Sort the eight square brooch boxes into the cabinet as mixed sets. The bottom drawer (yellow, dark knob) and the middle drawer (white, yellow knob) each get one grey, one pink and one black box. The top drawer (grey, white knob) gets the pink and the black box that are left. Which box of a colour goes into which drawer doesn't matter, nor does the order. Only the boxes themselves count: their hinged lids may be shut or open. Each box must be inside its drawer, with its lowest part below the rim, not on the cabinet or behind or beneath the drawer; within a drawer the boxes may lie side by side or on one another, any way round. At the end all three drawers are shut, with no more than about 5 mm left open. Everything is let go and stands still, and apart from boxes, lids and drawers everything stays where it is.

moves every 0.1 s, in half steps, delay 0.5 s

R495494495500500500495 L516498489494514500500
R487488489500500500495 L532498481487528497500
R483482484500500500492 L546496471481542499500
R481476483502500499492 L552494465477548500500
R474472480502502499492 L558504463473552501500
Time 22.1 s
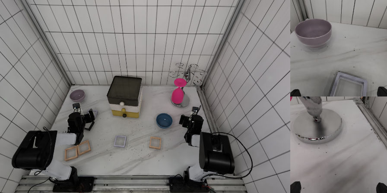C550 R577705377520544588598501478093 L399697384481535592598496522092

R469476478502502499492 L562512462470554504500
R463476473502502501492 L563508464472556506500
R465476472502504501492 L563500464474556505500
R463478473502504501492 L562496462475556507500
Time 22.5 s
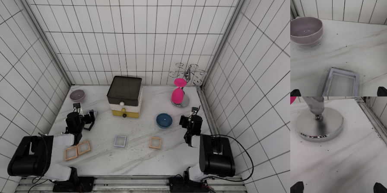C550 R575703375519544588598500479082 L403695381494540592600496508092

R461478473502504501492 L562494462477556508500
R459482472502506501492 L560496461478556510500
R459484472502506501492 L560498456478556510500
R460486474502506501492 L560498454478556512500
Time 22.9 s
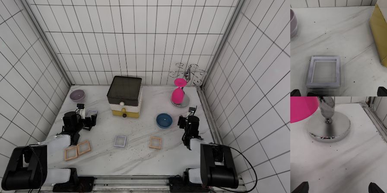C550 R568699372517542589598499482071 L411697375516553584599496484092

R462486475502506501492 L562496454478558512500
R461486478504508501495 L564498453479558514500
R459486478504508501500 L561504452479558514500
R459486480504508501500 L560510448479556514500
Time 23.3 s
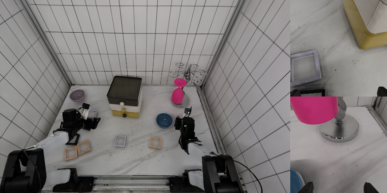C550 R559696369514540590599499485060 L419697370532563571592497461092

R462484482506508500500 L558510447480556516500
R460480484508508500500 L556508449482556517500
R459476487511508501500 L554504450482556517500
R458474491511508501500 L553506450483554519500
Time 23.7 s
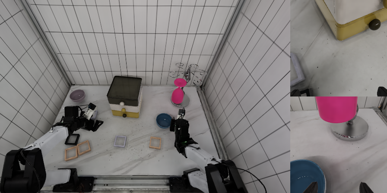C550 R549694366512539591599499488052 L427696364545572553578498437092

R457474493511508503500 L550506449484554519500
R456474498511508503500 L548508449486554523500
R456474498513506503500 L542508451488552524500
R456474500513506503500 L540508451489550526500
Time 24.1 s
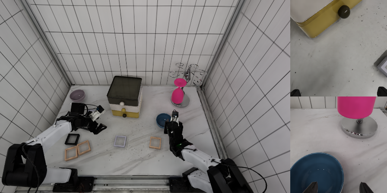C550 R540694362510538592599497490052 L436698359549580534559499419092

R454472500514506504500 L538510452490550525500
R460468505515508508500 L533510455492546525500
R469466507515508508500 L527510461494542522500
R479468506513508509500 L519506466495536520500
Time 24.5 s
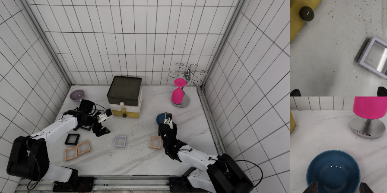C550 R532694360509536593600495492052 L443698353548586518538499407092

R487470506512508507500 L510502476496524514500
R490472507510508507500 L507502479496520514500
R490476507510506507500 L507502481495518512500
R485476506510506507500 L511502480497518511500
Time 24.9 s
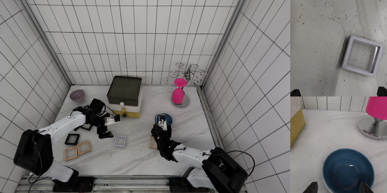C550 R525693359508534594600494494052 L451700347540591505513499401092

R483476507510504507500 L511502480497518511500
R483476507510504507500 L509500481497518511500
R485474506510504507500 L510500483496518509500
R488474508508506508500 L506500486496514507500
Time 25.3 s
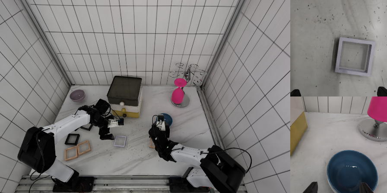C550 R524693359509533594600494493052 L452701346536593502504500400092

R491474507508506508500 L501498487495508505500
R494476508508506508500 L497498490495506505500
R497480505506506507500 L498496492495504504500
R495480505506504507500 L500496492495504504500
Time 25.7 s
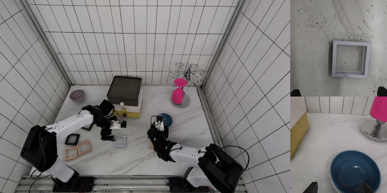C550 R522693359508531595600494494052 L455701344532595499495501400092

R495482505506504507500 L500496492495504504500
R497484505505504505500 L500498492
R499488502 L498500492
R499492502 L498500494
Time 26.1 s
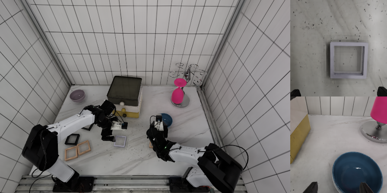C550 R521692359508531595600495493052 L455701344531595498493501400092

hold
hold
hold
hold
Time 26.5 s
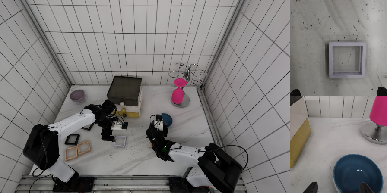C550 R521690360509529595600497491052 L455701343530595496492499400092

L515520494
L531540483
L534560480
L526568482
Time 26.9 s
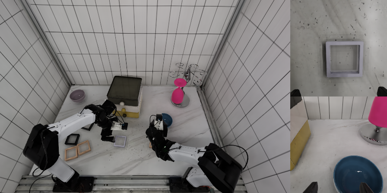C550 R521690360510528595600498491052 L455701342529596496491498400092

L516562491501492498500
L511540501503492497500
L507532504503494497500
L504530507503494497500
L501536502
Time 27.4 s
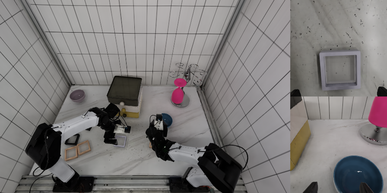C550 R521690360510528595600498491052 L459707339528596493488497401092

L497536497
L498528499
L498526499
L498526499
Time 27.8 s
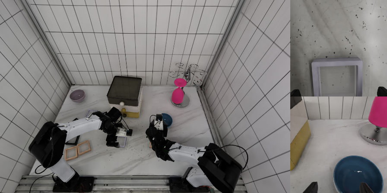C550 R521690360510528595600498491052 L461712339529595495490499401092

L497528497
L495526495
L495520495498496501495
L495514495498496501495
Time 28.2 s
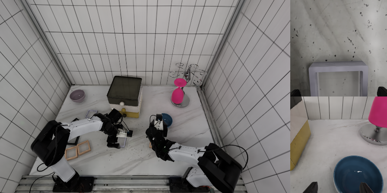C550 R521690360510528595600498491052 L461716339530595496490499401092

L495512495498496501492
L495510495498496501492
L495510495498496501492
L495510495498496501492
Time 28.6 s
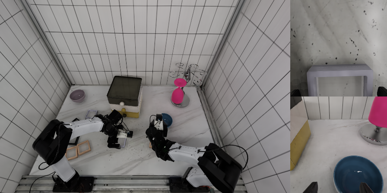C550 R521690360510528595600498491052 L461718339530595496490499401091

L495510495498498501492
L497506497498498501492
L498502499500498500492
L500500500500500500492
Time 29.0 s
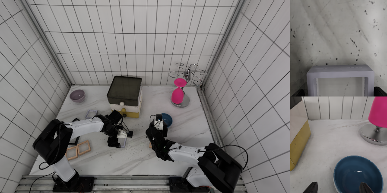C550 R521690360510528595600498491052 L461719339530595496490499400080

L499500498500500500492
L499500498500500500495
L498500499500500500495
L498500499500500500506
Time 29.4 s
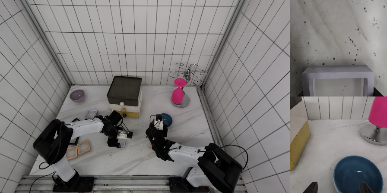C550 R521690360510528595600498491052 L460720339529595496491498400070

hold
hold
hold
L499480498
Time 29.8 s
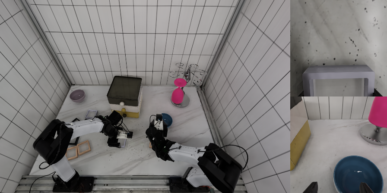C550 R521690360510528595600498491052 L460720339529595496491498400069

L498458499
R482502503 L477438506
R464504504 L461418517503502495500
R458504506 L459416526504502493500
R448502506 L449424525504504493500
R444502507502506501500 L443436518500508492500
R432504509502506501500 L434440518500510492500
R432508509500508500500 L434434525501510489500
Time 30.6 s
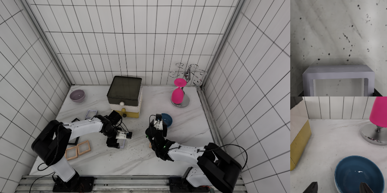C550 R518690360508529595600497492052 L457716338528596495492497400069

R432510511499510498500 L441430527503512489500
R432510511499510498500 L444428528503514489500
R462512504499510496500 L466442518502514491500
R464514504499510496500 L470440521501514489500
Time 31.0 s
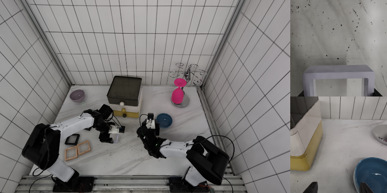C550 R505690362505528596600498495052 L446709343529596496495497400069

R458514507500510494500 L472438525497512490500
R437514511500508494500 L467432536497510490500
R456512506500506494500 L475448528498508492500
R460512507498506494500 L481448522495510491500
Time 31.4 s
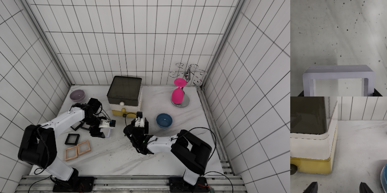C550 R491691365505528596600500495052 L435701349532595497494499400069

R465512510498508494500 L487448520493510491500
R456512514500508494500 L488442530493508491500
R461516509500506492500 L487446527495506491500
R484516502500506492500 L494462508493506491500
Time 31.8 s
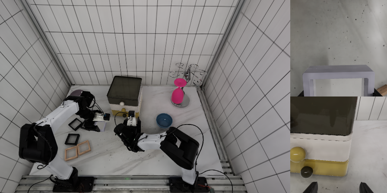C550 R480692367505528596600500495052 L429693356533594499492502400069

R490512503500506492500 L499468502492504492500
R493510504500508492500 L501470502493504491500
R490510507500508494500 L501468510496504493500
R493512504498506492500 L500470508496502493500
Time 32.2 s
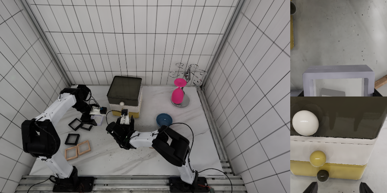C550 R470692370506528596600501494052 L426686362534594498490501401069

R498514501498506492500 L502472506496502493500
R498512501500506492500 L502474506496502493500
R496512501500506494500 L502474506496502493500
R496514501500504492500 L502474508498502492500
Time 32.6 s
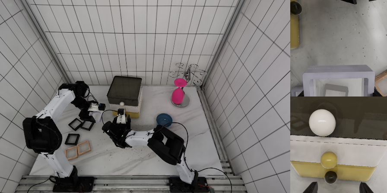C550 R467692372506528596600501493052 L425684363535594496489500401069

R502512499500504492500 L503478503498502492500
R508510498500506492500 L504482499496502493500
R510510497500506492500 L505486496496502493500
R510510497500506494500 L505488496498502492500
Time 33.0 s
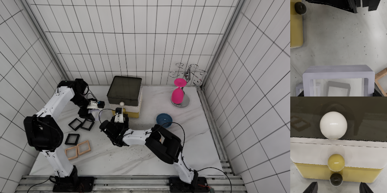C550 R464692373507528596600500493052 L425681365535594495489499401069

R511512495500504494500 L505488496498502492500
R511512495500504494500 L506488498498502492500
R511512495500504494500 L504488499498502494500
R510512497498504494500 L504492499
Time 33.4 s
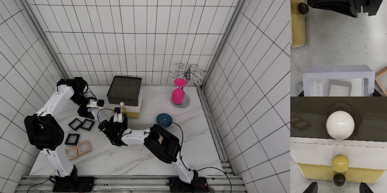C550 R463693373507528596600500493052 L424680366535593495489499401069

R508510498 L503496497
R506506498
hold
hold
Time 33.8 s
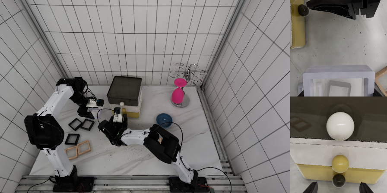C550 R463693373508528596600499492052 L425679366537593494488499401069

hold
R500500521
R498502536
R497502540
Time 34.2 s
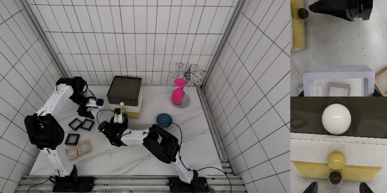C550 R464694372510528595600497491052 L425679365539592493487498401069

R494502545
R491498542
R485496537501494504500
R486496533501494504500
R487494528501494504500
R487494528501494504500
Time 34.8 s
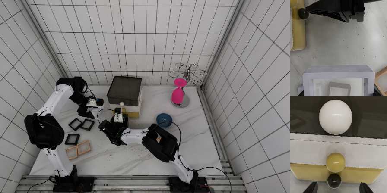C550 R465696376512528595599495489052 L425679365539592493487498401069

R487494528499494504500
R487496528499494504500
R489496526499494504500
R489496520501494504495
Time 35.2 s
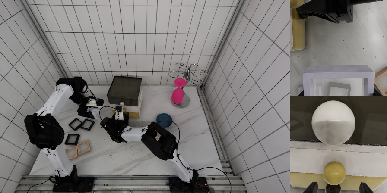C550 R466697380512528595599495489052 L425679365539592493487498401069

R487494514501494504495
R487492512501496504492
R489494511501496504492
R489494511501496502492
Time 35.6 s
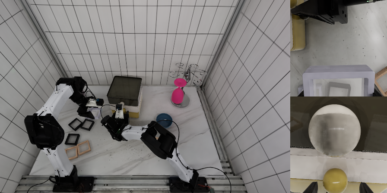C550 R465697382512528595599496489052 L425679365539592493487498401069

R492494508501496502492
R496496507501496502492
R497498503501498502492
R498498501500500500492
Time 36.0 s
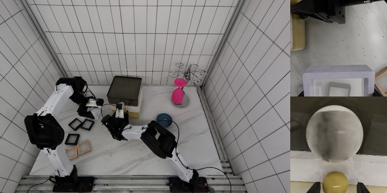C550 R465697383511528595599496489042 L425679366539592493487498401069

R498500499500500500492
R498500499500500500492
R498500499500500500495
R498500499500500500495
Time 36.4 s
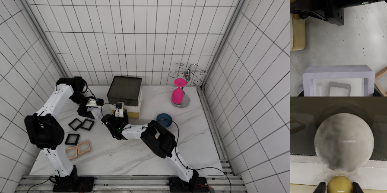C550 R464697384510528596600497491031 L425679366539592494487498401069

R498498501500500500506
R500500500
hold
hold
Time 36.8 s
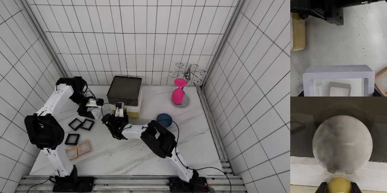C550 R464697384510528596600497491030 L425679366539592494487498401069

R498500484
R497500466
R496500441
R492500413
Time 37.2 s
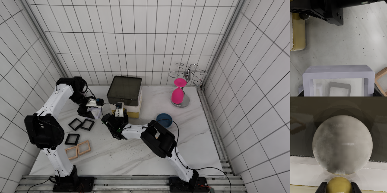C550 R464697384510528596600497491030 L425679366539592494487498401069

R496500420
R497500414
R498500411
R498500409
R497500401
R499500399
R501500408
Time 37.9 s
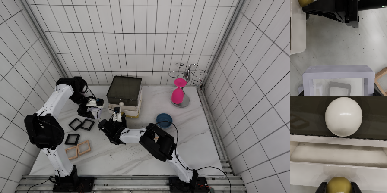C550 R462697375511526596599497489030 L425679366538592494487498401069

R502500410
R502500412494498502500
R504500424494498502500
R506500434
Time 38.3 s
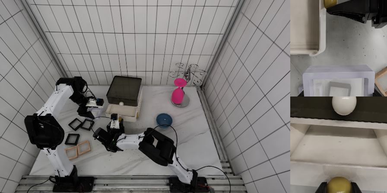C550 R460697361511525596599496489030 L425679366538592494487498401069

R509498456496500501540
R511498474496502501540
R513498488498504499540
R515498496499504498523
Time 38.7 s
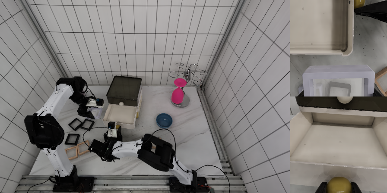C550 R458697350510526596600497491030 L425679366538592494487498401069

R516500498501502496515
R516504498500502494500
R516504498500502494500
R513502496
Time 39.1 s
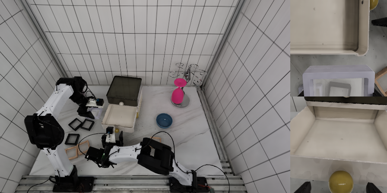C550 R457696345509528596600499491082 L425679366538592494487498401069

R510502497
R506500478
R503498458
R518496437490500501500 L514500498
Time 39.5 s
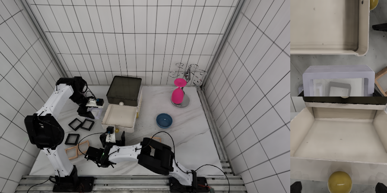C550 R458696345509528596600499491091 L425679366538592494487498401069

R532494427478502504500 L530500496
R535494447476504505500 L530500496501500502500
R556486470469506509500 L545502491
R575478487463506510500 L551502490499498504500
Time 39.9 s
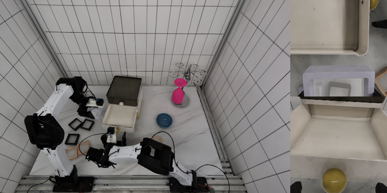C550 R459697342510529595599497490091 L425679366538592494487498401069

R573480492463504510500 L547502489
R573486500461504509500 L556500486501496504500
R572496505457502508500 L561500487501494504500
R565504503460500505500 L556498486501494504500
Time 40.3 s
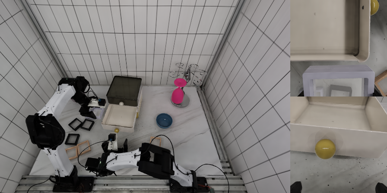C550 R463699333510537592599495491091 L429679366538592494486499401069

R565502501458498507500 L563496487503494503500
R563502497457496508500 L565496488504494505500
R556504493460494507500 L559496490504494505500
R559504494459496509500 L564498491503494503500
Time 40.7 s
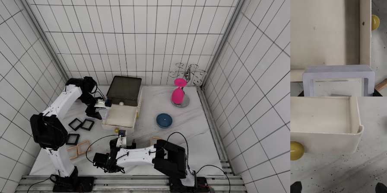C550 R479696333513555582599497486091 L440680364536593492485497401069

R561508489457494508500 L565498494503492503500
R557508488460492507500 L556498501505492503500
R559506488460492507500 L559500502503494503500
R552508485463492508500 L549504503503494503500
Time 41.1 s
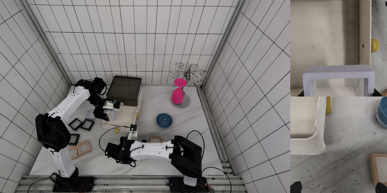C550 R490696334514569571599497484091 L450680362533594492484497401069

R550508484462490506500 L545504504503494503500
R537506485471490506500 L534504501502494501500
R527504484475490507500 L528502505
R521502486479490506500 L522500506
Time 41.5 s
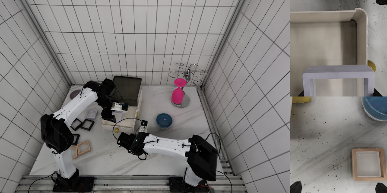C550 R501697334512581558598498482091 L459680360532595493485498401069

R520500488481490505500 L521502507
R516498491485492506500 L520500505502498501500
R514498490487492506500 L518500505
R512498490487492506500 L516500504
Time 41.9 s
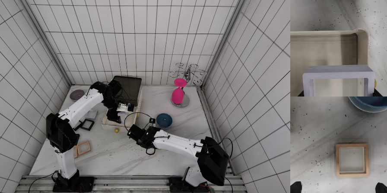C550 R510699332511589544598497481091 L465681359530595493486498401069

R510496493487492506500 L513502501
R511496495490492507500 L513502501
R507496494491492507500 L511502501
R500494494495492505500 L509502502
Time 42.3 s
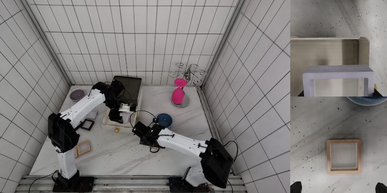C550 R513699332510592538598497481091 L468681360530595494487498401069

R495494495497492505500 L504500501
R493492498497494505500 L505500503
R493492498499494504500 L505500503
R494492500499494504500 L505500503
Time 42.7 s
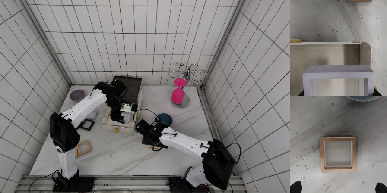C550 R516700331509594533598497481091 L469681359530595494487498401069

R494492502499496504500 L504500501
R496494501
R497496503
R497496503
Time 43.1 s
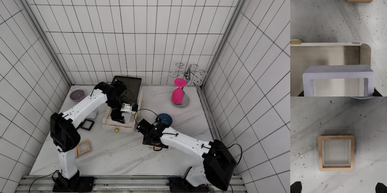C550 R516700331509595531598497483091 L469681359530595494487498401069

R497496503
R497496503
R497496503
R497496503
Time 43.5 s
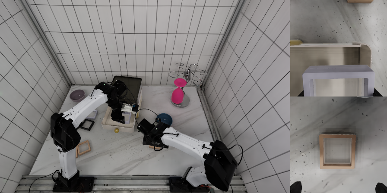C550 R516699330507595531599498484091 L470681359529595494487498401069

R499496502
hold
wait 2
R502522516 L504522507
R505544534 L506542515
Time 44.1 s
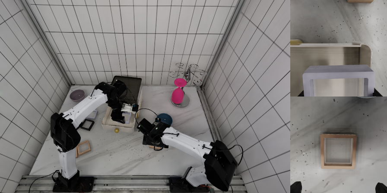C550 R516699331506595531599498485091 L470681359529595494487498401069

R506566538 L506562515
R504582530 L505570511
R498578521498496499500 L503562512
R494552514 L503538510
R493544510 L500532508
R495544504 L499530504
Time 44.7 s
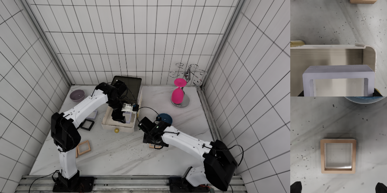C550 R517702335507595532598499482091 L471684361530595495487499401069

R499550498 L496534501
R503548495 L496530501
R503542495 L496528501
R503538495 L496526499
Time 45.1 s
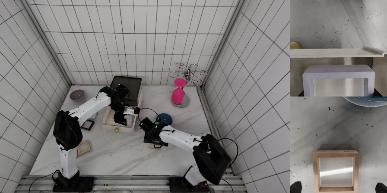C550 R517709337506595532598499483091 L472692362530595495487498401069

R503540495 L493528498
R505540495 L493530496
R505538495 L493528498
R506532492497498497495 L493522498499500502514
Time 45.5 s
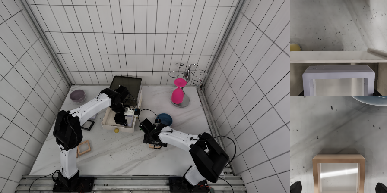C550 R517713338506595532598500483091 L472694362530595495487499401069

R506526492497498497495 L493518498497500503507
R506524492497498497492 L493514496
R506522492497498497492 L493514496
R508522492496498495492 L493512496
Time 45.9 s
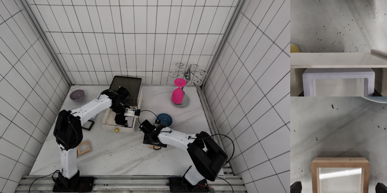C550 R516716338506595532599500483091 L472697362530595495487499401069

R507522490495498495492 L493510496
R506520492496498495492 L493510496
R503512495498498499492 L495508495
R501506498500500500492 L495506497
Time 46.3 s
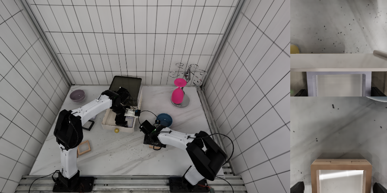C550 R516716338505594533599501483081 L472698363530595495487499401077

R500500500500500500492 L498504499
R499500498500500500495
R500500500500500500495
R500500500500500500506
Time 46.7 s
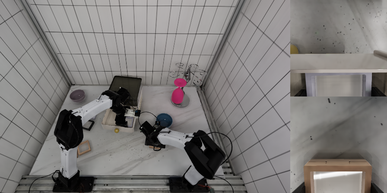C550 R517719337507595531599498483070 L472698362530595495487498401077

hold
hold
hold
R500480500 L499476498
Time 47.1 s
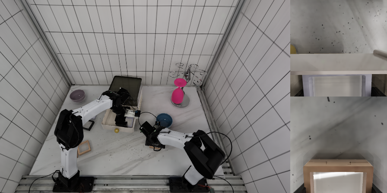C550 R517719337507595531599498483070 L472699362529595494487498401077

R500460500 L499454498
R504432505500484500500 L497414497
R502406516502470501500 L496382499
R502402522503462503500 L466394497501498504500
R506414521501458502500 L437422499500498506500
R508428514498458499500 L410452492495496512500
R508434512498458499500 L398460491497496511500
R504430515498458501500 L400456491504498507500
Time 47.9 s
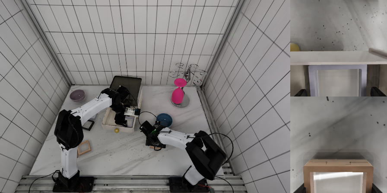C550 R518714337506595531599498488070 L472690362529595494487498401077

R503426518501458502500 L403456488508500506500
R503424520501458502500 L404468477506502507500
R502426520501458502500 L408482474506502507500
R502426520501458502500 L408494469504502507500
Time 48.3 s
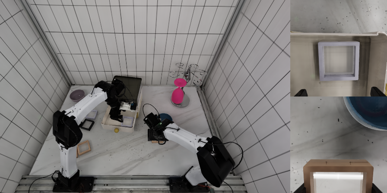C550 R520704341500595531600498506070 L462684364526596493490495401077

R489432520501458502500 L410498469506502507500
R478438519499458502500 L415500472510502506500
R470446519498458501500 L418502473512502505500
R461456517496460501500 L420504474512502507516
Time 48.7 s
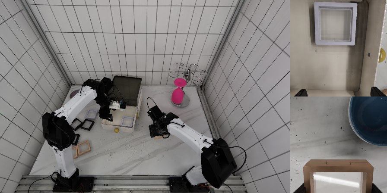C550 R521695346494595530597499523070 L447682363522597494492496400077

R456462514496460501500 L419506477512500507516
R449466512499460502500 L419508477512500507510
R444470509499462502500 L419510477510500507500
R438472507499460502500 L417508477510502507500
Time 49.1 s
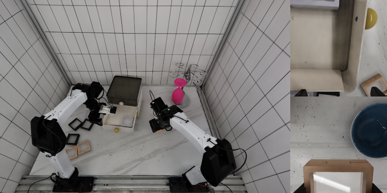C550 R519685351488595529590498543070 L431686356518598492493494400080

R434474508499460504500 L417510479510502507500
R436478508499462504500 L416510480510504507500
R435480506499462504500 L417510479511504509500
R433480504499462502500 L417508479509504510500
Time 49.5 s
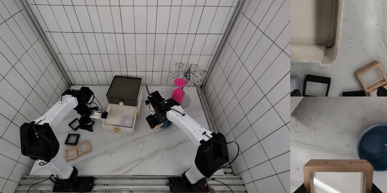C550 R514682355484595526583498556070 L420690352515599494495494400092

R431482505499460504500 L416508480509504510500
R432484502497460505500 L414508480509504510500
R435486499497462505500 L416510482507504510500
R425486500497456503500 L419508483507504510500
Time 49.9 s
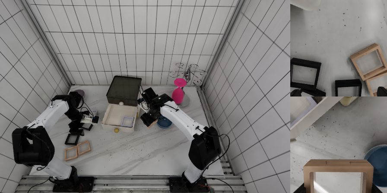C550 R505681357480595523571499570070 L406694348512599495497495400092

R415488501497452503500 L419508485507504510500
R435488497497462505500 L445502488507506509500
R442492491497464503500 L471496493505506505500
R449492489495466504500 L491492498503506503500
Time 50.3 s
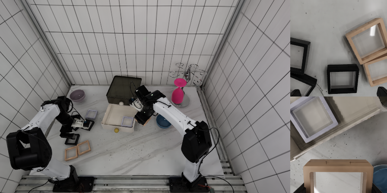C550 R496681360476595518558499582070 L392699344508600496499496400092

R440488494497464505500 L498490499
R456492490495472504500 L501490498
R465494485494476502500 L501490498
R469492486494480502500 L499490498
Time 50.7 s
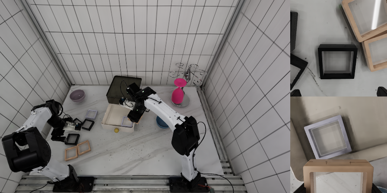C550 R486681362473595513541499591070 L382701342504600497499498400092

R466492489495480504500 L499490498
R470494488495482504500 L501490498
R473494487495482504500 L501492498
R473494487495484504500 L501494498
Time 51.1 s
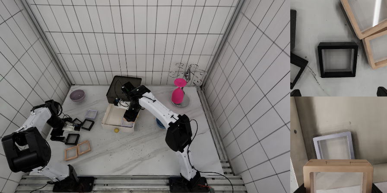C550 R479681364471595509529499596070 L382701343504600498498498400092

R472492487495484504500
R473494485495486504500
R479494483495488504500
R487494483495492504500
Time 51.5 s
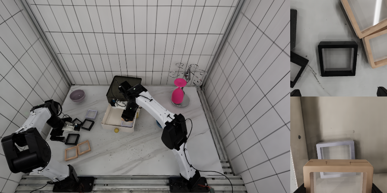C550 R475681365471595507520499598070 L382700342504600498498499400092

R490492486495494504500 L499498502
R490492488495496504500 L499498504
R489492489495496504500
R490492488495496504500
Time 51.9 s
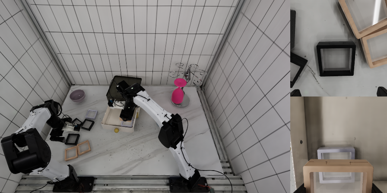C550 R472681365471595506516499599070 L382700342504600498497498400092

R490494488495496504500
R495496489
R496498495
hold
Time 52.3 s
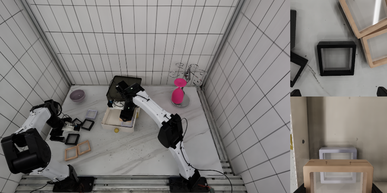C550 R472681364470595505515499599070 L382699342504600498498498400092

hold
hold
hold
hold
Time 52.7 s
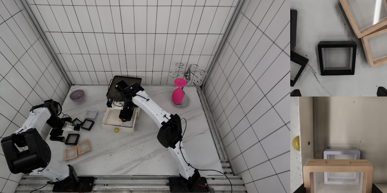C550 R471680363469595502513502599070 L382699342504600498498498400092

R502518506 L494526502500500500495
R503534510 L487550506500500500495
R503546510 L487572504500500500495
R501534512 L488582501
R498514515508502506500 L488576501
R498496515510502507500 L489552505
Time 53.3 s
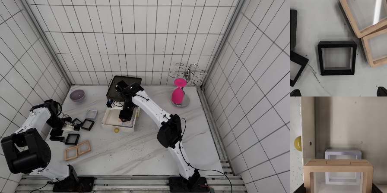C550 R471680363469595502513502599070 L382699342503600499498499400091

R499492513508502508500 L491544505
R501488510508502508500 L494542502
R502486508508502508500 L496544495
R504484507508502506500 L498544492
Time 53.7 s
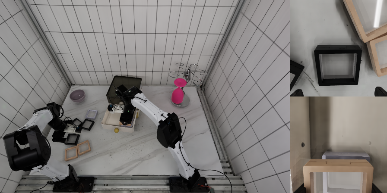C550 R471691363472596498512505599070 L381709343504600498498498400086

R506486507507502504500 L498536492
R506490507505502505500 L498534492
R510494506505502503500 L497534490
R509496504 L499538488
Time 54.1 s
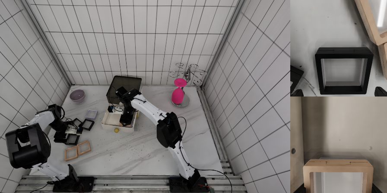C550 R470693363471596499512504599070 L381713344503600500498500400086

R511498503 L499536488
R511498503502502501514 L499528488495500497495
R513498501502502499508 L497522490496500499495
R513496501 L499520488496500499492
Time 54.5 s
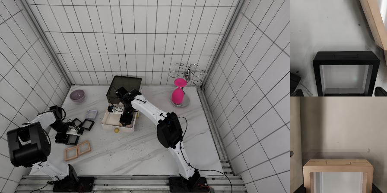C550 R470694364469595501512503599070 L380715345503600501498501400086

R511492503 L499520488495500497492
R511490503 L501520487495500497492
R511490503 L501516489495500497492
R510488506 L502508493498502499492
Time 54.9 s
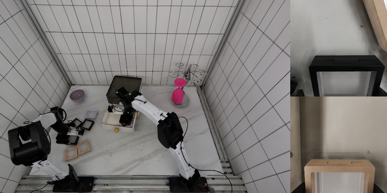C550 R470694364469595501512503599079 L380717344503600501498501400081

R507486504 L501502498500502500492
R504486505 L501502498500500500492
R501488502 L501502498500500500495
R501494502 L501502498500500500506
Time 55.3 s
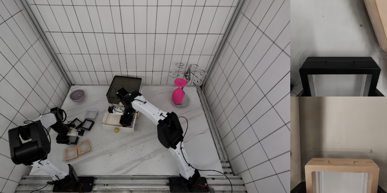C550 R470695364470595500512503599078 L380719343503600499498499400070

hold
hold
hold
hold
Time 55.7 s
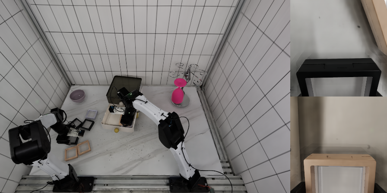C550 R471694364469595502513502599078 L380719343503600499498499400069

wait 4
R499476496 L501484498
R500452492 L501466498
R503430482501512510500 L511438501
R509424473502526516500 L518410505499502498500
R518440460501536518500 L534396519503502497500
R510452462503540524500 L552398523
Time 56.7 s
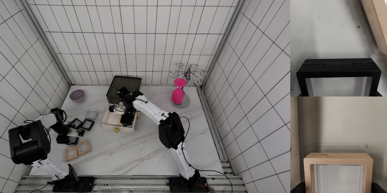C550 R471693364469595502513502599078 L380719343503600499498499400069

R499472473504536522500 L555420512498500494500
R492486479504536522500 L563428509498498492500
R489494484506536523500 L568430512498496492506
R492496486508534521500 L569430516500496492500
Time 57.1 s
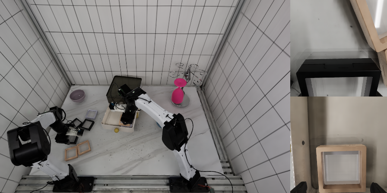C550 R475683361465594507520500598078 L381712344503600499496499400069

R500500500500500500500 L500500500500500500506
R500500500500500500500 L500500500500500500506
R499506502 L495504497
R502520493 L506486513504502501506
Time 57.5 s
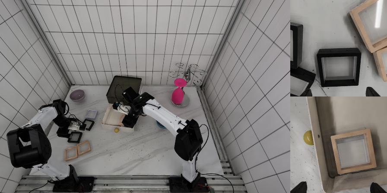C550 R477680354459590515535501593078 L389703347504600497493497400064

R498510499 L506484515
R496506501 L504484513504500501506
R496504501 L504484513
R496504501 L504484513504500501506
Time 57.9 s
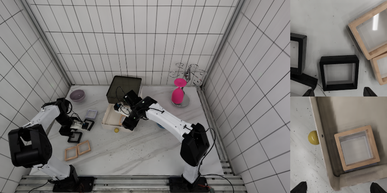C550 R478679352458589517538500592078 L391703346505600495493496400059

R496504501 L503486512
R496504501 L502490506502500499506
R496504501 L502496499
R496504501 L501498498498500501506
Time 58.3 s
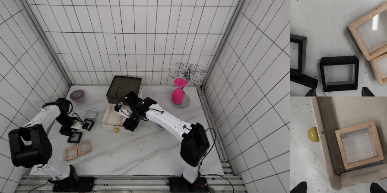C550 R478680351459590517538500592078 L392702347505600496492497400054

R496504501
R496504501 L500498500500500500506
R496504501
R496504501 L499500498500500500506
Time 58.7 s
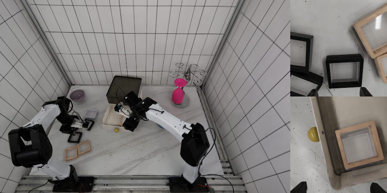C550 R478680351459590517538500592078 L392701349505600498492498400050

R498504501
R499504502 L500500500500500500506
hold
L500500500500500500506
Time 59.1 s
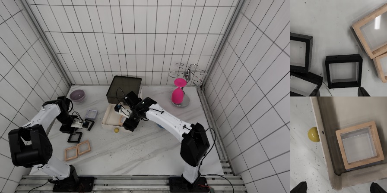C550 R478680351459589517538501593078 L392701348505600497492498400045

hold
L500500500500500500506
hold
L500500500500500500506
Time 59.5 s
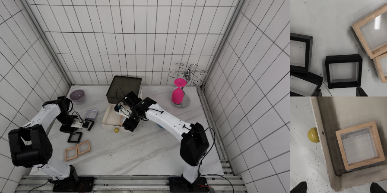C550 R478681351459590516538501592078 L392701348505600497492498400041

hold
L500500500500500500506
hold
L500500500500500500506
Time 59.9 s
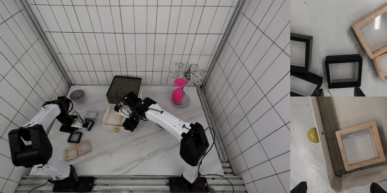C550 R478681352459590516538501592078 L392701348505600497492498400037

hold
L500500500500500500506
hold
L500500500500500500506
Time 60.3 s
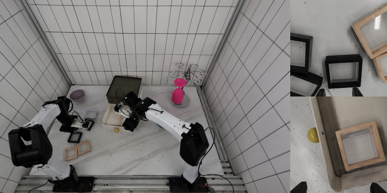C550 R478681352459590516538501592078 L392701348505600497492498400032

hold
L500500500500500500506
hold
L500500500500500500506
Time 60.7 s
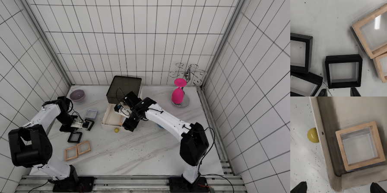C550 R478681352459590516538501592078 L392701348505600497492498400028

hold
L500500500500500500506
hold
L500500500500500500506
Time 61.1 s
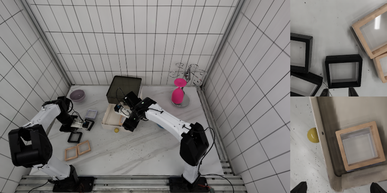C550 R478681352459590516538501592078 L392701348505600497492498400023

hold
L500500500500500500506
hold
L500500500500500500506
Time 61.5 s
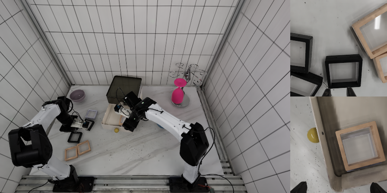C550 R478681352459590516538501592078 L392701348505600497492498400019

hold
L500500500500500500506
hold
L498500501500500500506
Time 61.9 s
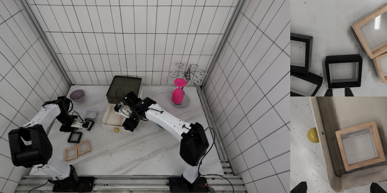C550 R478681352459590516538501592078 L392701348505600497492498400014

hold
L500500500500500500506
hold
L500500500500500500506
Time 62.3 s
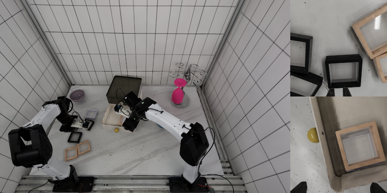C550 R478681352459590516538501592078 L392701348505600497492498400010

hold
L500500500500500500506
hold
L500500500500500500506
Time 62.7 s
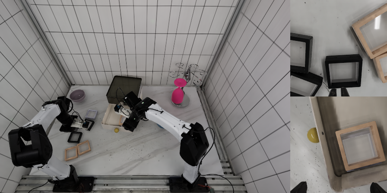C550 R478681352459590516538501592078 L392701348505600497492498400006

hold
L500500500500500500506
hold
L495504497501498504540
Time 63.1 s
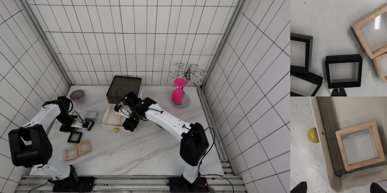C550 R478681352459590516538501592078 L392701348505600497492498400001

L491508496502496508540
L484512494501496512540
L481516493502496516540
L479514493505496517540
L479514493505494519523
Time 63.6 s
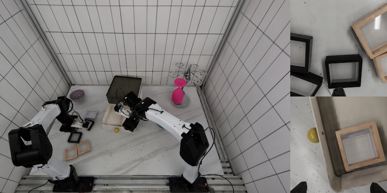C550 R478681352459590516538501592078 L392701348505600497492498400016

L480510495507494519507
L479512498507494519500
L484524500506496515500
L488536503505498511500
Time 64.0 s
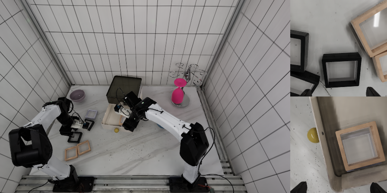C550 R478681352459590516538501592078 L390703347500600496494496400082

L493546504506500507500
L495550505505500505500
L497542505504500505500
L496540507
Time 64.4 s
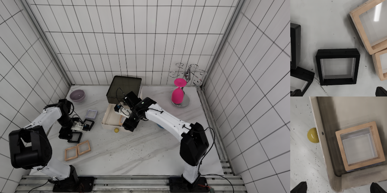C550 R478681352459590516538501592078 L388706346492600497497497400089

L498536507
L497536503
L498530501
L498526501
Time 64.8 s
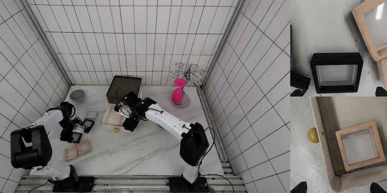C550 R478681352459590516538501592078 L387711345491600498497498400089

L498526501
L499530498
L499530498
L499528498
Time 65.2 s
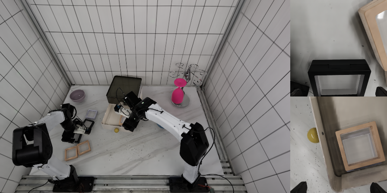C550 R478681352459590516538501592078 L387715346490600499497498400089

L499522498501500502495
L499518496501500502495
L499514496501500502492
L499512496501500502492
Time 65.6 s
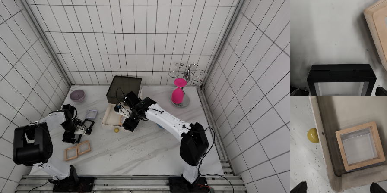C550 R478681352459590516538501592078 L387717346490600499497499400089

L501512496498500501492
L500512494498500501492
L499510496498500501492
L499506496498500501492
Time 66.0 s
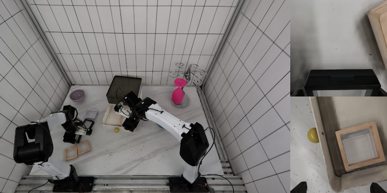C550 R478681352459590516538501592078 L387718347490600500497499400082

L499504498501500502492
L499502498501500502495
L499502498500500500495
L499504498500500500506
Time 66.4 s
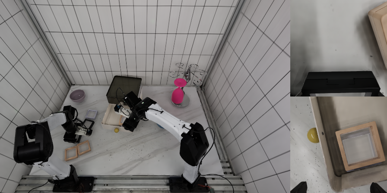C550 R478681352459590516538501592078 L387719346490600499497499400070

hold
hold
hold
R495496489504512507500 L500482500
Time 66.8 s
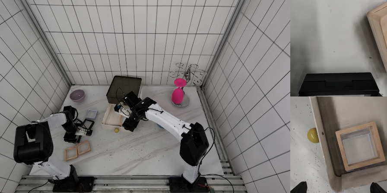C550 R478681352459590516538501592078 L387720346490599499497499400069

R490494478508526514500 L500462500
R490494472512536520500 L507434502
R486484471515540523500 L514406506502502501500
R484478488515536523500 L516402512506502500500
R487482497516538520495 L531406514506502500500
R487488497516538519495 L545414512
R490492493515538517492 L556414515501500498500
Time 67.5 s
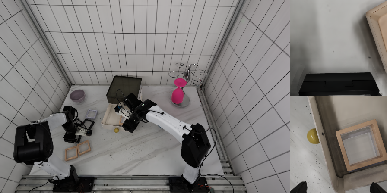C550 R478682348458588520545501589078 L387718345490599497497497400069

R489488491517538518492 L559412519503500497500
R490486494520540519492 L561416516503498497500
R493486496520540519492 L563420516503498497500
R491488498520540519494 L565424517
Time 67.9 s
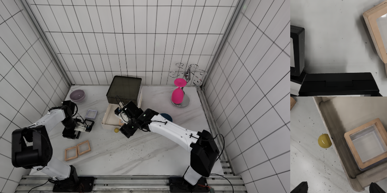C550 R474681343454583533559501581073 L393705350489599502494501400069

R492490500522540519500 L565428517501496498500
R492490500522542519500 L563434518
R494492500521542517500 L566438515499496498500
R494490502524542518500 L568440514502496499500
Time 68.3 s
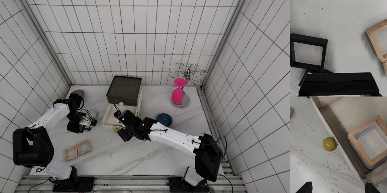C550 R472681339454578543568500573062 L401696354489599505491504400069

R495496505523542516500 L570444514
R497506505523542514500 L572450513502496499500
R496514507524544512500 L575458514502496499500
R498520507524542510500 L575462510502496499500
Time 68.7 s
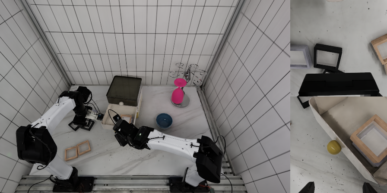C550 R468682336457571556579499562060 L414686360490599508490507401069

R498522509525544508500 L579470509502498499500
R499520511525546510500 L581478508504496499500
R499514513525542510500 L570484505
R494506514530544512500 L566490505504496499500
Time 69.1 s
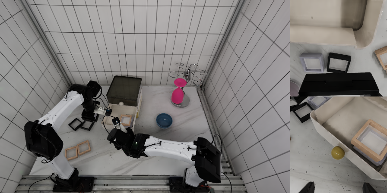C550 R465682334462562569587499549060 L427680364490599510488509401069

R490500517533548514500 L564494507504496499500
R489506520537552513500 L560496506506496498500
R497514519538554508500 L553498504505498496500
R509516525540556503500 L530508504505496496500
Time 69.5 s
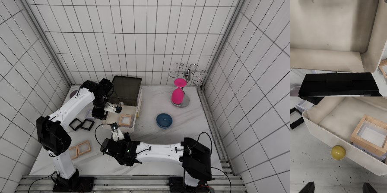C550 R463688333473557577593496536060 L439679366490599511486510401069

R516514529542554501500 L515516508505496496500
R523510537535544499500 L505536511505496496500
R528508540528530496500 L503546510
R531504535521520494500 L503538512505498496500
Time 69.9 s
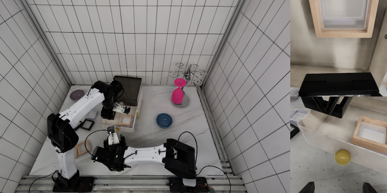C550 R457691335489544589599498514060 L450682366489599512486510402069

R526498534519514493500 L505522517509498493500
R519500532515510494500 L507514519510498493500
R513500525513506494500 L506512515509500493500
R512500522512504492500 L506506513507500494500
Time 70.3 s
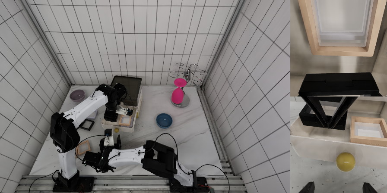C550 R456695338503535593600499497060 L450689365488599510487508401069

R515502517511504489500 L504498513507500494500
R518506512511504487500 L503498512507500496500
R519506509511504487500 L501500510505500496500
R521506507511504487500 L498502509
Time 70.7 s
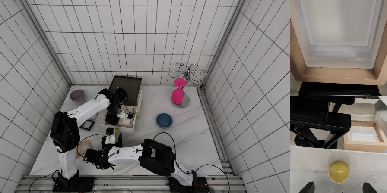C550 R457695342507533594600501492060 L451696365488599511487509401069

R522506506511504487500 L501498510505500496500
R522506506509504487500 L500498508503500497514
R522504506509504487500 L498498507503500497509
R518502505507504490500 L498494507503500497505
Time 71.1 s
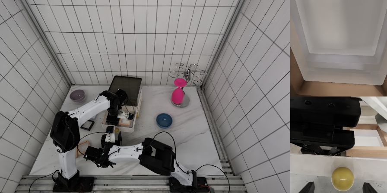C550 R456695344506532594600503493060 L451698366489599512487510401069

R512500505506504492500 L497492505
R507500502505502495500 L497492505
R504504501 L497492505
R502504499 L497492505
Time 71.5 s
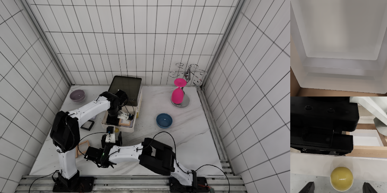C550 R458696344508530595600500492060 L451699367490599513487512402080

L497492503
R499504498 L497492503
L499492502
L501492502
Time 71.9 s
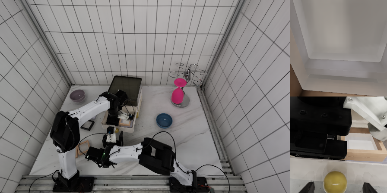C550 R459695345509527596600498491060 L451699367490599513487512402079

L501492502
L502492499
L502492499
L502494499
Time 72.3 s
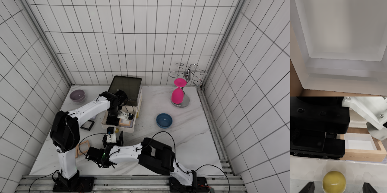C550 R459696345510527596600497491060 L451699367491599513487511401079

L502494499
L502496499
hold
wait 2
L501474498
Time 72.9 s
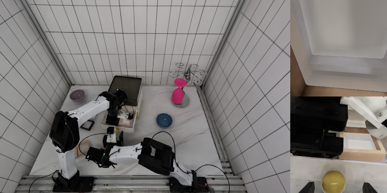C550 R459696345510527596600496491060 L451699367490599514487513402079

L501448498
L495420497499494498500
L488406495499490498500
L485422492498488499500
L457450487493474498500
L432474486489460497500
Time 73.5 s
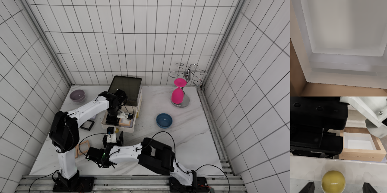C550 R459696345510527596600496491060 L451696367490599514487512402079

R501500512 L416488490488450493500
R502500522 L415492493489446491500
R503500541 L421496491490446488500
R507500556 L425502490490446486500
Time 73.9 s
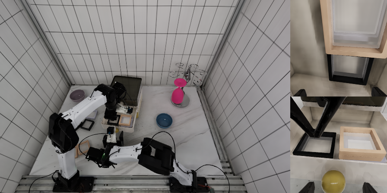C550 R459696345510527596600496491060 L450683369492598517491516402079

R508496573 L427504491492446486514
R507490583 L428504493494446485514
R501486564 L454506492495460489508
R498482567501494504500 L457506495495462489500
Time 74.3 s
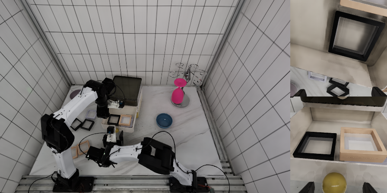C550 R459696347510527596599497490060 L435680369491599512518513402079

R497482569501494504500 L456506498497460488500
R496482561501494504500 L462508498497466488500
R499484571502496506500 L448508500497460488500
R499488577503496503500 L443508505501456487500
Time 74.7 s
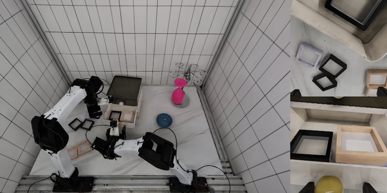C550 R462698359513528595599495488060 L422680369493599508544510411092

R497490580503494503500 L435512514500450485500
R495488580503494503500 L431516519502446485500
R490484569504494505500 L443526533504446486500
R486480560504494507500 L453536546504446486500
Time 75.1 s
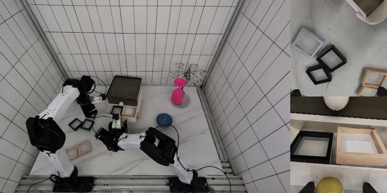C550 R464697368512529595599496489060 L415680369495600507559508419092

R484480546504492507500 L479554560504446486500
R485480537504494507500 L500568573504446484500
R485480527504494505500 L515574577506444486500
R484480519504494507500 L520574578509442487500
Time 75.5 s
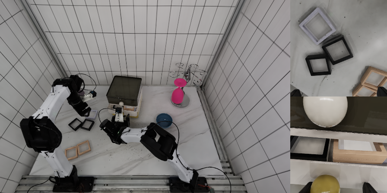C550 R466699379513529595599494488060 L403680371498600508578506438092

R485482513504496507500 L518578566511440487500
R486482510504496507500 L519586553509442489500
R485482492504496507500 L516574535506456490500
R482484474504496507500 L511552526502472493500
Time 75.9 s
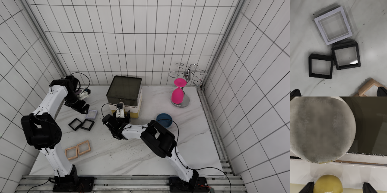C550 R466699385512530595599494489060 L400687377500600509592503460092

R481494447504496507500 L508534521501486496500
R483506426504498507500 L506528515499492496500
R489502430504500507500 L507528509497496497500
R496502449507502509500 L508528506
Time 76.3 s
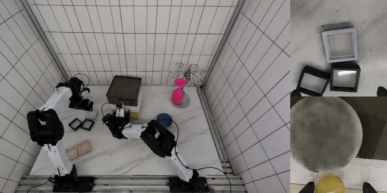C550 R466699385512530595599494490060 L401696384501599514599502485092

R506504469508506508500 L507526504
R511512478508508508500 L506518500
R509514481507508509500 L504510499
R506512486507506509500
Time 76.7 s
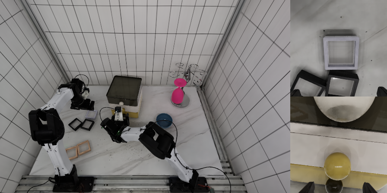C550 R462703376508531595600493494060 L402697386500599517600501491092

R506518492505504505500
R506516500505504503500
R507514509505504503500
R507512510
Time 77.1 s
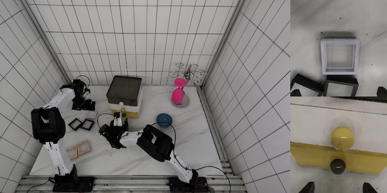C550 R463705373509530595600495492060 L402700387501599515600500492092

R506508513
R506508515
R508506514
R505502511
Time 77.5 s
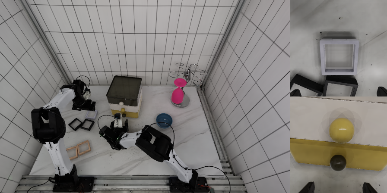C550 R462709372509530595600496492060 L402700387502599515600500492092

R502498506
hold
hold
hold
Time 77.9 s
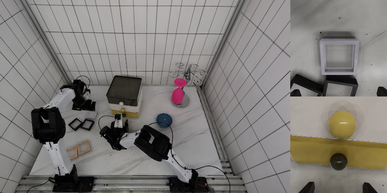C550 R463711374509529595600497491060 L402700387502599515600500492092

hold
hold
R504502499
R504502499
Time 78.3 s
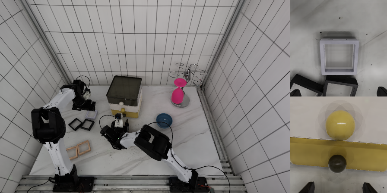C550 R463711374509528595600497491060 L402700387502599515600500492092

R504502499
R506508513 L501522512
R508512527499504496500 L505544524
R508516535 L504564528
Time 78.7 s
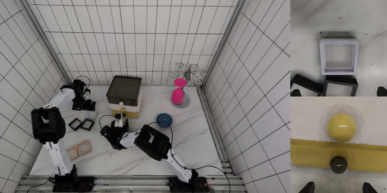C550 R462710375509528596600498491060 L402700387502599515600500492092

R502510537 L503566526500502500500
R492498531 L500552523
R484490519 L500526521506502500500
R482488517502496506500 L499520519509500502500
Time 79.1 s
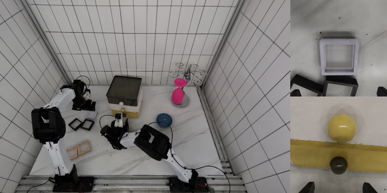C550 R463711376510528595600497491060 L403702387502599514600499492092

R481492516500496506500 L500520515506500500500
R484494519500498506500 L499524513
R486496518500498506500 L499522513
R487494514 L499520511
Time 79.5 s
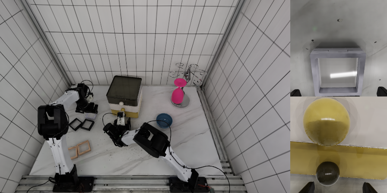C550 R466714381514528595599494488060 L403712389502599512600499491092

R485496514 L498518509
R483494515499496504500 L498518509
R484494517499496504500 L498518509
R485494514499496504500 L498516507
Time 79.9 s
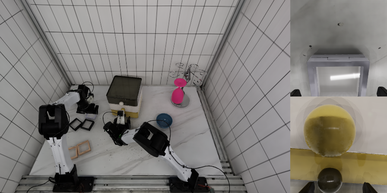C550 R466715383514528595599494487060 L403716390502599513600499491092

R486492510499496504495 L498510509504500501495
R485492506500496506495 L498506507504500501495
R483492505502494506492 L498502509502500501492
R485490504502496506492 L498500509502500501492
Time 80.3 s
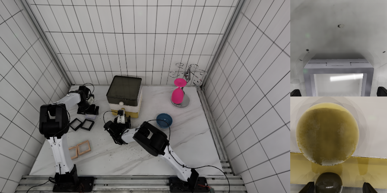C550 R466715384514528595599494487060 L403718390502599513600499491092

R485492504502496506492 L498498509502500501492
R487492504500496506492 L498498509502500501492
R488492503499496504492 L498498509502500501492
R492494502501498504492 L498498509502500501492
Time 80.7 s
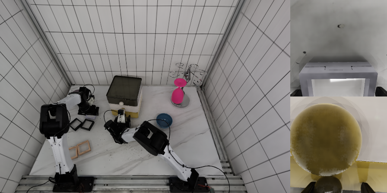C550 R466715385514528595599494487053 L403720390502599513600499491086

R496494501501500502492 L498496507502500501492
R498496501501500502492 L500494506504500501492
R500496500500500500492 L500494506502500499492
R502498499500502500492 L499494504502500499495
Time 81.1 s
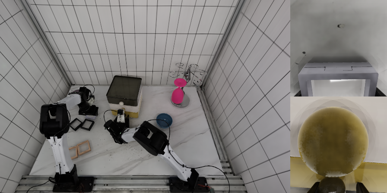C550 R464715385512529595599496489040 L403720390502599513600499491072

R506498498501502498492 L499496502502500499495
R506498498501502498495 L499498498500500500506
R506498498501502498495
R506498498501502498506
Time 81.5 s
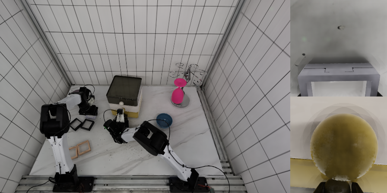C550 R463715386510529595599497490030 L403720390502599514600499491069

R506498498
R506498498
R506498498
R506498498
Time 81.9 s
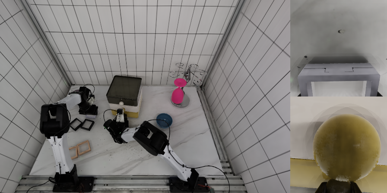C550 R463715386510529595599497490030 L403720391502599515600499491069

R506498498
R506498498
R504498499
R504498499
R504500499
R504500499
R504500499
R504498501
R504500501
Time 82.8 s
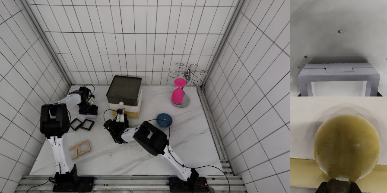C550 R463715385510529595599497490030 L403720391502599514600499491069

R504500501
R501500483 L500476500
R499500467 L500452500
R498500442 L476434505502512501500
R497500424 L454418515505522503500
R500500440 L457430516507520502500
R499502436 L447434504504526501500
R497502430 L449438487502534501500
R495502429494500502500 L456440485502536499500
R496502420494502502500 L483428476504540501500
R495502416494502502500 L513422465506544500500
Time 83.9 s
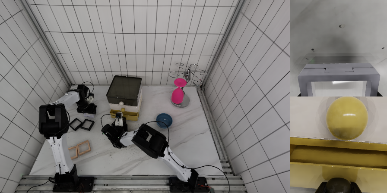C550 R462715375511526596599496489030 L398712392501599514599501484069

R497502424494502502500 L529428463506540498500
R499502428494502502500 L550438457504542499500
R498502434492502502500 L563452451501544498500
R499502444493502504500 L564468455499540498500
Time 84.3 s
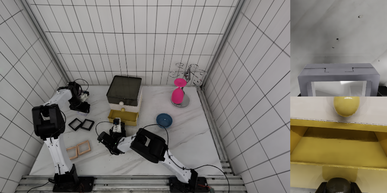C550 R460715366512526596599495489030 L391707389502599513596502471069

R501502452493502504500 L571470455499540498500
R501502458493502504500 L574472461502540499500
R500502469495502504500 L568476467501536498500
R500502479495502504500 L574480469503536497500
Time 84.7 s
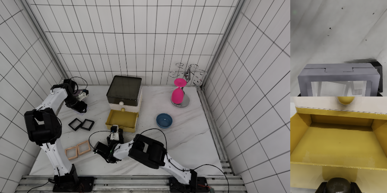C550 R459715354512525596599495489030 L395696383503599515588505453069

R502500491495504504500 L577484470503538497500
R501500496497504503500 L572488474503534497500
R499500498497502505500 L579490478503536497500
L581492479504536499500
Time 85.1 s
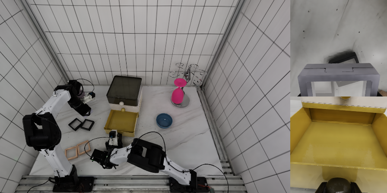C550 R458715347511526596599495489030 L406692376505599514576505435069

L574496482503534497500
L578498482505536496500
L579498486506536498500
R496502499 L574498490505532496500
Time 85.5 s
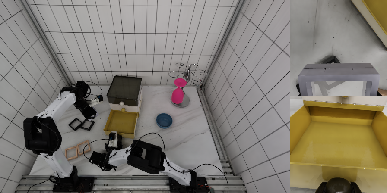C550 R458714346512526596599495489030 L416691371507599513563506423069

R496502501 L583500491507534496500
R496502501 L583504491507536496500
R496502501 L575506494505532496500
R496502501 L581510494503534497500
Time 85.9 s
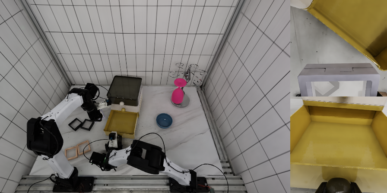C550 R459714345512527596599495489030 L428692367509599511547506412069

R496502501 L582516496503536497500
R496502501 L577518499503534497500
R496502501 L582520504503534497500
L579516509503532495500
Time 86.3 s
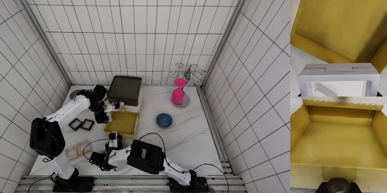C550 R459714345512527596599495489030 L441692365511599512529509405069

L578514511505530495500
L563510509503524495500
L554510508503520495500
L548508509503516495500
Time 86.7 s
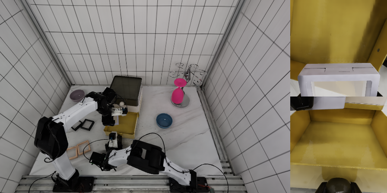C550 R459714345512527596599495489030 L451694362512599511512509401069

L546508508500516494500
L541508507500514494500
L538508508500512494500
L537508506500510494500
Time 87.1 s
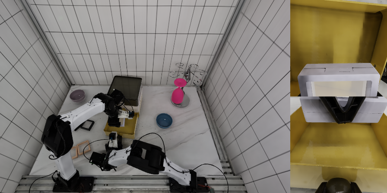C550 R459715345512527596599495489030 L460696362514599511497511401069

L538508508500510494500
L540508508500510494500
L533506507498508494500
L529504507498506494500
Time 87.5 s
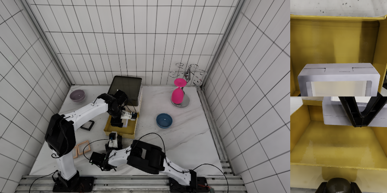C550 R459715345512527596599495489030 L463697362514598510491512401069

L522504506498504494500
L520504505498504494500
L518504505
L520504505
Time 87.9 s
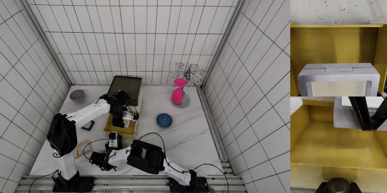C550 R459715345512527595599495489030 L466698362515598510487512402069

L518504505
L514502504
L507500502
hold
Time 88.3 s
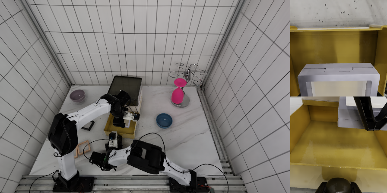C550 R459715346512527595599495489030 L467698362516598510486513402069

hold
hold
hold
L500522500
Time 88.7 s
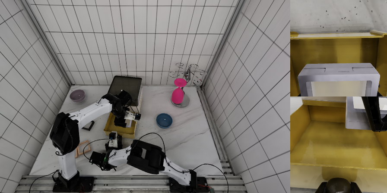C550 R459715346512527595599495489030 L469698363518598509485512402069

L502544501
L502566501
L499576496
L499568498
L500552500
L501540502
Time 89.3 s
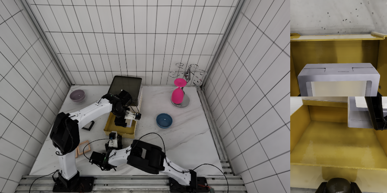C550 R458715346512527595599496489030 L470700364519598511485513402069

L499536498
L497534497
L494530493
L494530493
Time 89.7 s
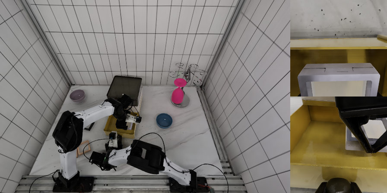C550 R458715346512527595599496489030 L470709364518598509485512402069

L492530492
L492534492
L491530490497498505500
L491524490497498505514
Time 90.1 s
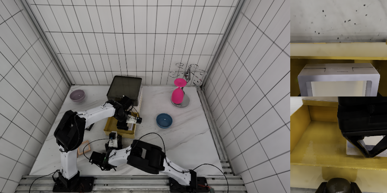C550 R458715346512527595599496489030 L471712365519598511485513402069

L491518490497498505509
L489516491497498505505
L489516489497498505500
L489514491
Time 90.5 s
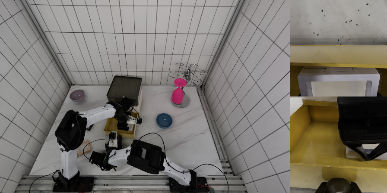C550 R458715346512527595599496489030 L471714365519598511485514402069

L492508494
L496502499
hold
hold
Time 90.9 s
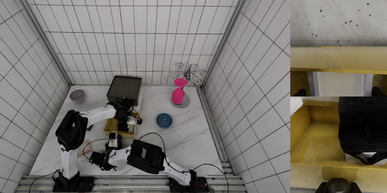C550 R458715346512527595599496489030 L471715364519598510485513402079

hold
hold
hold
L499476498
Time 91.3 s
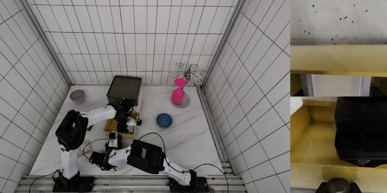C550 R458715346512527595599496489030 L470716363518598510485512402079

L499452498
L493414498
L489378499501498498500
L461384503501494498500
L432406502501490496500
L408438499498488499500
L427464498496492499500
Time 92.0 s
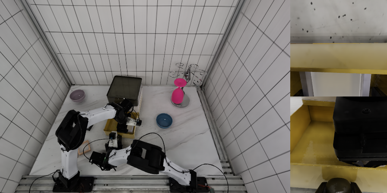C550 R458715346512527595599496489030 L469715363516598508486511402079

L431476490496494499500
L429478491495496497500
L417474492496494495500
L435470499500496494500
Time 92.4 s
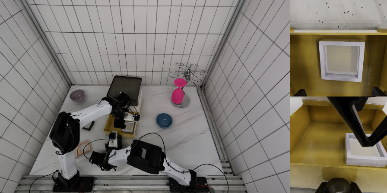C550 R458715346512527595599496489030 L462702365516598511491512401079

L439472488500496494500
L437476476500496494500
L425478469498494494500
L441476481500496494500
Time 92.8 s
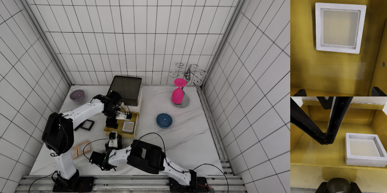C550 R458715346512527595599496489030 L450702364514599507497508400079

L447478473502496493514
L450484456500498494514
L440488440500496494508
L454480463502496493500
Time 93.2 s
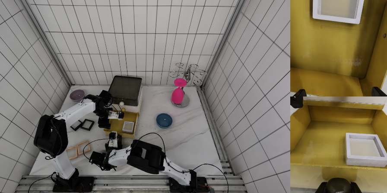C550 R458715346512527595599496489030 L439701362513599506503506400079

L462482459502496493500
L463488450502496493500
L453494428498492494500
L465486450502494493500
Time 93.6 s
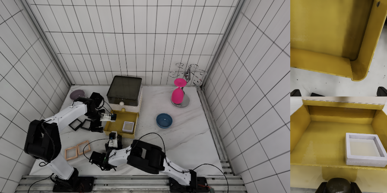C550 R458715346512527595599496489030 L429701356513599505508504400092

L466484453502496493500
L461490449500496494500
L448494433498492494500
L463490448498496494500
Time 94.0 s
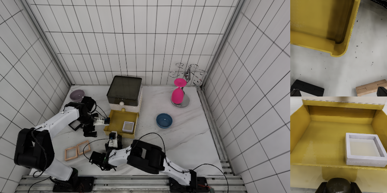C550 R458715346512527595599496489030 L421702348513599505513503401092

L461488451498498494500
L455492450498498494500
L441494438496494495500
L461492451498500494500
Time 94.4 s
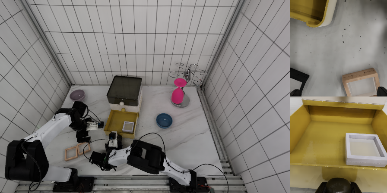C550 R458715346512527595599496489030 L414702340513599506519503402092

L462490453498502494500
L460490455498502492500
L456492452498498492500
L463490456498500492500
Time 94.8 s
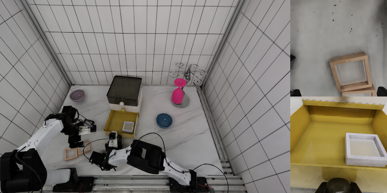C550 R458715346512527595599496489030 L404702333513599506526503404092

L485492467498506494500
L491490474498506494500
L491490475500506494500
L487490477500502494500
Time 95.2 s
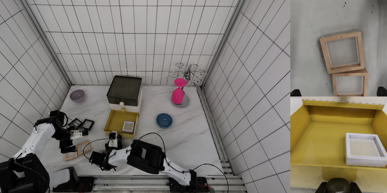C550 R458715346512527595599496489030 L396701327513599506531501405092

L490490478500502494500
L495490481500504494500
L495490483500502494500
L496490485500502494500
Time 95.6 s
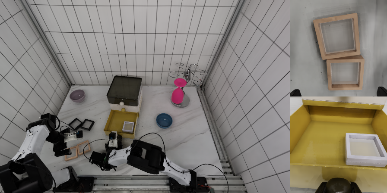C550 R458715346512527595599496489030 L391701324514599505532500405092

L494490485500502494500
L499490488500502494500
L504490491500504494500
L507490494500504494500
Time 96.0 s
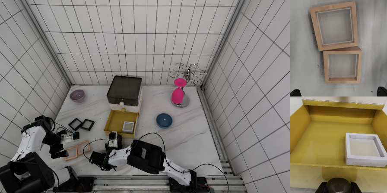C550 R458715346512527595599496489030 L388701322514599504533500406092

L509490493500502494500
L507490496
L507488496
L508488498
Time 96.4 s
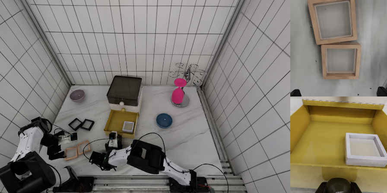C550 R458715346512527595599496489030 L386701321514599504534500406092

L504490501
L502494501
hold
hold
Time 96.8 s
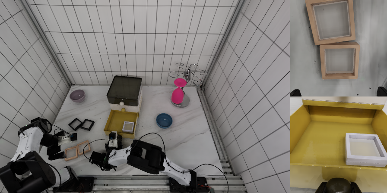C550 R458715346512527595599496489030 L387701320515599504533498406092

hold
hold
L503522503
L507548504
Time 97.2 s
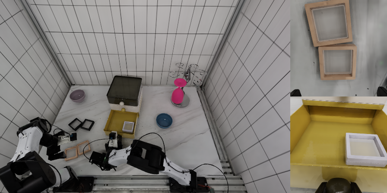C550 R458715346512527595599496489030 L387700320517598504533498405092

L509568504
L507574504
L503564510
L499544513
L499538511
L500536506
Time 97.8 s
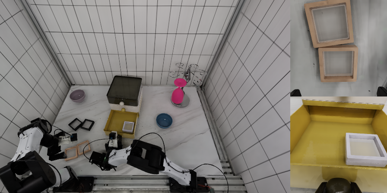C550 R458715346512527595599496489030 L388705319518598504532498405092

L502540501
L504538499
L502530501
L504530499
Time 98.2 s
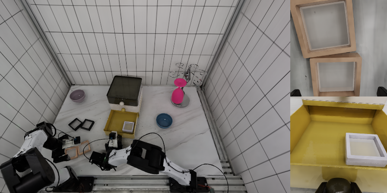C550 R458715346512527595599496489030 L388711320517598505532499405092

L504530499
L505532496
L505528496
L505522496498498501495
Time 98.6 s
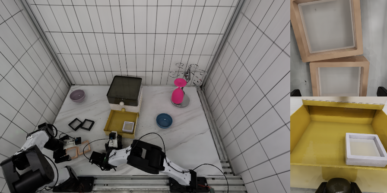C550 R458715346512527595599496489030 L388715321517598505532499405092

L505516495498498501495
L507514494498498501492
L507514494498498501492
L507514494496498499492
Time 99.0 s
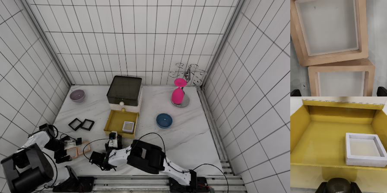C550 R458715346512527595599496489030 L388717321517598505532500405092

L505510495498498501492
L501506498498498501492
L501504498498500501492
L499502498498500501492
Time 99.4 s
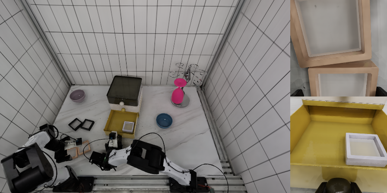C550 R458715346512527595599496489030 L388718321516598506533500406082

L498500499498500501492
L498500499498500501492
L498500499498500501495
L498500499498500501495
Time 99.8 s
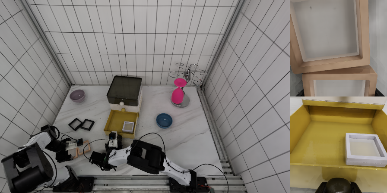C550 R458715346512527595599496489030 L389719320517598505534499406070

L498500499498500501506
hold
hold
hold
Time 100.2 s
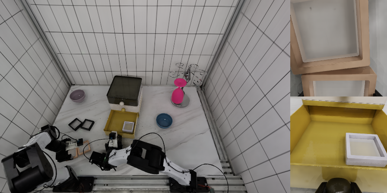C550 R458715346512527595599496489030 L389719320517598505534499406069

hold
L498480499
L498460499
L511430511502504501500
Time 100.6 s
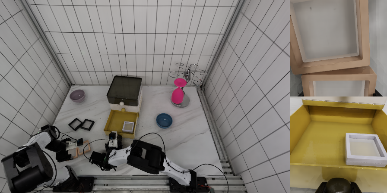C550 R458715346512527595599496489030 L389719320517598505534499406069

L527408524506508500500
L549416536506512500500
L565434540503512497500
L573454540501512496500
L571462545503508495500
L568466552503506497500
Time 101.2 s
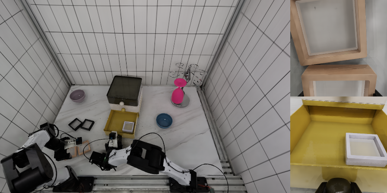C550 R458715346512527595599496489030 L389712323515599505531500405069

L568468558505506496500
L569470562507506496500
L567472562508506498500
L568472564510508497500
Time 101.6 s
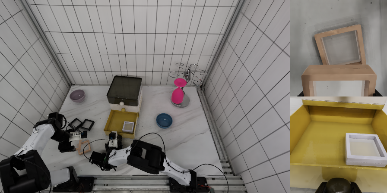C550 R458715346512527595599496489030 L400704331514599505519502402069

L569472568510508497500
L569472570512510497500
L571472569512510497500
L573474567512510497500
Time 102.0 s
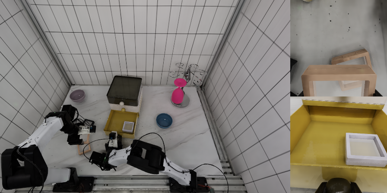C550 R458715346512527595599496489030 L411701339515599504511502401069

L575474566511510495500
L574476564511512495500
L577480561511512495500
L580482557511512495500
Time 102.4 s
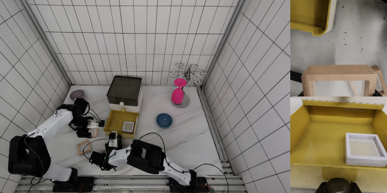C550 R458715346512527595599496489030 L421699348515599504504504400069

L574484550511510495500
L573488544511510495500
L573492540511510495500
L569496531511510495500
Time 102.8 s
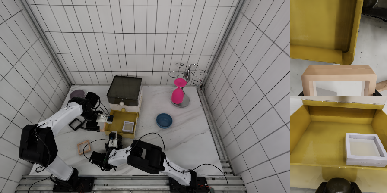C550 R458715346512527595599496489030 L432697357515599506496506400069

L560500523509508493500
L538512516509504493500
L522520519509500493500
L512540520507500494500
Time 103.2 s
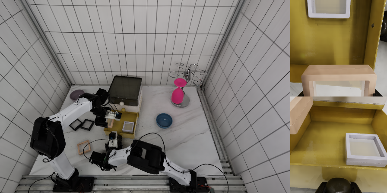C550 R458715346512527595599496489030 L443697363515599507489508401069

L508554514505500495500
L508552512505500495500
L508542514507500494500
L509528518509500493500
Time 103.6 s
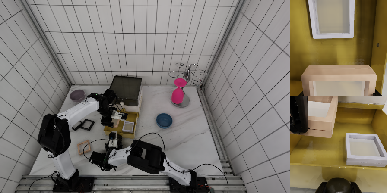C550 R458715346512527595599496489030 L449700364516598507485510402069

L509524518509500493500
L508522514507500494500
L508518512505500495500
L507516510505502495500
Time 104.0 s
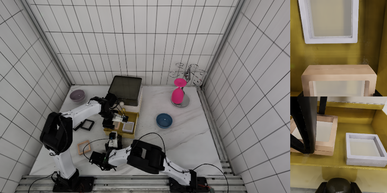C550 R458715346512527595599496489030 L449709363515599506485508401069

L507516510505502495500
L504518507
L505516509
L504510507503500495514
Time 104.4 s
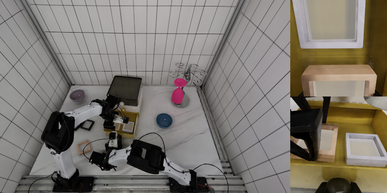C550 R458715346512527595599496489030 L450712365516598507485510402069

L505504509503500495509
L504500507503500497505
L504500505
L504500505
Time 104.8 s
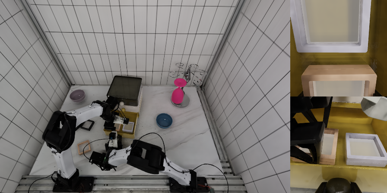C550 R458715346512527595599496489030 L450715365516598508485510402071

L504500505
L503500503
hold
hold
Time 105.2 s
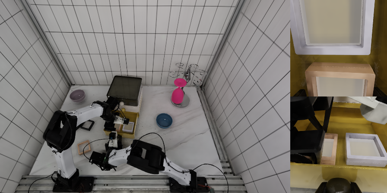C550 R458715346512527595599496489030 L450716365516598508485511402079

hold
hold
hold
L501476498
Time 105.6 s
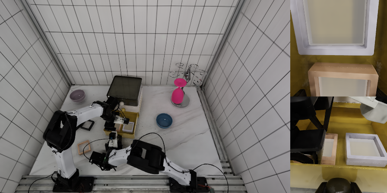C550 R458715346512527595599496489030 L450716366517598509485512402079

L501454498
L495416497
L492382500502502499500
L461390503502504499500
L434418500499506502500
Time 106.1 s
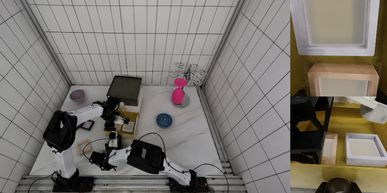C550 R458715346512527595599496489030 L450716366517598509485512402079

L410454492494508508500
L407476488493510510514
L413476493494514510514
L414476497498514509508
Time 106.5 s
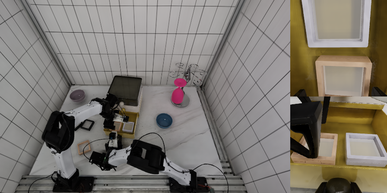C550 R458715346512527595599496489030 L449705367517598510485512402079

L411476500498514509500
L409478502499514511500
L412478504499516513500
L412478506499516513500
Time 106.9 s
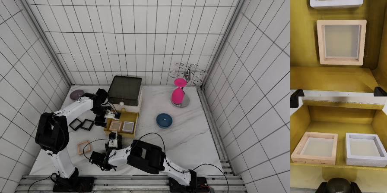C550 R458715346512527595599496489030 L434703367514599504485506401092

L419482506497516513500
L429486505495514512500
L440490502495512512500
L462492498494510510500
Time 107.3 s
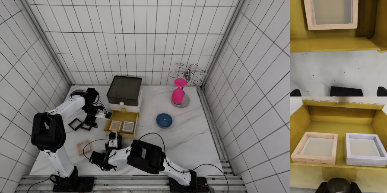C550 R458715346512527595599496489030 L420702368512599502482504402092

L467490495494510508500
L470490498496508507500
L468490498496506507500
L470492496496506507500
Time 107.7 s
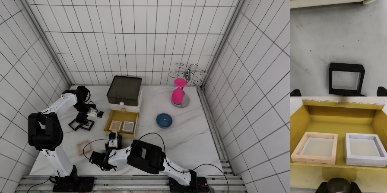C550 R458715346512527595599496489030 L409701370508600502478503403092

L474490497496506507500
L476490496495504505500
L475490499495504505500
L476490496495504505500
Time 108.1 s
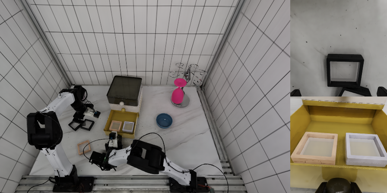C550 R458715346512527595599496489030 L404701370507600501475502403092

L482492497495504505500
L490492494495504505500
L493492496495502505500
L495492495495502505500
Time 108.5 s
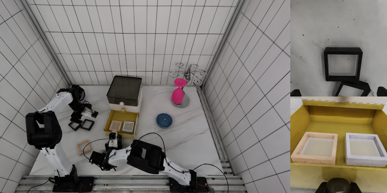C550 R458715346512527595599496489030 L401700370506600500474502403092

L495492495495502505500
L495494495
L498498494
L499500496
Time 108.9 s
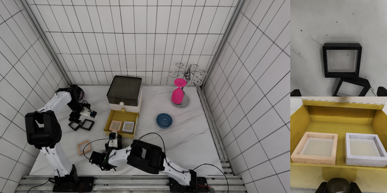C550 R458715346512527595599496489030 L400700370505600500473501404092

hold
hold
hold
hold
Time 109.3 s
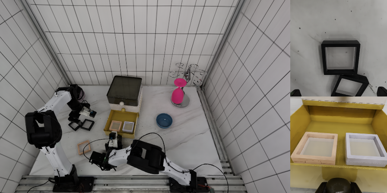C550 R458715346512527595599496489030 L399699370503600498473499404092

L502524501
L502550499
L502572499
L502578499
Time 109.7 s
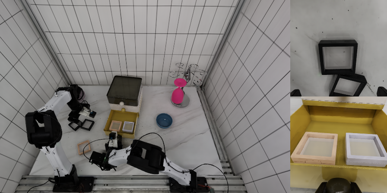C550 R458715346512527595599496489030 L399699370503600497473498404092

L502568506
L501542510506500500500
L501534510506500500500
L500532508
L501536502
L499536498
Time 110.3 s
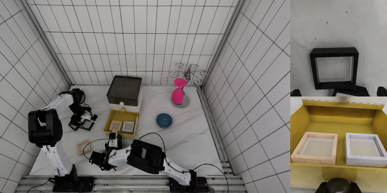C550 R458715346512527595599496489030 L399710368503600495473496404092

L499530498
L499526498
L501526498
L501528498
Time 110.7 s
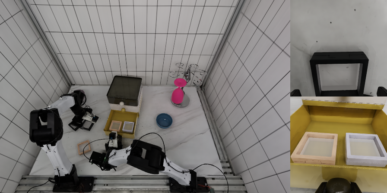C550 R458715346512527595599496489030 L399714369503600497473498404092

L501526496
L501520496500500500495
L501514496500500500495
L501512496500500500492
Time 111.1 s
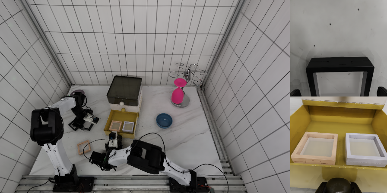C550 R458715346512527595599496489030 L399717370503600498472499404092

L500512494500500500492
L500512494500500500492
L500510494500500500492
L500504500500500500492
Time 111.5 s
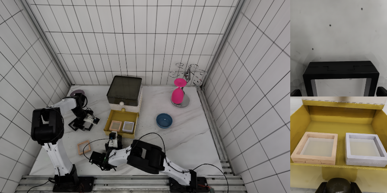C550 R458715346512527595599496489030 L399718370503600498472499404087

L501500502502500499492
L501498502500500500492
L500498500500500500492
L500498500500500500492
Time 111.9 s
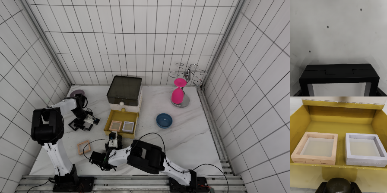C550 R458715346512527595599496489030 L399720369503600497472498404077

L500498500500498500495
L500500500500500500495
L500500500500500500506
hold
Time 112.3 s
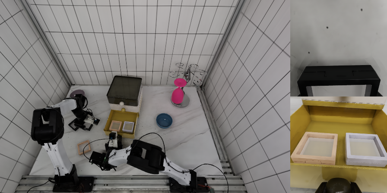C550 R458715346512527595599496489030 L399720369503600498472499404070

hold
hold
L500480500
L500460500
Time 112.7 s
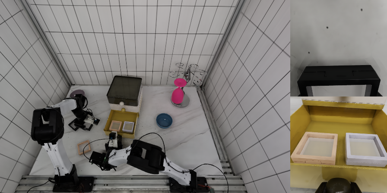C550 R458715346512527595599496489030 L399720369503600498472499404069

L510428499502498499500
L521400500504496499500
L548398499508494498500
L569406493510492497500
L580424488507492496500
L584440487507488496500
L585444493509486495500
L586444495511486495500
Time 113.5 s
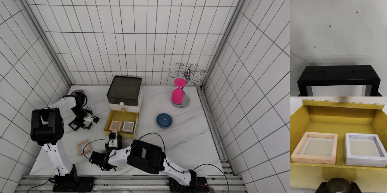C550 R458715346512527595599496489030 L401711370503600498473499404069

L587446499511484495500
L587446501513484494500
L585450501513484494500
L587456499513484496500
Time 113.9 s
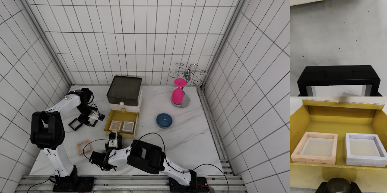C550 R458715346512527595599496489030 L414704368502600500473501404069

L587460499513484496500
L571464501513484496500
L567472502513484496500
L564482505513484496500
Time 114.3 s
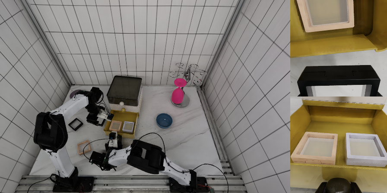C550 R458715346512527595599496489030 L428701367503600503476503403069

L558488509513486496500
L555494510513488494500
L535506515511488495500
L518518520509490495500
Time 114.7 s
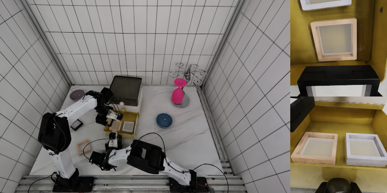C550 R458715346512527595599496489030 L442699365503600506479506402069

L507534519506492498500
L504544513504494499500
L504540513504496499500
L504534515506496498500
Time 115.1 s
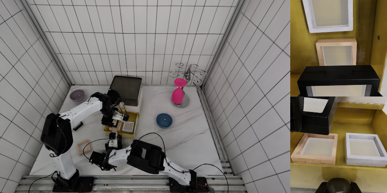C550 R458715346512527595599496489030 L449698364504600509482510402069

L505526517507496496500
L504522515505498496500
L504520513505498496500
L505514511
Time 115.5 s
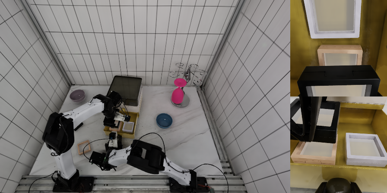C550 R458715346512527595599496489030 L449704364503600509484509402069

L503516510
L503516510
L503518510
L503514510502498499514
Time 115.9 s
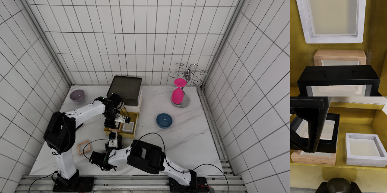C550 R458715346512527595599496489030 L450708365504599510484511402069

L502510508502498499509
L502504508504498499505
L502502508
L502502508
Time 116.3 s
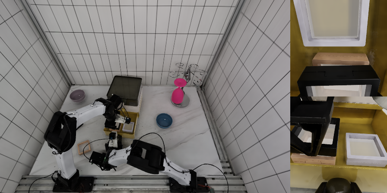C550 R458715346512527595599496489030 L450710365504599511484511402069

L502500506
L502500506
hold
hold
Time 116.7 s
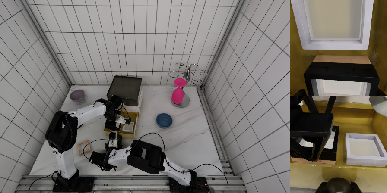C550 R458715346512527595599496489030 L450711365504599511484511402079

hold
hold
R500500500499500498530 L499476498
R500500500499500498530 L499452496
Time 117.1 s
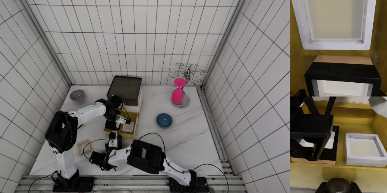C550 R458715346512527595599496489030 L450711366504599512484512402079

R502500499499500498518 L482428497499490496500
L467406501498482494500
L466416499500482494500
L449432497499476490500
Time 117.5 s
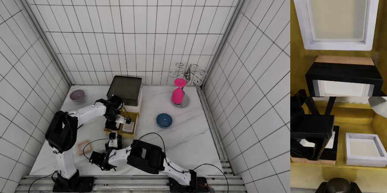C550 R458715346512527595599497489041 L450711366504599512485512402079

L435456491497472488500
L435468491495472489500
R502500508 L426474489494468487514
R502500516 L428476489496468485514
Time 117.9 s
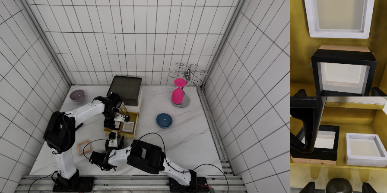C550 R458715346512527595599497489059 L445703367503599511493512401079

R503500518 L438476486498472486508
R507500533 L433474490500470485500
R510502545 L433474492500470484500
R510502545 L442476493500474484500
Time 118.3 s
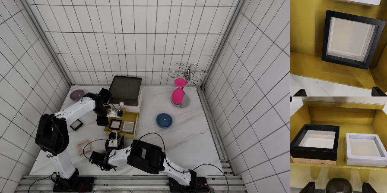C550 R458715346512527595599497489059 L435700367504599510507510401084

R510498557 L434476494500470485500
R508494564 L435476491502470485500
R506494560 L445476490502474485500
R507490569 L438476492504472484500
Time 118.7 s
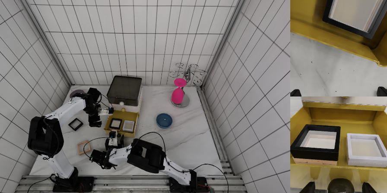C550 R459715350512527595599496488059 L421699366508599510528507404092

R506490573 L436476495504470484500
R504490567 L443478495504474484500
R505492569 L438478494504472484500
R502498568 L439478496506470484500
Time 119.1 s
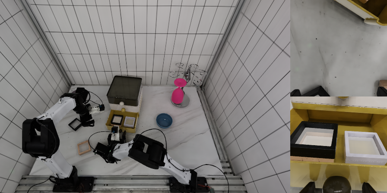C550 R461716358514528595599495487059 L410698366510599511542506410092

R500502558 L446478499506474486500
R499504556 L440482502508472485500
R497506557 L436484508508470485500
R497506549 L443486510509472487500
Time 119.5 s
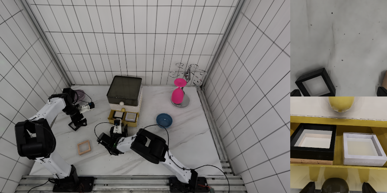C550 R463714370514528595599496487059 L397698366513598513559503419092

R497506549 L444502514509472487500
R496506547 L450518516511472487500
R495506541 L469516517509480489500
R494508537 L485510513508488492500
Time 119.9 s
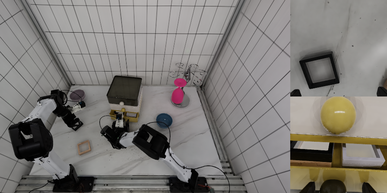C550 R464714378514528595599496487059 L387698364515598516570501429092

R492508525 L502500514507496494500
R492508517 L509498510505500495500
R494506514 L508498508505502495500
R494506514 L508498506502502493500
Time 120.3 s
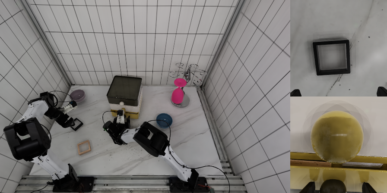C550 R465714384514528595599495487059 L377700364515597521581500442092

R492502492 L507498504503502495500
R488496470 L507498502
R485478448 L502498501
R489458430
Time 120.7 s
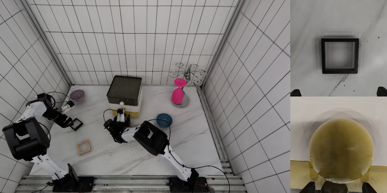C550 R465714386513529595599494488059 L376700365516596522583500444092

R487440425
R494410435504504507500
R504398447506506507500
R512400453505508503500
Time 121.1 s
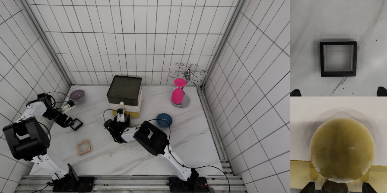C550 R465715384513529595599494488059 L377700365518596523582498443092

R511398457504506501500
R508402460504506501500
R507408467504506501500
R509418473504506501500
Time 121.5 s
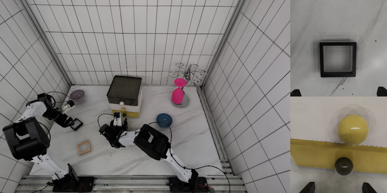C550 R461707374510530595600495491059 L377700366518596523582498443092

R511438480
R512446482
R510448485
R508444483505502503500
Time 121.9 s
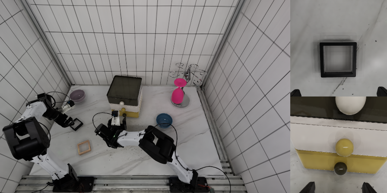C550 R460694369511530595599496490059 L377700366518596523582498443092

R506440484505502505500
R504440486506502507500
R504442486506504507500
R504444486506504507500
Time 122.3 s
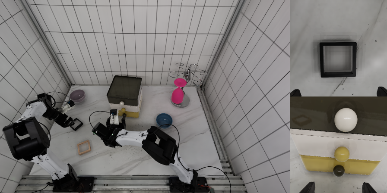C550 R461691368512530594599493489059 L377700366518596523582498443092

R504448486505502505500
R506454486507502504500
R507458488507502504500
R506462490508502506500
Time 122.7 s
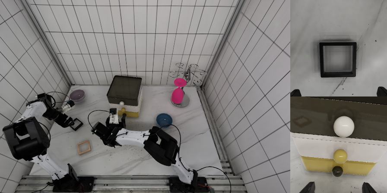C550 R461687367512531594599493490059 L377700365518596523582498443092

R506464490507502504500
R506464490507502504500
R506464490507502504500
R506468492505502505500
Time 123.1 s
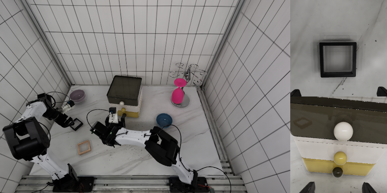C550 R461685367512531594599493490059 L377700365518596523582498443092

R505482495
R506498498
R504510499
R502510499
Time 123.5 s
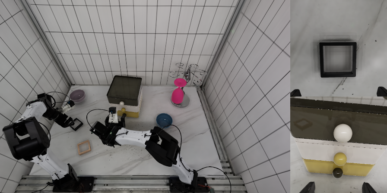C550 R461683366512530595599495489059 L377700365518596523582498443092

R502510499
R500510500
R500510500
R500508500
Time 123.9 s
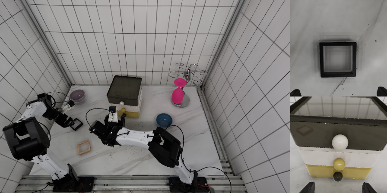C550 R461679366512528595599497488059 L377700365518596523582498443092

R500508500
R498506501
R498504501
R498504501
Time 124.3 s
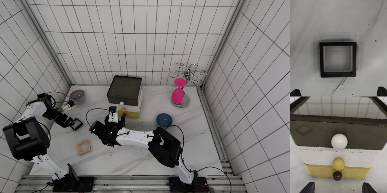C550 R462680365512528595599497488059 L377700365518596523582498443092

R498504501
R502498522 L508520512
R506494544 L515542525
R508492564 L516562529
R506492575500496500500 L514574529
R501492570500494500500 L508574523
R490496544500492500500 L503552518
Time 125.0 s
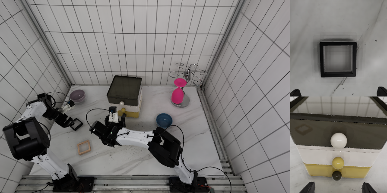C550 R462680365512528595599496488059 L377700366518596523582499443092

R483500536500490500500 L500540516
R482504534498492501500 L499536513
R485506535498492501500 L500542508
R487504535498494501500 L503544503
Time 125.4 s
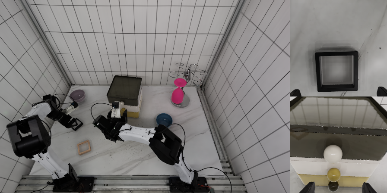C550 R465678375514528595599496486059 L380709368518596523581499442092

R490500532 L503538503
R488498530 L503536503
R485500529 L503534503
R485502529 L502536501
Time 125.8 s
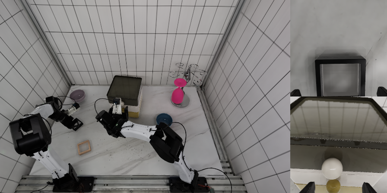C550 R465679378512528595599496489059 L380712370517595525582500442092

R487502527 L502534501495498497500
R487500522501496502495 L504530501495498497495
R488498516503496503495 L504524501495498497495
R487496514503496503492 L504520499495498497492
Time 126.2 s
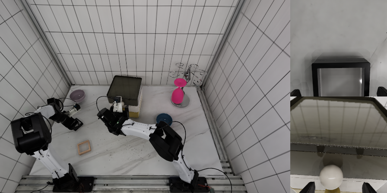C550 R465679382512529595599495489059 L379715370517595525582501442092

R487498514501496504492 L504520499495498497492
R489500511501496502492 L504520499495498497492
R491500511500496500492 L504520499495498497492
R494498508501498502492 L503518497495498497492
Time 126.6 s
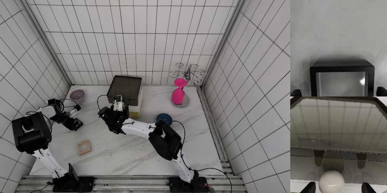C550 R465679383512529595599495489054 L379717370517595525582501442087

R495496504501498502492 L503510497498498499492
R496496501501500502492 L502502499499500498492
R500498500500500500492 L500500500500500500492
R500500500500500500492 L500500500500500500492
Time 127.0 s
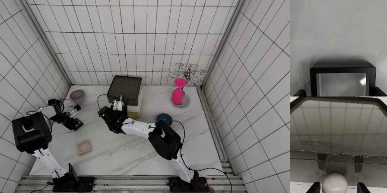C550 R465680384511529595599496490043 L379719370517595524582500443077

R502502499499500498492 L500500500500500500495
R499504498500500500492 L500500500500500500495
R499502498500500500495 L500500500500500500506
R499502498500500500495
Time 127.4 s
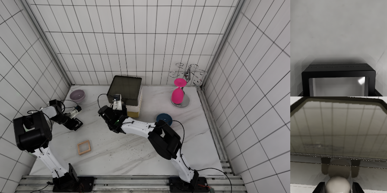C550 R464679385510528595600497491031 L380720370518596523582498443069

R499502498500500500506
hold
hold
hold
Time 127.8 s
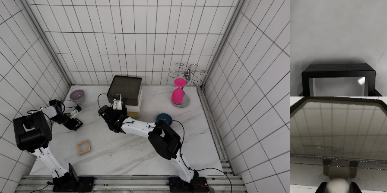C550 R464679385510528595599497491030 L380720370518596523582498443069

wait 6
R500502485 L502476501
R498502469 L502454501500502500500
R499504452 L513426503504512499500
R499504436 L522402506508520500500
R497504428 L531390506512526499500
R497504424 L545386504514530498500
R497504422 L552390500513534496500
R498504418 L559394496513534494500
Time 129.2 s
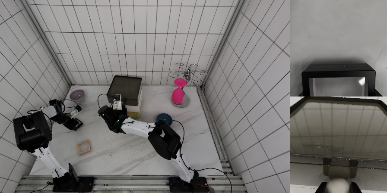C550 R464679384510527596599497490030 L380718370519596521582497443069

R500504434 L546412495511528495500
R502502433 L549412497510528493500
R502502431494498500500 L553408496510530493500
R501502421494498500500 L560398498512532492500
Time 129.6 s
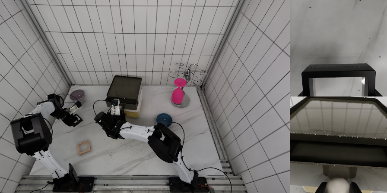C550 R462679374511526596599496489030 L385705371520595523574500433069

R503502435494498500500 L551410496512526492500
R504502441494498500500 L554410491512528492500
R506502446494500500500 L557410488512528492500
R505502443494500500500 L566400490512532492500
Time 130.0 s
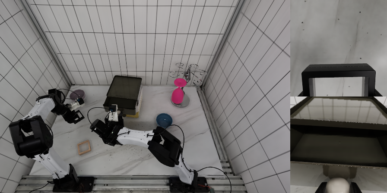C550 R461679364511525596599496489030 L392694372526594522563501423069

R506502453494500500500 L556412491512526492500
R506502461494500500500 L559416488512528490500
R507502467 L566420484509528489500
R507502467 L578414482509532489500
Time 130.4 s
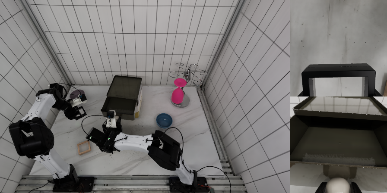C550 R459679356511525596599497490030 L399685372530593521553502415069

R507502473 L567428486510526491500
R508502483 L568440483507526490500
R507502490 L571448480505528488500
R507500494 L584440483507532488500
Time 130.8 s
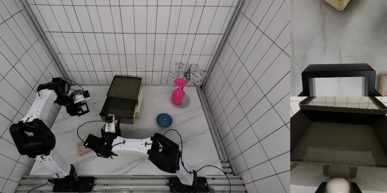C550 R459679351510526596599497491030 L406677373534592521544504410069

R507500496 L571450486507526488500
R507500496 L571462486505526488500
R508500498 L577472485503526489500
R508500498 L587468486505530488500
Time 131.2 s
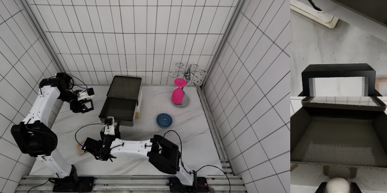C550 R459679348510527596600497491030 L416668372539590519531507405069

R506500500 L575470487505526488500
L573472488505526488500
L572478488503524489500
L575480487505526488500
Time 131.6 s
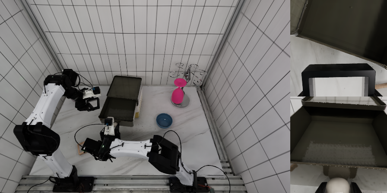C550 R459679347510528596600497491030 L430663371544588515517509402069

L573482486503524487500
L547482491503516489500
L538482496505514488500
L534484495506512490500
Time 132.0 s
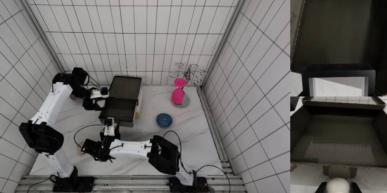C550 R459679346510528596600497491030 L439661370548587512506510401069

L538484494506514490500
L536484496504514491500
L531486500504512491500
L527484499504510491500
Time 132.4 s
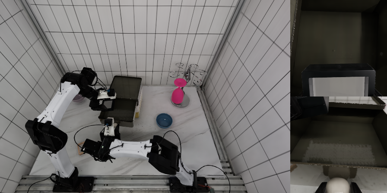C550 R459679346510528596600497491030 L448662368551586507497509400069

L528484494504510491500
L528482494506510490500
L524482497506510490500
L519482501506508490500
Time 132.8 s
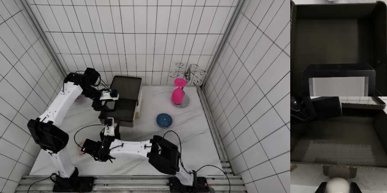C550 R459679346510528596600497491030 L452662367552586504492509401069

L513484501504506491500
L511482501504504491500
L511482501504504491500
L511482501504504493500
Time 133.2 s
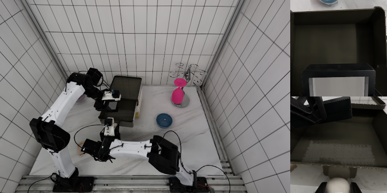C550 R459679346510528596600497491030 L455662366552585503490510401069

L509484502504504493500
L506490500503504495500
L504496499
hold
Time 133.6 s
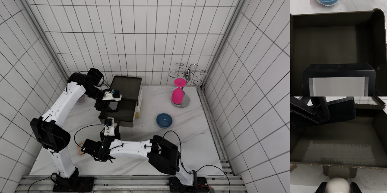C550 R459679346510528596600497491030 L455662366554584502489510401069

hold
hold
hold
L497528497495498512500
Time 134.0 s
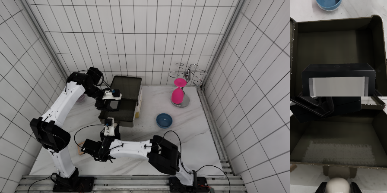C550 R459679347510528596600497491030 L457660367556583503487512401069

L495552495492496523500
L492576494489496534500
L488586495486494539500
L483582499488492539500
L480570502491492534500
L478556502493492529500
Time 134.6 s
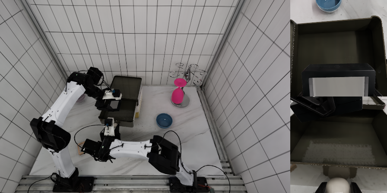C550 R459679347510528596600497491030 L458662366553585501486510402069

L480548502495492526500
L482542501496494522500
L483536499495494520500
L483534499496494516500
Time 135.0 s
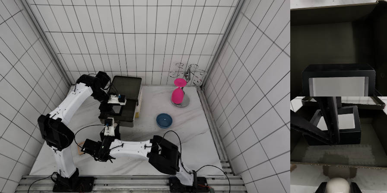C550 R459679347510528596600497491030 L458672365542591496484503401069

L485534498496494514500
L487534497497496511500
L487530497498496509500
L489526497498496509514
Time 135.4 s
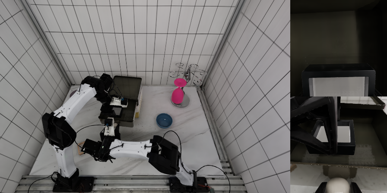C550 R459679347510528596600497491030 L457676366535594496485501401069

L489518499498496509509
L489510499500496508505
L489510499500496508500
L489510499500496508500
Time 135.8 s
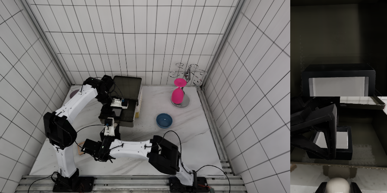C550 R459679347510528596600497491030 L457680366533594494486499401071

L489510497500496508500
L489508497500498506500
L491504496
L496498499
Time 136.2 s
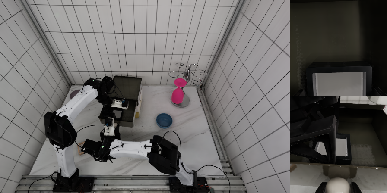C550 R459679347510528596600497491030 L457680366533594495486499401079

L498498499
L498496499
L499496498
L500494500
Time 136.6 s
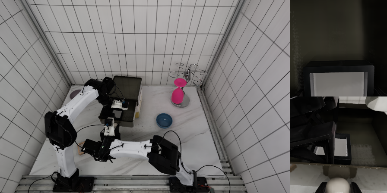C550 R459679347510528596600497491030 L456682366530595495487499401079

L500494500
L500494500
L500494500
L500494500
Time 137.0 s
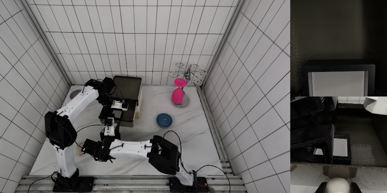C550 R459679347510528596600497491030 L455682366529595494487498401079

L500494500
L500494500
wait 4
L501474498501500496500
L501450498504500491500
L503420497510500476500
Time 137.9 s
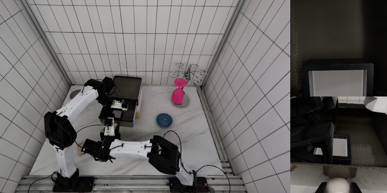C550 R459679346510528596600497491030 L455681366529595495487499401079

L504402493515502465500
L473398485511494472500
L445400480506486484500
L431442467498482494500
L425484454494482500500
L426516444490484503500
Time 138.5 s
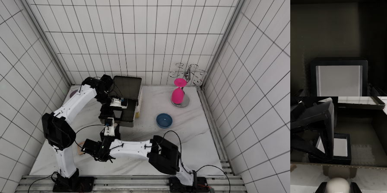C550 R459679346510528596600497491030 L455673365536593500488504401079

L450522462490490503500
L452526470494490502500
L450534468495488504500
L437542459495484504500
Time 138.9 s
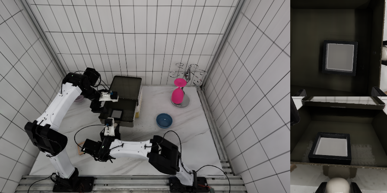C550 R459679346510528596600497491030 L445660362542590508498510401079

L451526474499488504500
L452526476501488504514
L447534475499488504514
L434546464498484507508
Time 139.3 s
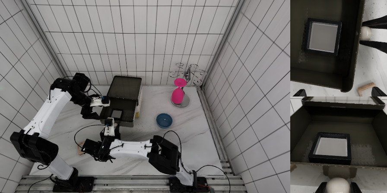C550 R459679346510528596600497491030 L436664354540591507505505400079

L449534475498490507500
L449534475500490506500
L447540473498490507500
L435552460495486505500
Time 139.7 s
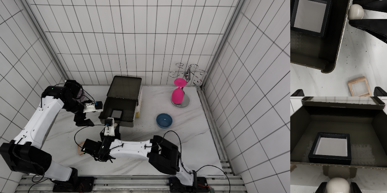C550 R459679346510528596600497491030 L428667347539592509513504401092

L451538472497490505500
L453542474498492507500
L451550474498490507500
L440564465493486506500
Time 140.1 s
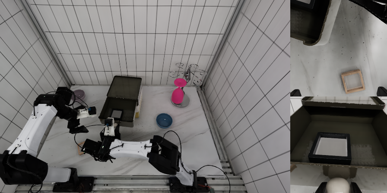C550 R459679346510528596600497491030 L419672341536593511522503402092

L454548476495490505500
L460552482497492505500
L464558483497494505500
L463566479495490505500
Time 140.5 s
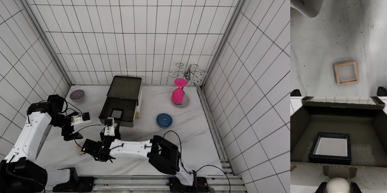C550 R459679347510528596600497491030 L411679334534593512531501405092

L467558484495492505500
L476538494500496506500
L481534499499496504500
L487532499
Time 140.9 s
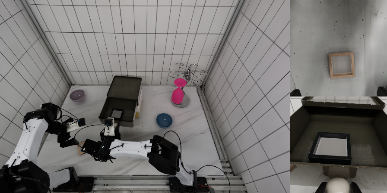C550 R459679347510528596600497491030 L405687330532594513538500407092

L489536497497496503500
L491534496497496503500
L489530497497496503500
L489528499497496503500
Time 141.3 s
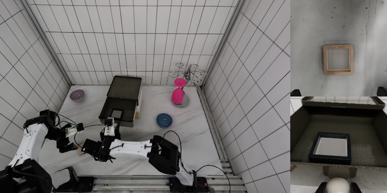C550 R459679347510528596600497491030 L402693328530594514541500409092

L489526499497494503500
L491528496495494504500
L493522496494494502500
L493516496494496502500
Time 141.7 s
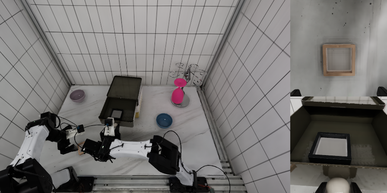C550 R459679347510528596600497491030 L401696328529595514542500409092

L493512498496496501500
L495512495494496502500
L496512495494496500500
L496512493494496500500
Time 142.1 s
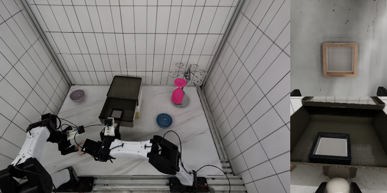C550 R459679347510528596600497491030 L401699328528595514543501410092

L496510495
L497508497
L499506498
hold
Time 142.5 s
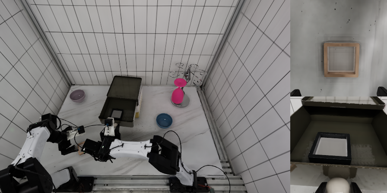C550 R459679347510528596600497491030 L400699328528595515544501410092

hold
hold
hold
L516520506500502500500
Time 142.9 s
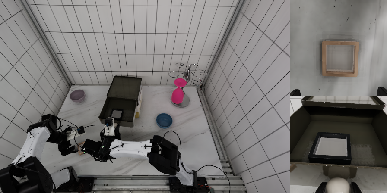C550 R459679347510528596600497491030 L400700327527595513545499411092

L530542512
L533558514500504500500
L526558520
L513548523507502502500
L506528523509502504500
L502522520509500502500
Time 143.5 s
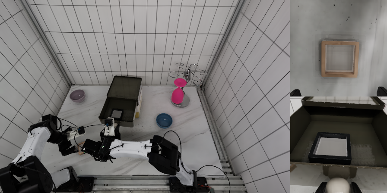C550 R459679347510528596600497491030 L402703327528595512545498411092

L499522519507500502500
L501524512
L501522510
L501516510
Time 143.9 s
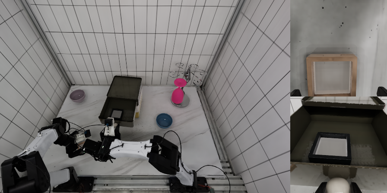C550 R459679347510528596600497491030 L406712327529595509543496410092

L502514508
L502516508
L502516506
L502514506
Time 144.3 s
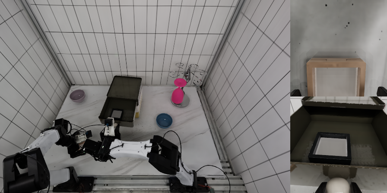C550 R459679347510528596600497491030 L405716328528595511544497410092

L502508506502504501495
L502502506502502501495
L502500506502502501492
L503500503502502501492
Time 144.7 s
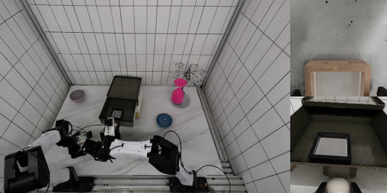C550 R459679347510528596600497491030 L405719329528595511544498410092

L503500503502504499492
L502500501502502499492
L502498501502502499492
L502498501500502500492
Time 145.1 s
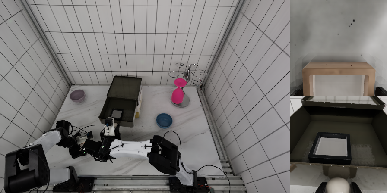C550 R459679347510528596600497491030 L405720329528595512544498410086

L502498501500502500492
L500498500500502500492
L500498500500500500492
L500498500500500500495
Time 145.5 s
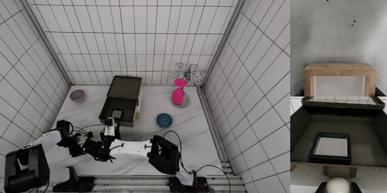C550 R459679347510528596600497491030 L405720329527595512544499410073

L500498500500500500506
hold
hold
hold
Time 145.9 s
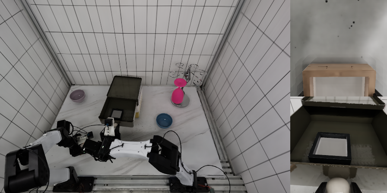C550 R459679347510528596600497491030 L406720329528595512543499410070

hold
L500478500
L500458500
L504422507506506492500
L510396512513512486500
L522376511514520477500
L535368505513524472500
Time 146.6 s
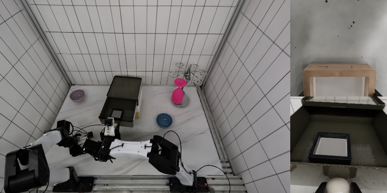C550 R459679347510528596600497491030 L406719329528595511543498410070

L545364504510528468500
L549364503508530469500
L555366505506530469500
L560372506502528470500
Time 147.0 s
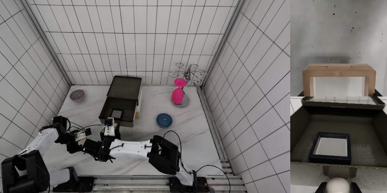C550 R459679347510528596600497491030 L405706332530594516539503408070

L577384516499528475500
L588394525498528478500
L592420532497524482500
L584444535496516485500
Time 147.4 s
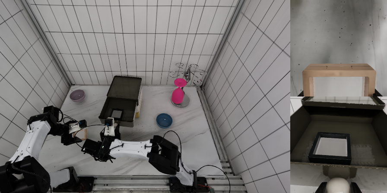C550 R459679347510528596600497491030 L409684337542589520527508404070

L577460537495510489500
L574468544496508493500
L577472551499508496500
L577478553499508498500
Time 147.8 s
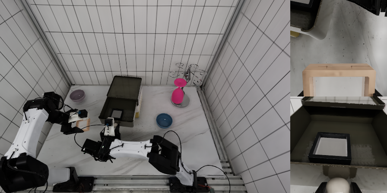C550 R459679347510528596600497491030 L421666342551585515510511401070

L574486558502508499500
L571492561505506503500
L562498559505506505500
L562500559506506507500
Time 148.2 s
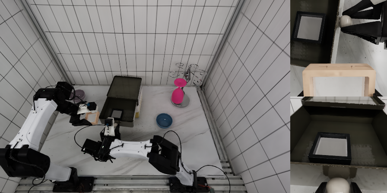C550 R459679347510528596600497491030 L433661348554584508501509400070

L562502559506506507500
L557506555506504507500
L551508548506504507500
L528520534501500510500
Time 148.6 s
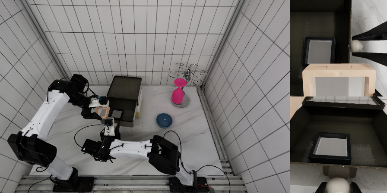C550 R459679347510528596600497491030 L445659355554584504493509401070

L511530524496496516500
L498548515490494524500
L495554512489494526500
L497550511490496524500
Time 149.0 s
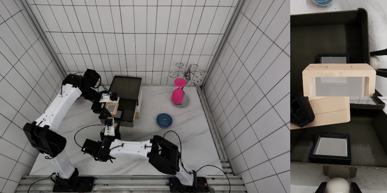C550 R459679347510528596600497491030 L455660363551586503486511402070

L494544510491496521500
L494534510495496518500
L496528509496496516500
L498526509496496514500
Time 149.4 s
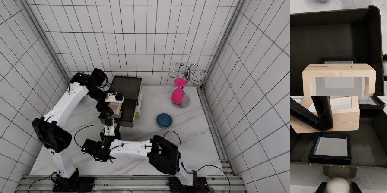C550 R459679347510528596600497491030 L456665364543590500486506401070

L498522509497496511500
L498522509498496509500
L500522508
L500526508
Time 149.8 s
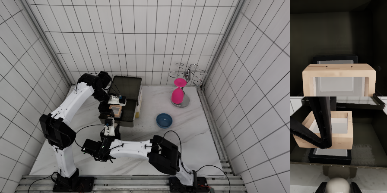C550 R459679347510528596600497491030 L455671364534594496486501401070

L502524508
L502518508501498502514
L505510509502498499509
L504510507
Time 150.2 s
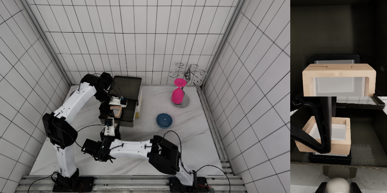C550 R459679347510528596600497491030 L455673365530595495486499401070

L502510508
L502508506
L502506506
L501506504
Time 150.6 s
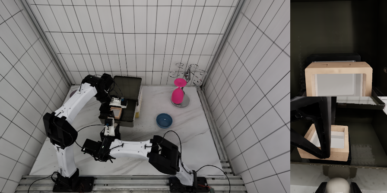C550 R459679347510528596600497491030 L455675365530595494486498401081

L501504502
hold
hold
hold
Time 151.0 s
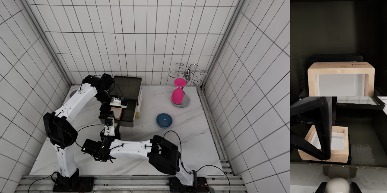C550 R459679347510528596600497491030 L455675365530595495487499401079

hold
R500500500500500500530 L499482498501500496500
R500500500500500500530 L501462498504500493500
R496498499502500501518 L501446496511502478500
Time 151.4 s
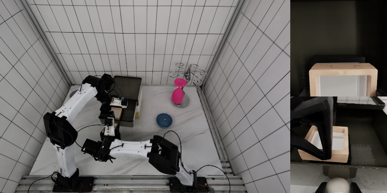C550 R459679347510528596600497491030 L455676365530595495487499401079

R490494494 L503434495517502464500
R490494494 L478428494516494467500
R491494496 L451422497513486472500
R494494500 L448428500509484479500
R496496507 L438452494504482484500
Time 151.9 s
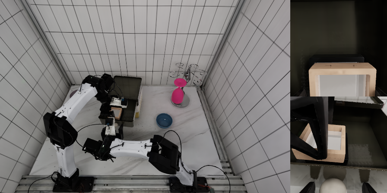C550 R461680347511529595599494490059 L456674365531595496487499401079

R498496515 L430466488499482488500
R502496522 L421474485499480490500
R503496518 L444474486502488491500
R507494531 L448488485502488491514
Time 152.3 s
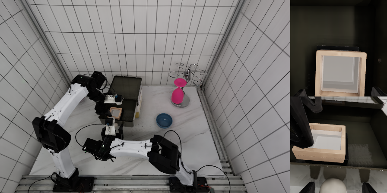C550 R460680347511529595599495490059 L449667366542591503496505400079

R508492543 L444498486501486489514
R509490554 L432510488499482490508
R510486566 L418506498503478489500
R508484573 L421504501506480490500
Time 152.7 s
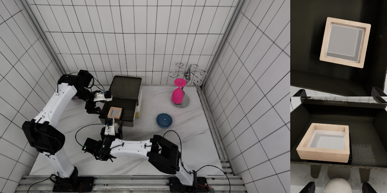C550 R459680348510528595600496491059 L436666366543590507509503400079

R504482576499496504500 L427502500507480490500
R502480582500496506500 L434496500508482492500
R501480587500494506500 L437492499510484491500
R500484573499494504500 L454486500510490491500
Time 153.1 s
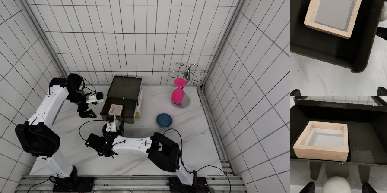C550 R461681355512527596599494489059 L425670364543590507521498402092

R496488574499494504500 L477482498510496493500
R492492575499492504500 L499478498510502493500
R489494574499492504500 L508480498509504493500
R489494572499492504500 L510480497509504493500
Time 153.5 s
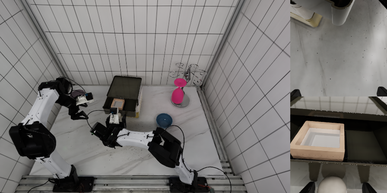C550 R464681368513528595599494488059 L412673364544589511534496406092

R486492556502492506500 L510480497509504493500
R483492544502492506500 L508480498507504496500
R481492530502492506500 L506482498507502496500
R481492520502494506500 L503486497
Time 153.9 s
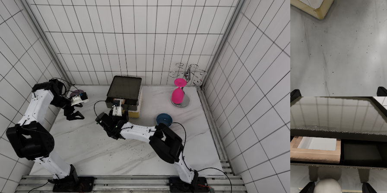C550 R466680379514528595599494488059 L408674364544589514537496407092

R483492513502494506500 L501490498
R483490513502494508500
R481492491500496508500
R476492467500496508500
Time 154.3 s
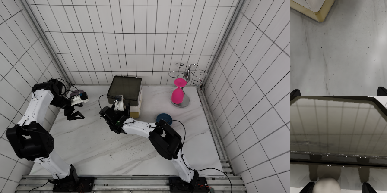C550 R467681385513528595599493488059 L409672364546587515535498406092

R476492442502496508500
R480492427502498506500
R489492424
R503482437502502506500
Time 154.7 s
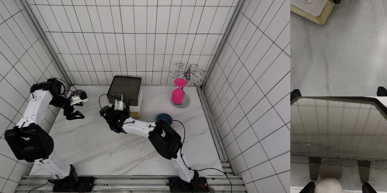C550 R467681385513529595599493489059 L409671364547587517535499406092

R514472453504506507500
R516470460504506507500
R513472465504506507500
R512478468504506505500
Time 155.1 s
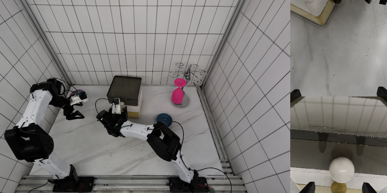C550 R462684377509530595599492493059 L409671364547587517535499406092

R512478470504504505500
R513478472504504505500
R513478473504504505500
R511474474504504505500
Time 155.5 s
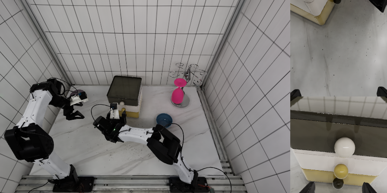C550 R461683371509530595600494492059 L409671364547587516535499406092

R513474480504504505500
R512474484505504505500
R514474490505504505500
R514474490505504503500
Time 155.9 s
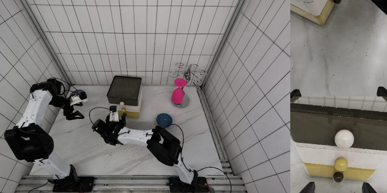C550 R461684368509530595599494492059 L409671364547587516535499406092

R512472490504504505500
R510472491504504505500
R508474492504502505500
R505484495
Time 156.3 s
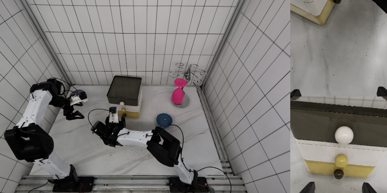C550 R461684367510530595599494492059 L409671364547587516535499406092

R503496497
R502504499
R500506500
R500504500
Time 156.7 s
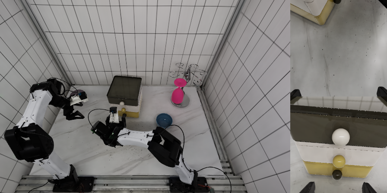C550 R462681366510529595599496490059 L409671364547587516535499406092

R498504501
R498504501
R498504501
R499504502
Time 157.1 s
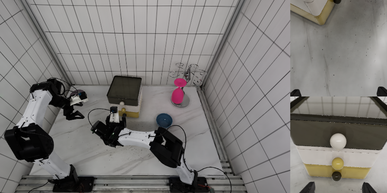C550 R463680365511528595599497490059 L409671364547587516535499406092

R498504501
hold
hold
hold
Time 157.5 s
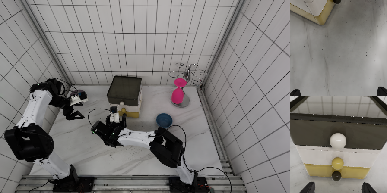C550 R463680365511528595599497490059 L409671364547587516535499406092

hold
hold
hold
hold
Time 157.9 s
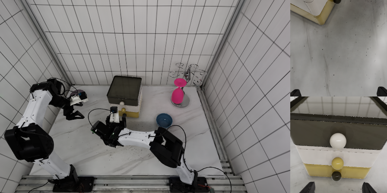C550 R463680365511528595599497490059 L409671364547587516535499406092

hold
hold
hold
hold
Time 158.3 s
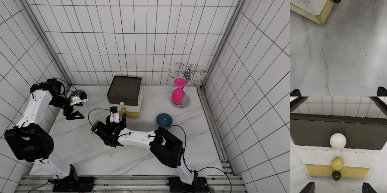C550 R463680365511528595599497490059 L409671364547587516535499406092

done
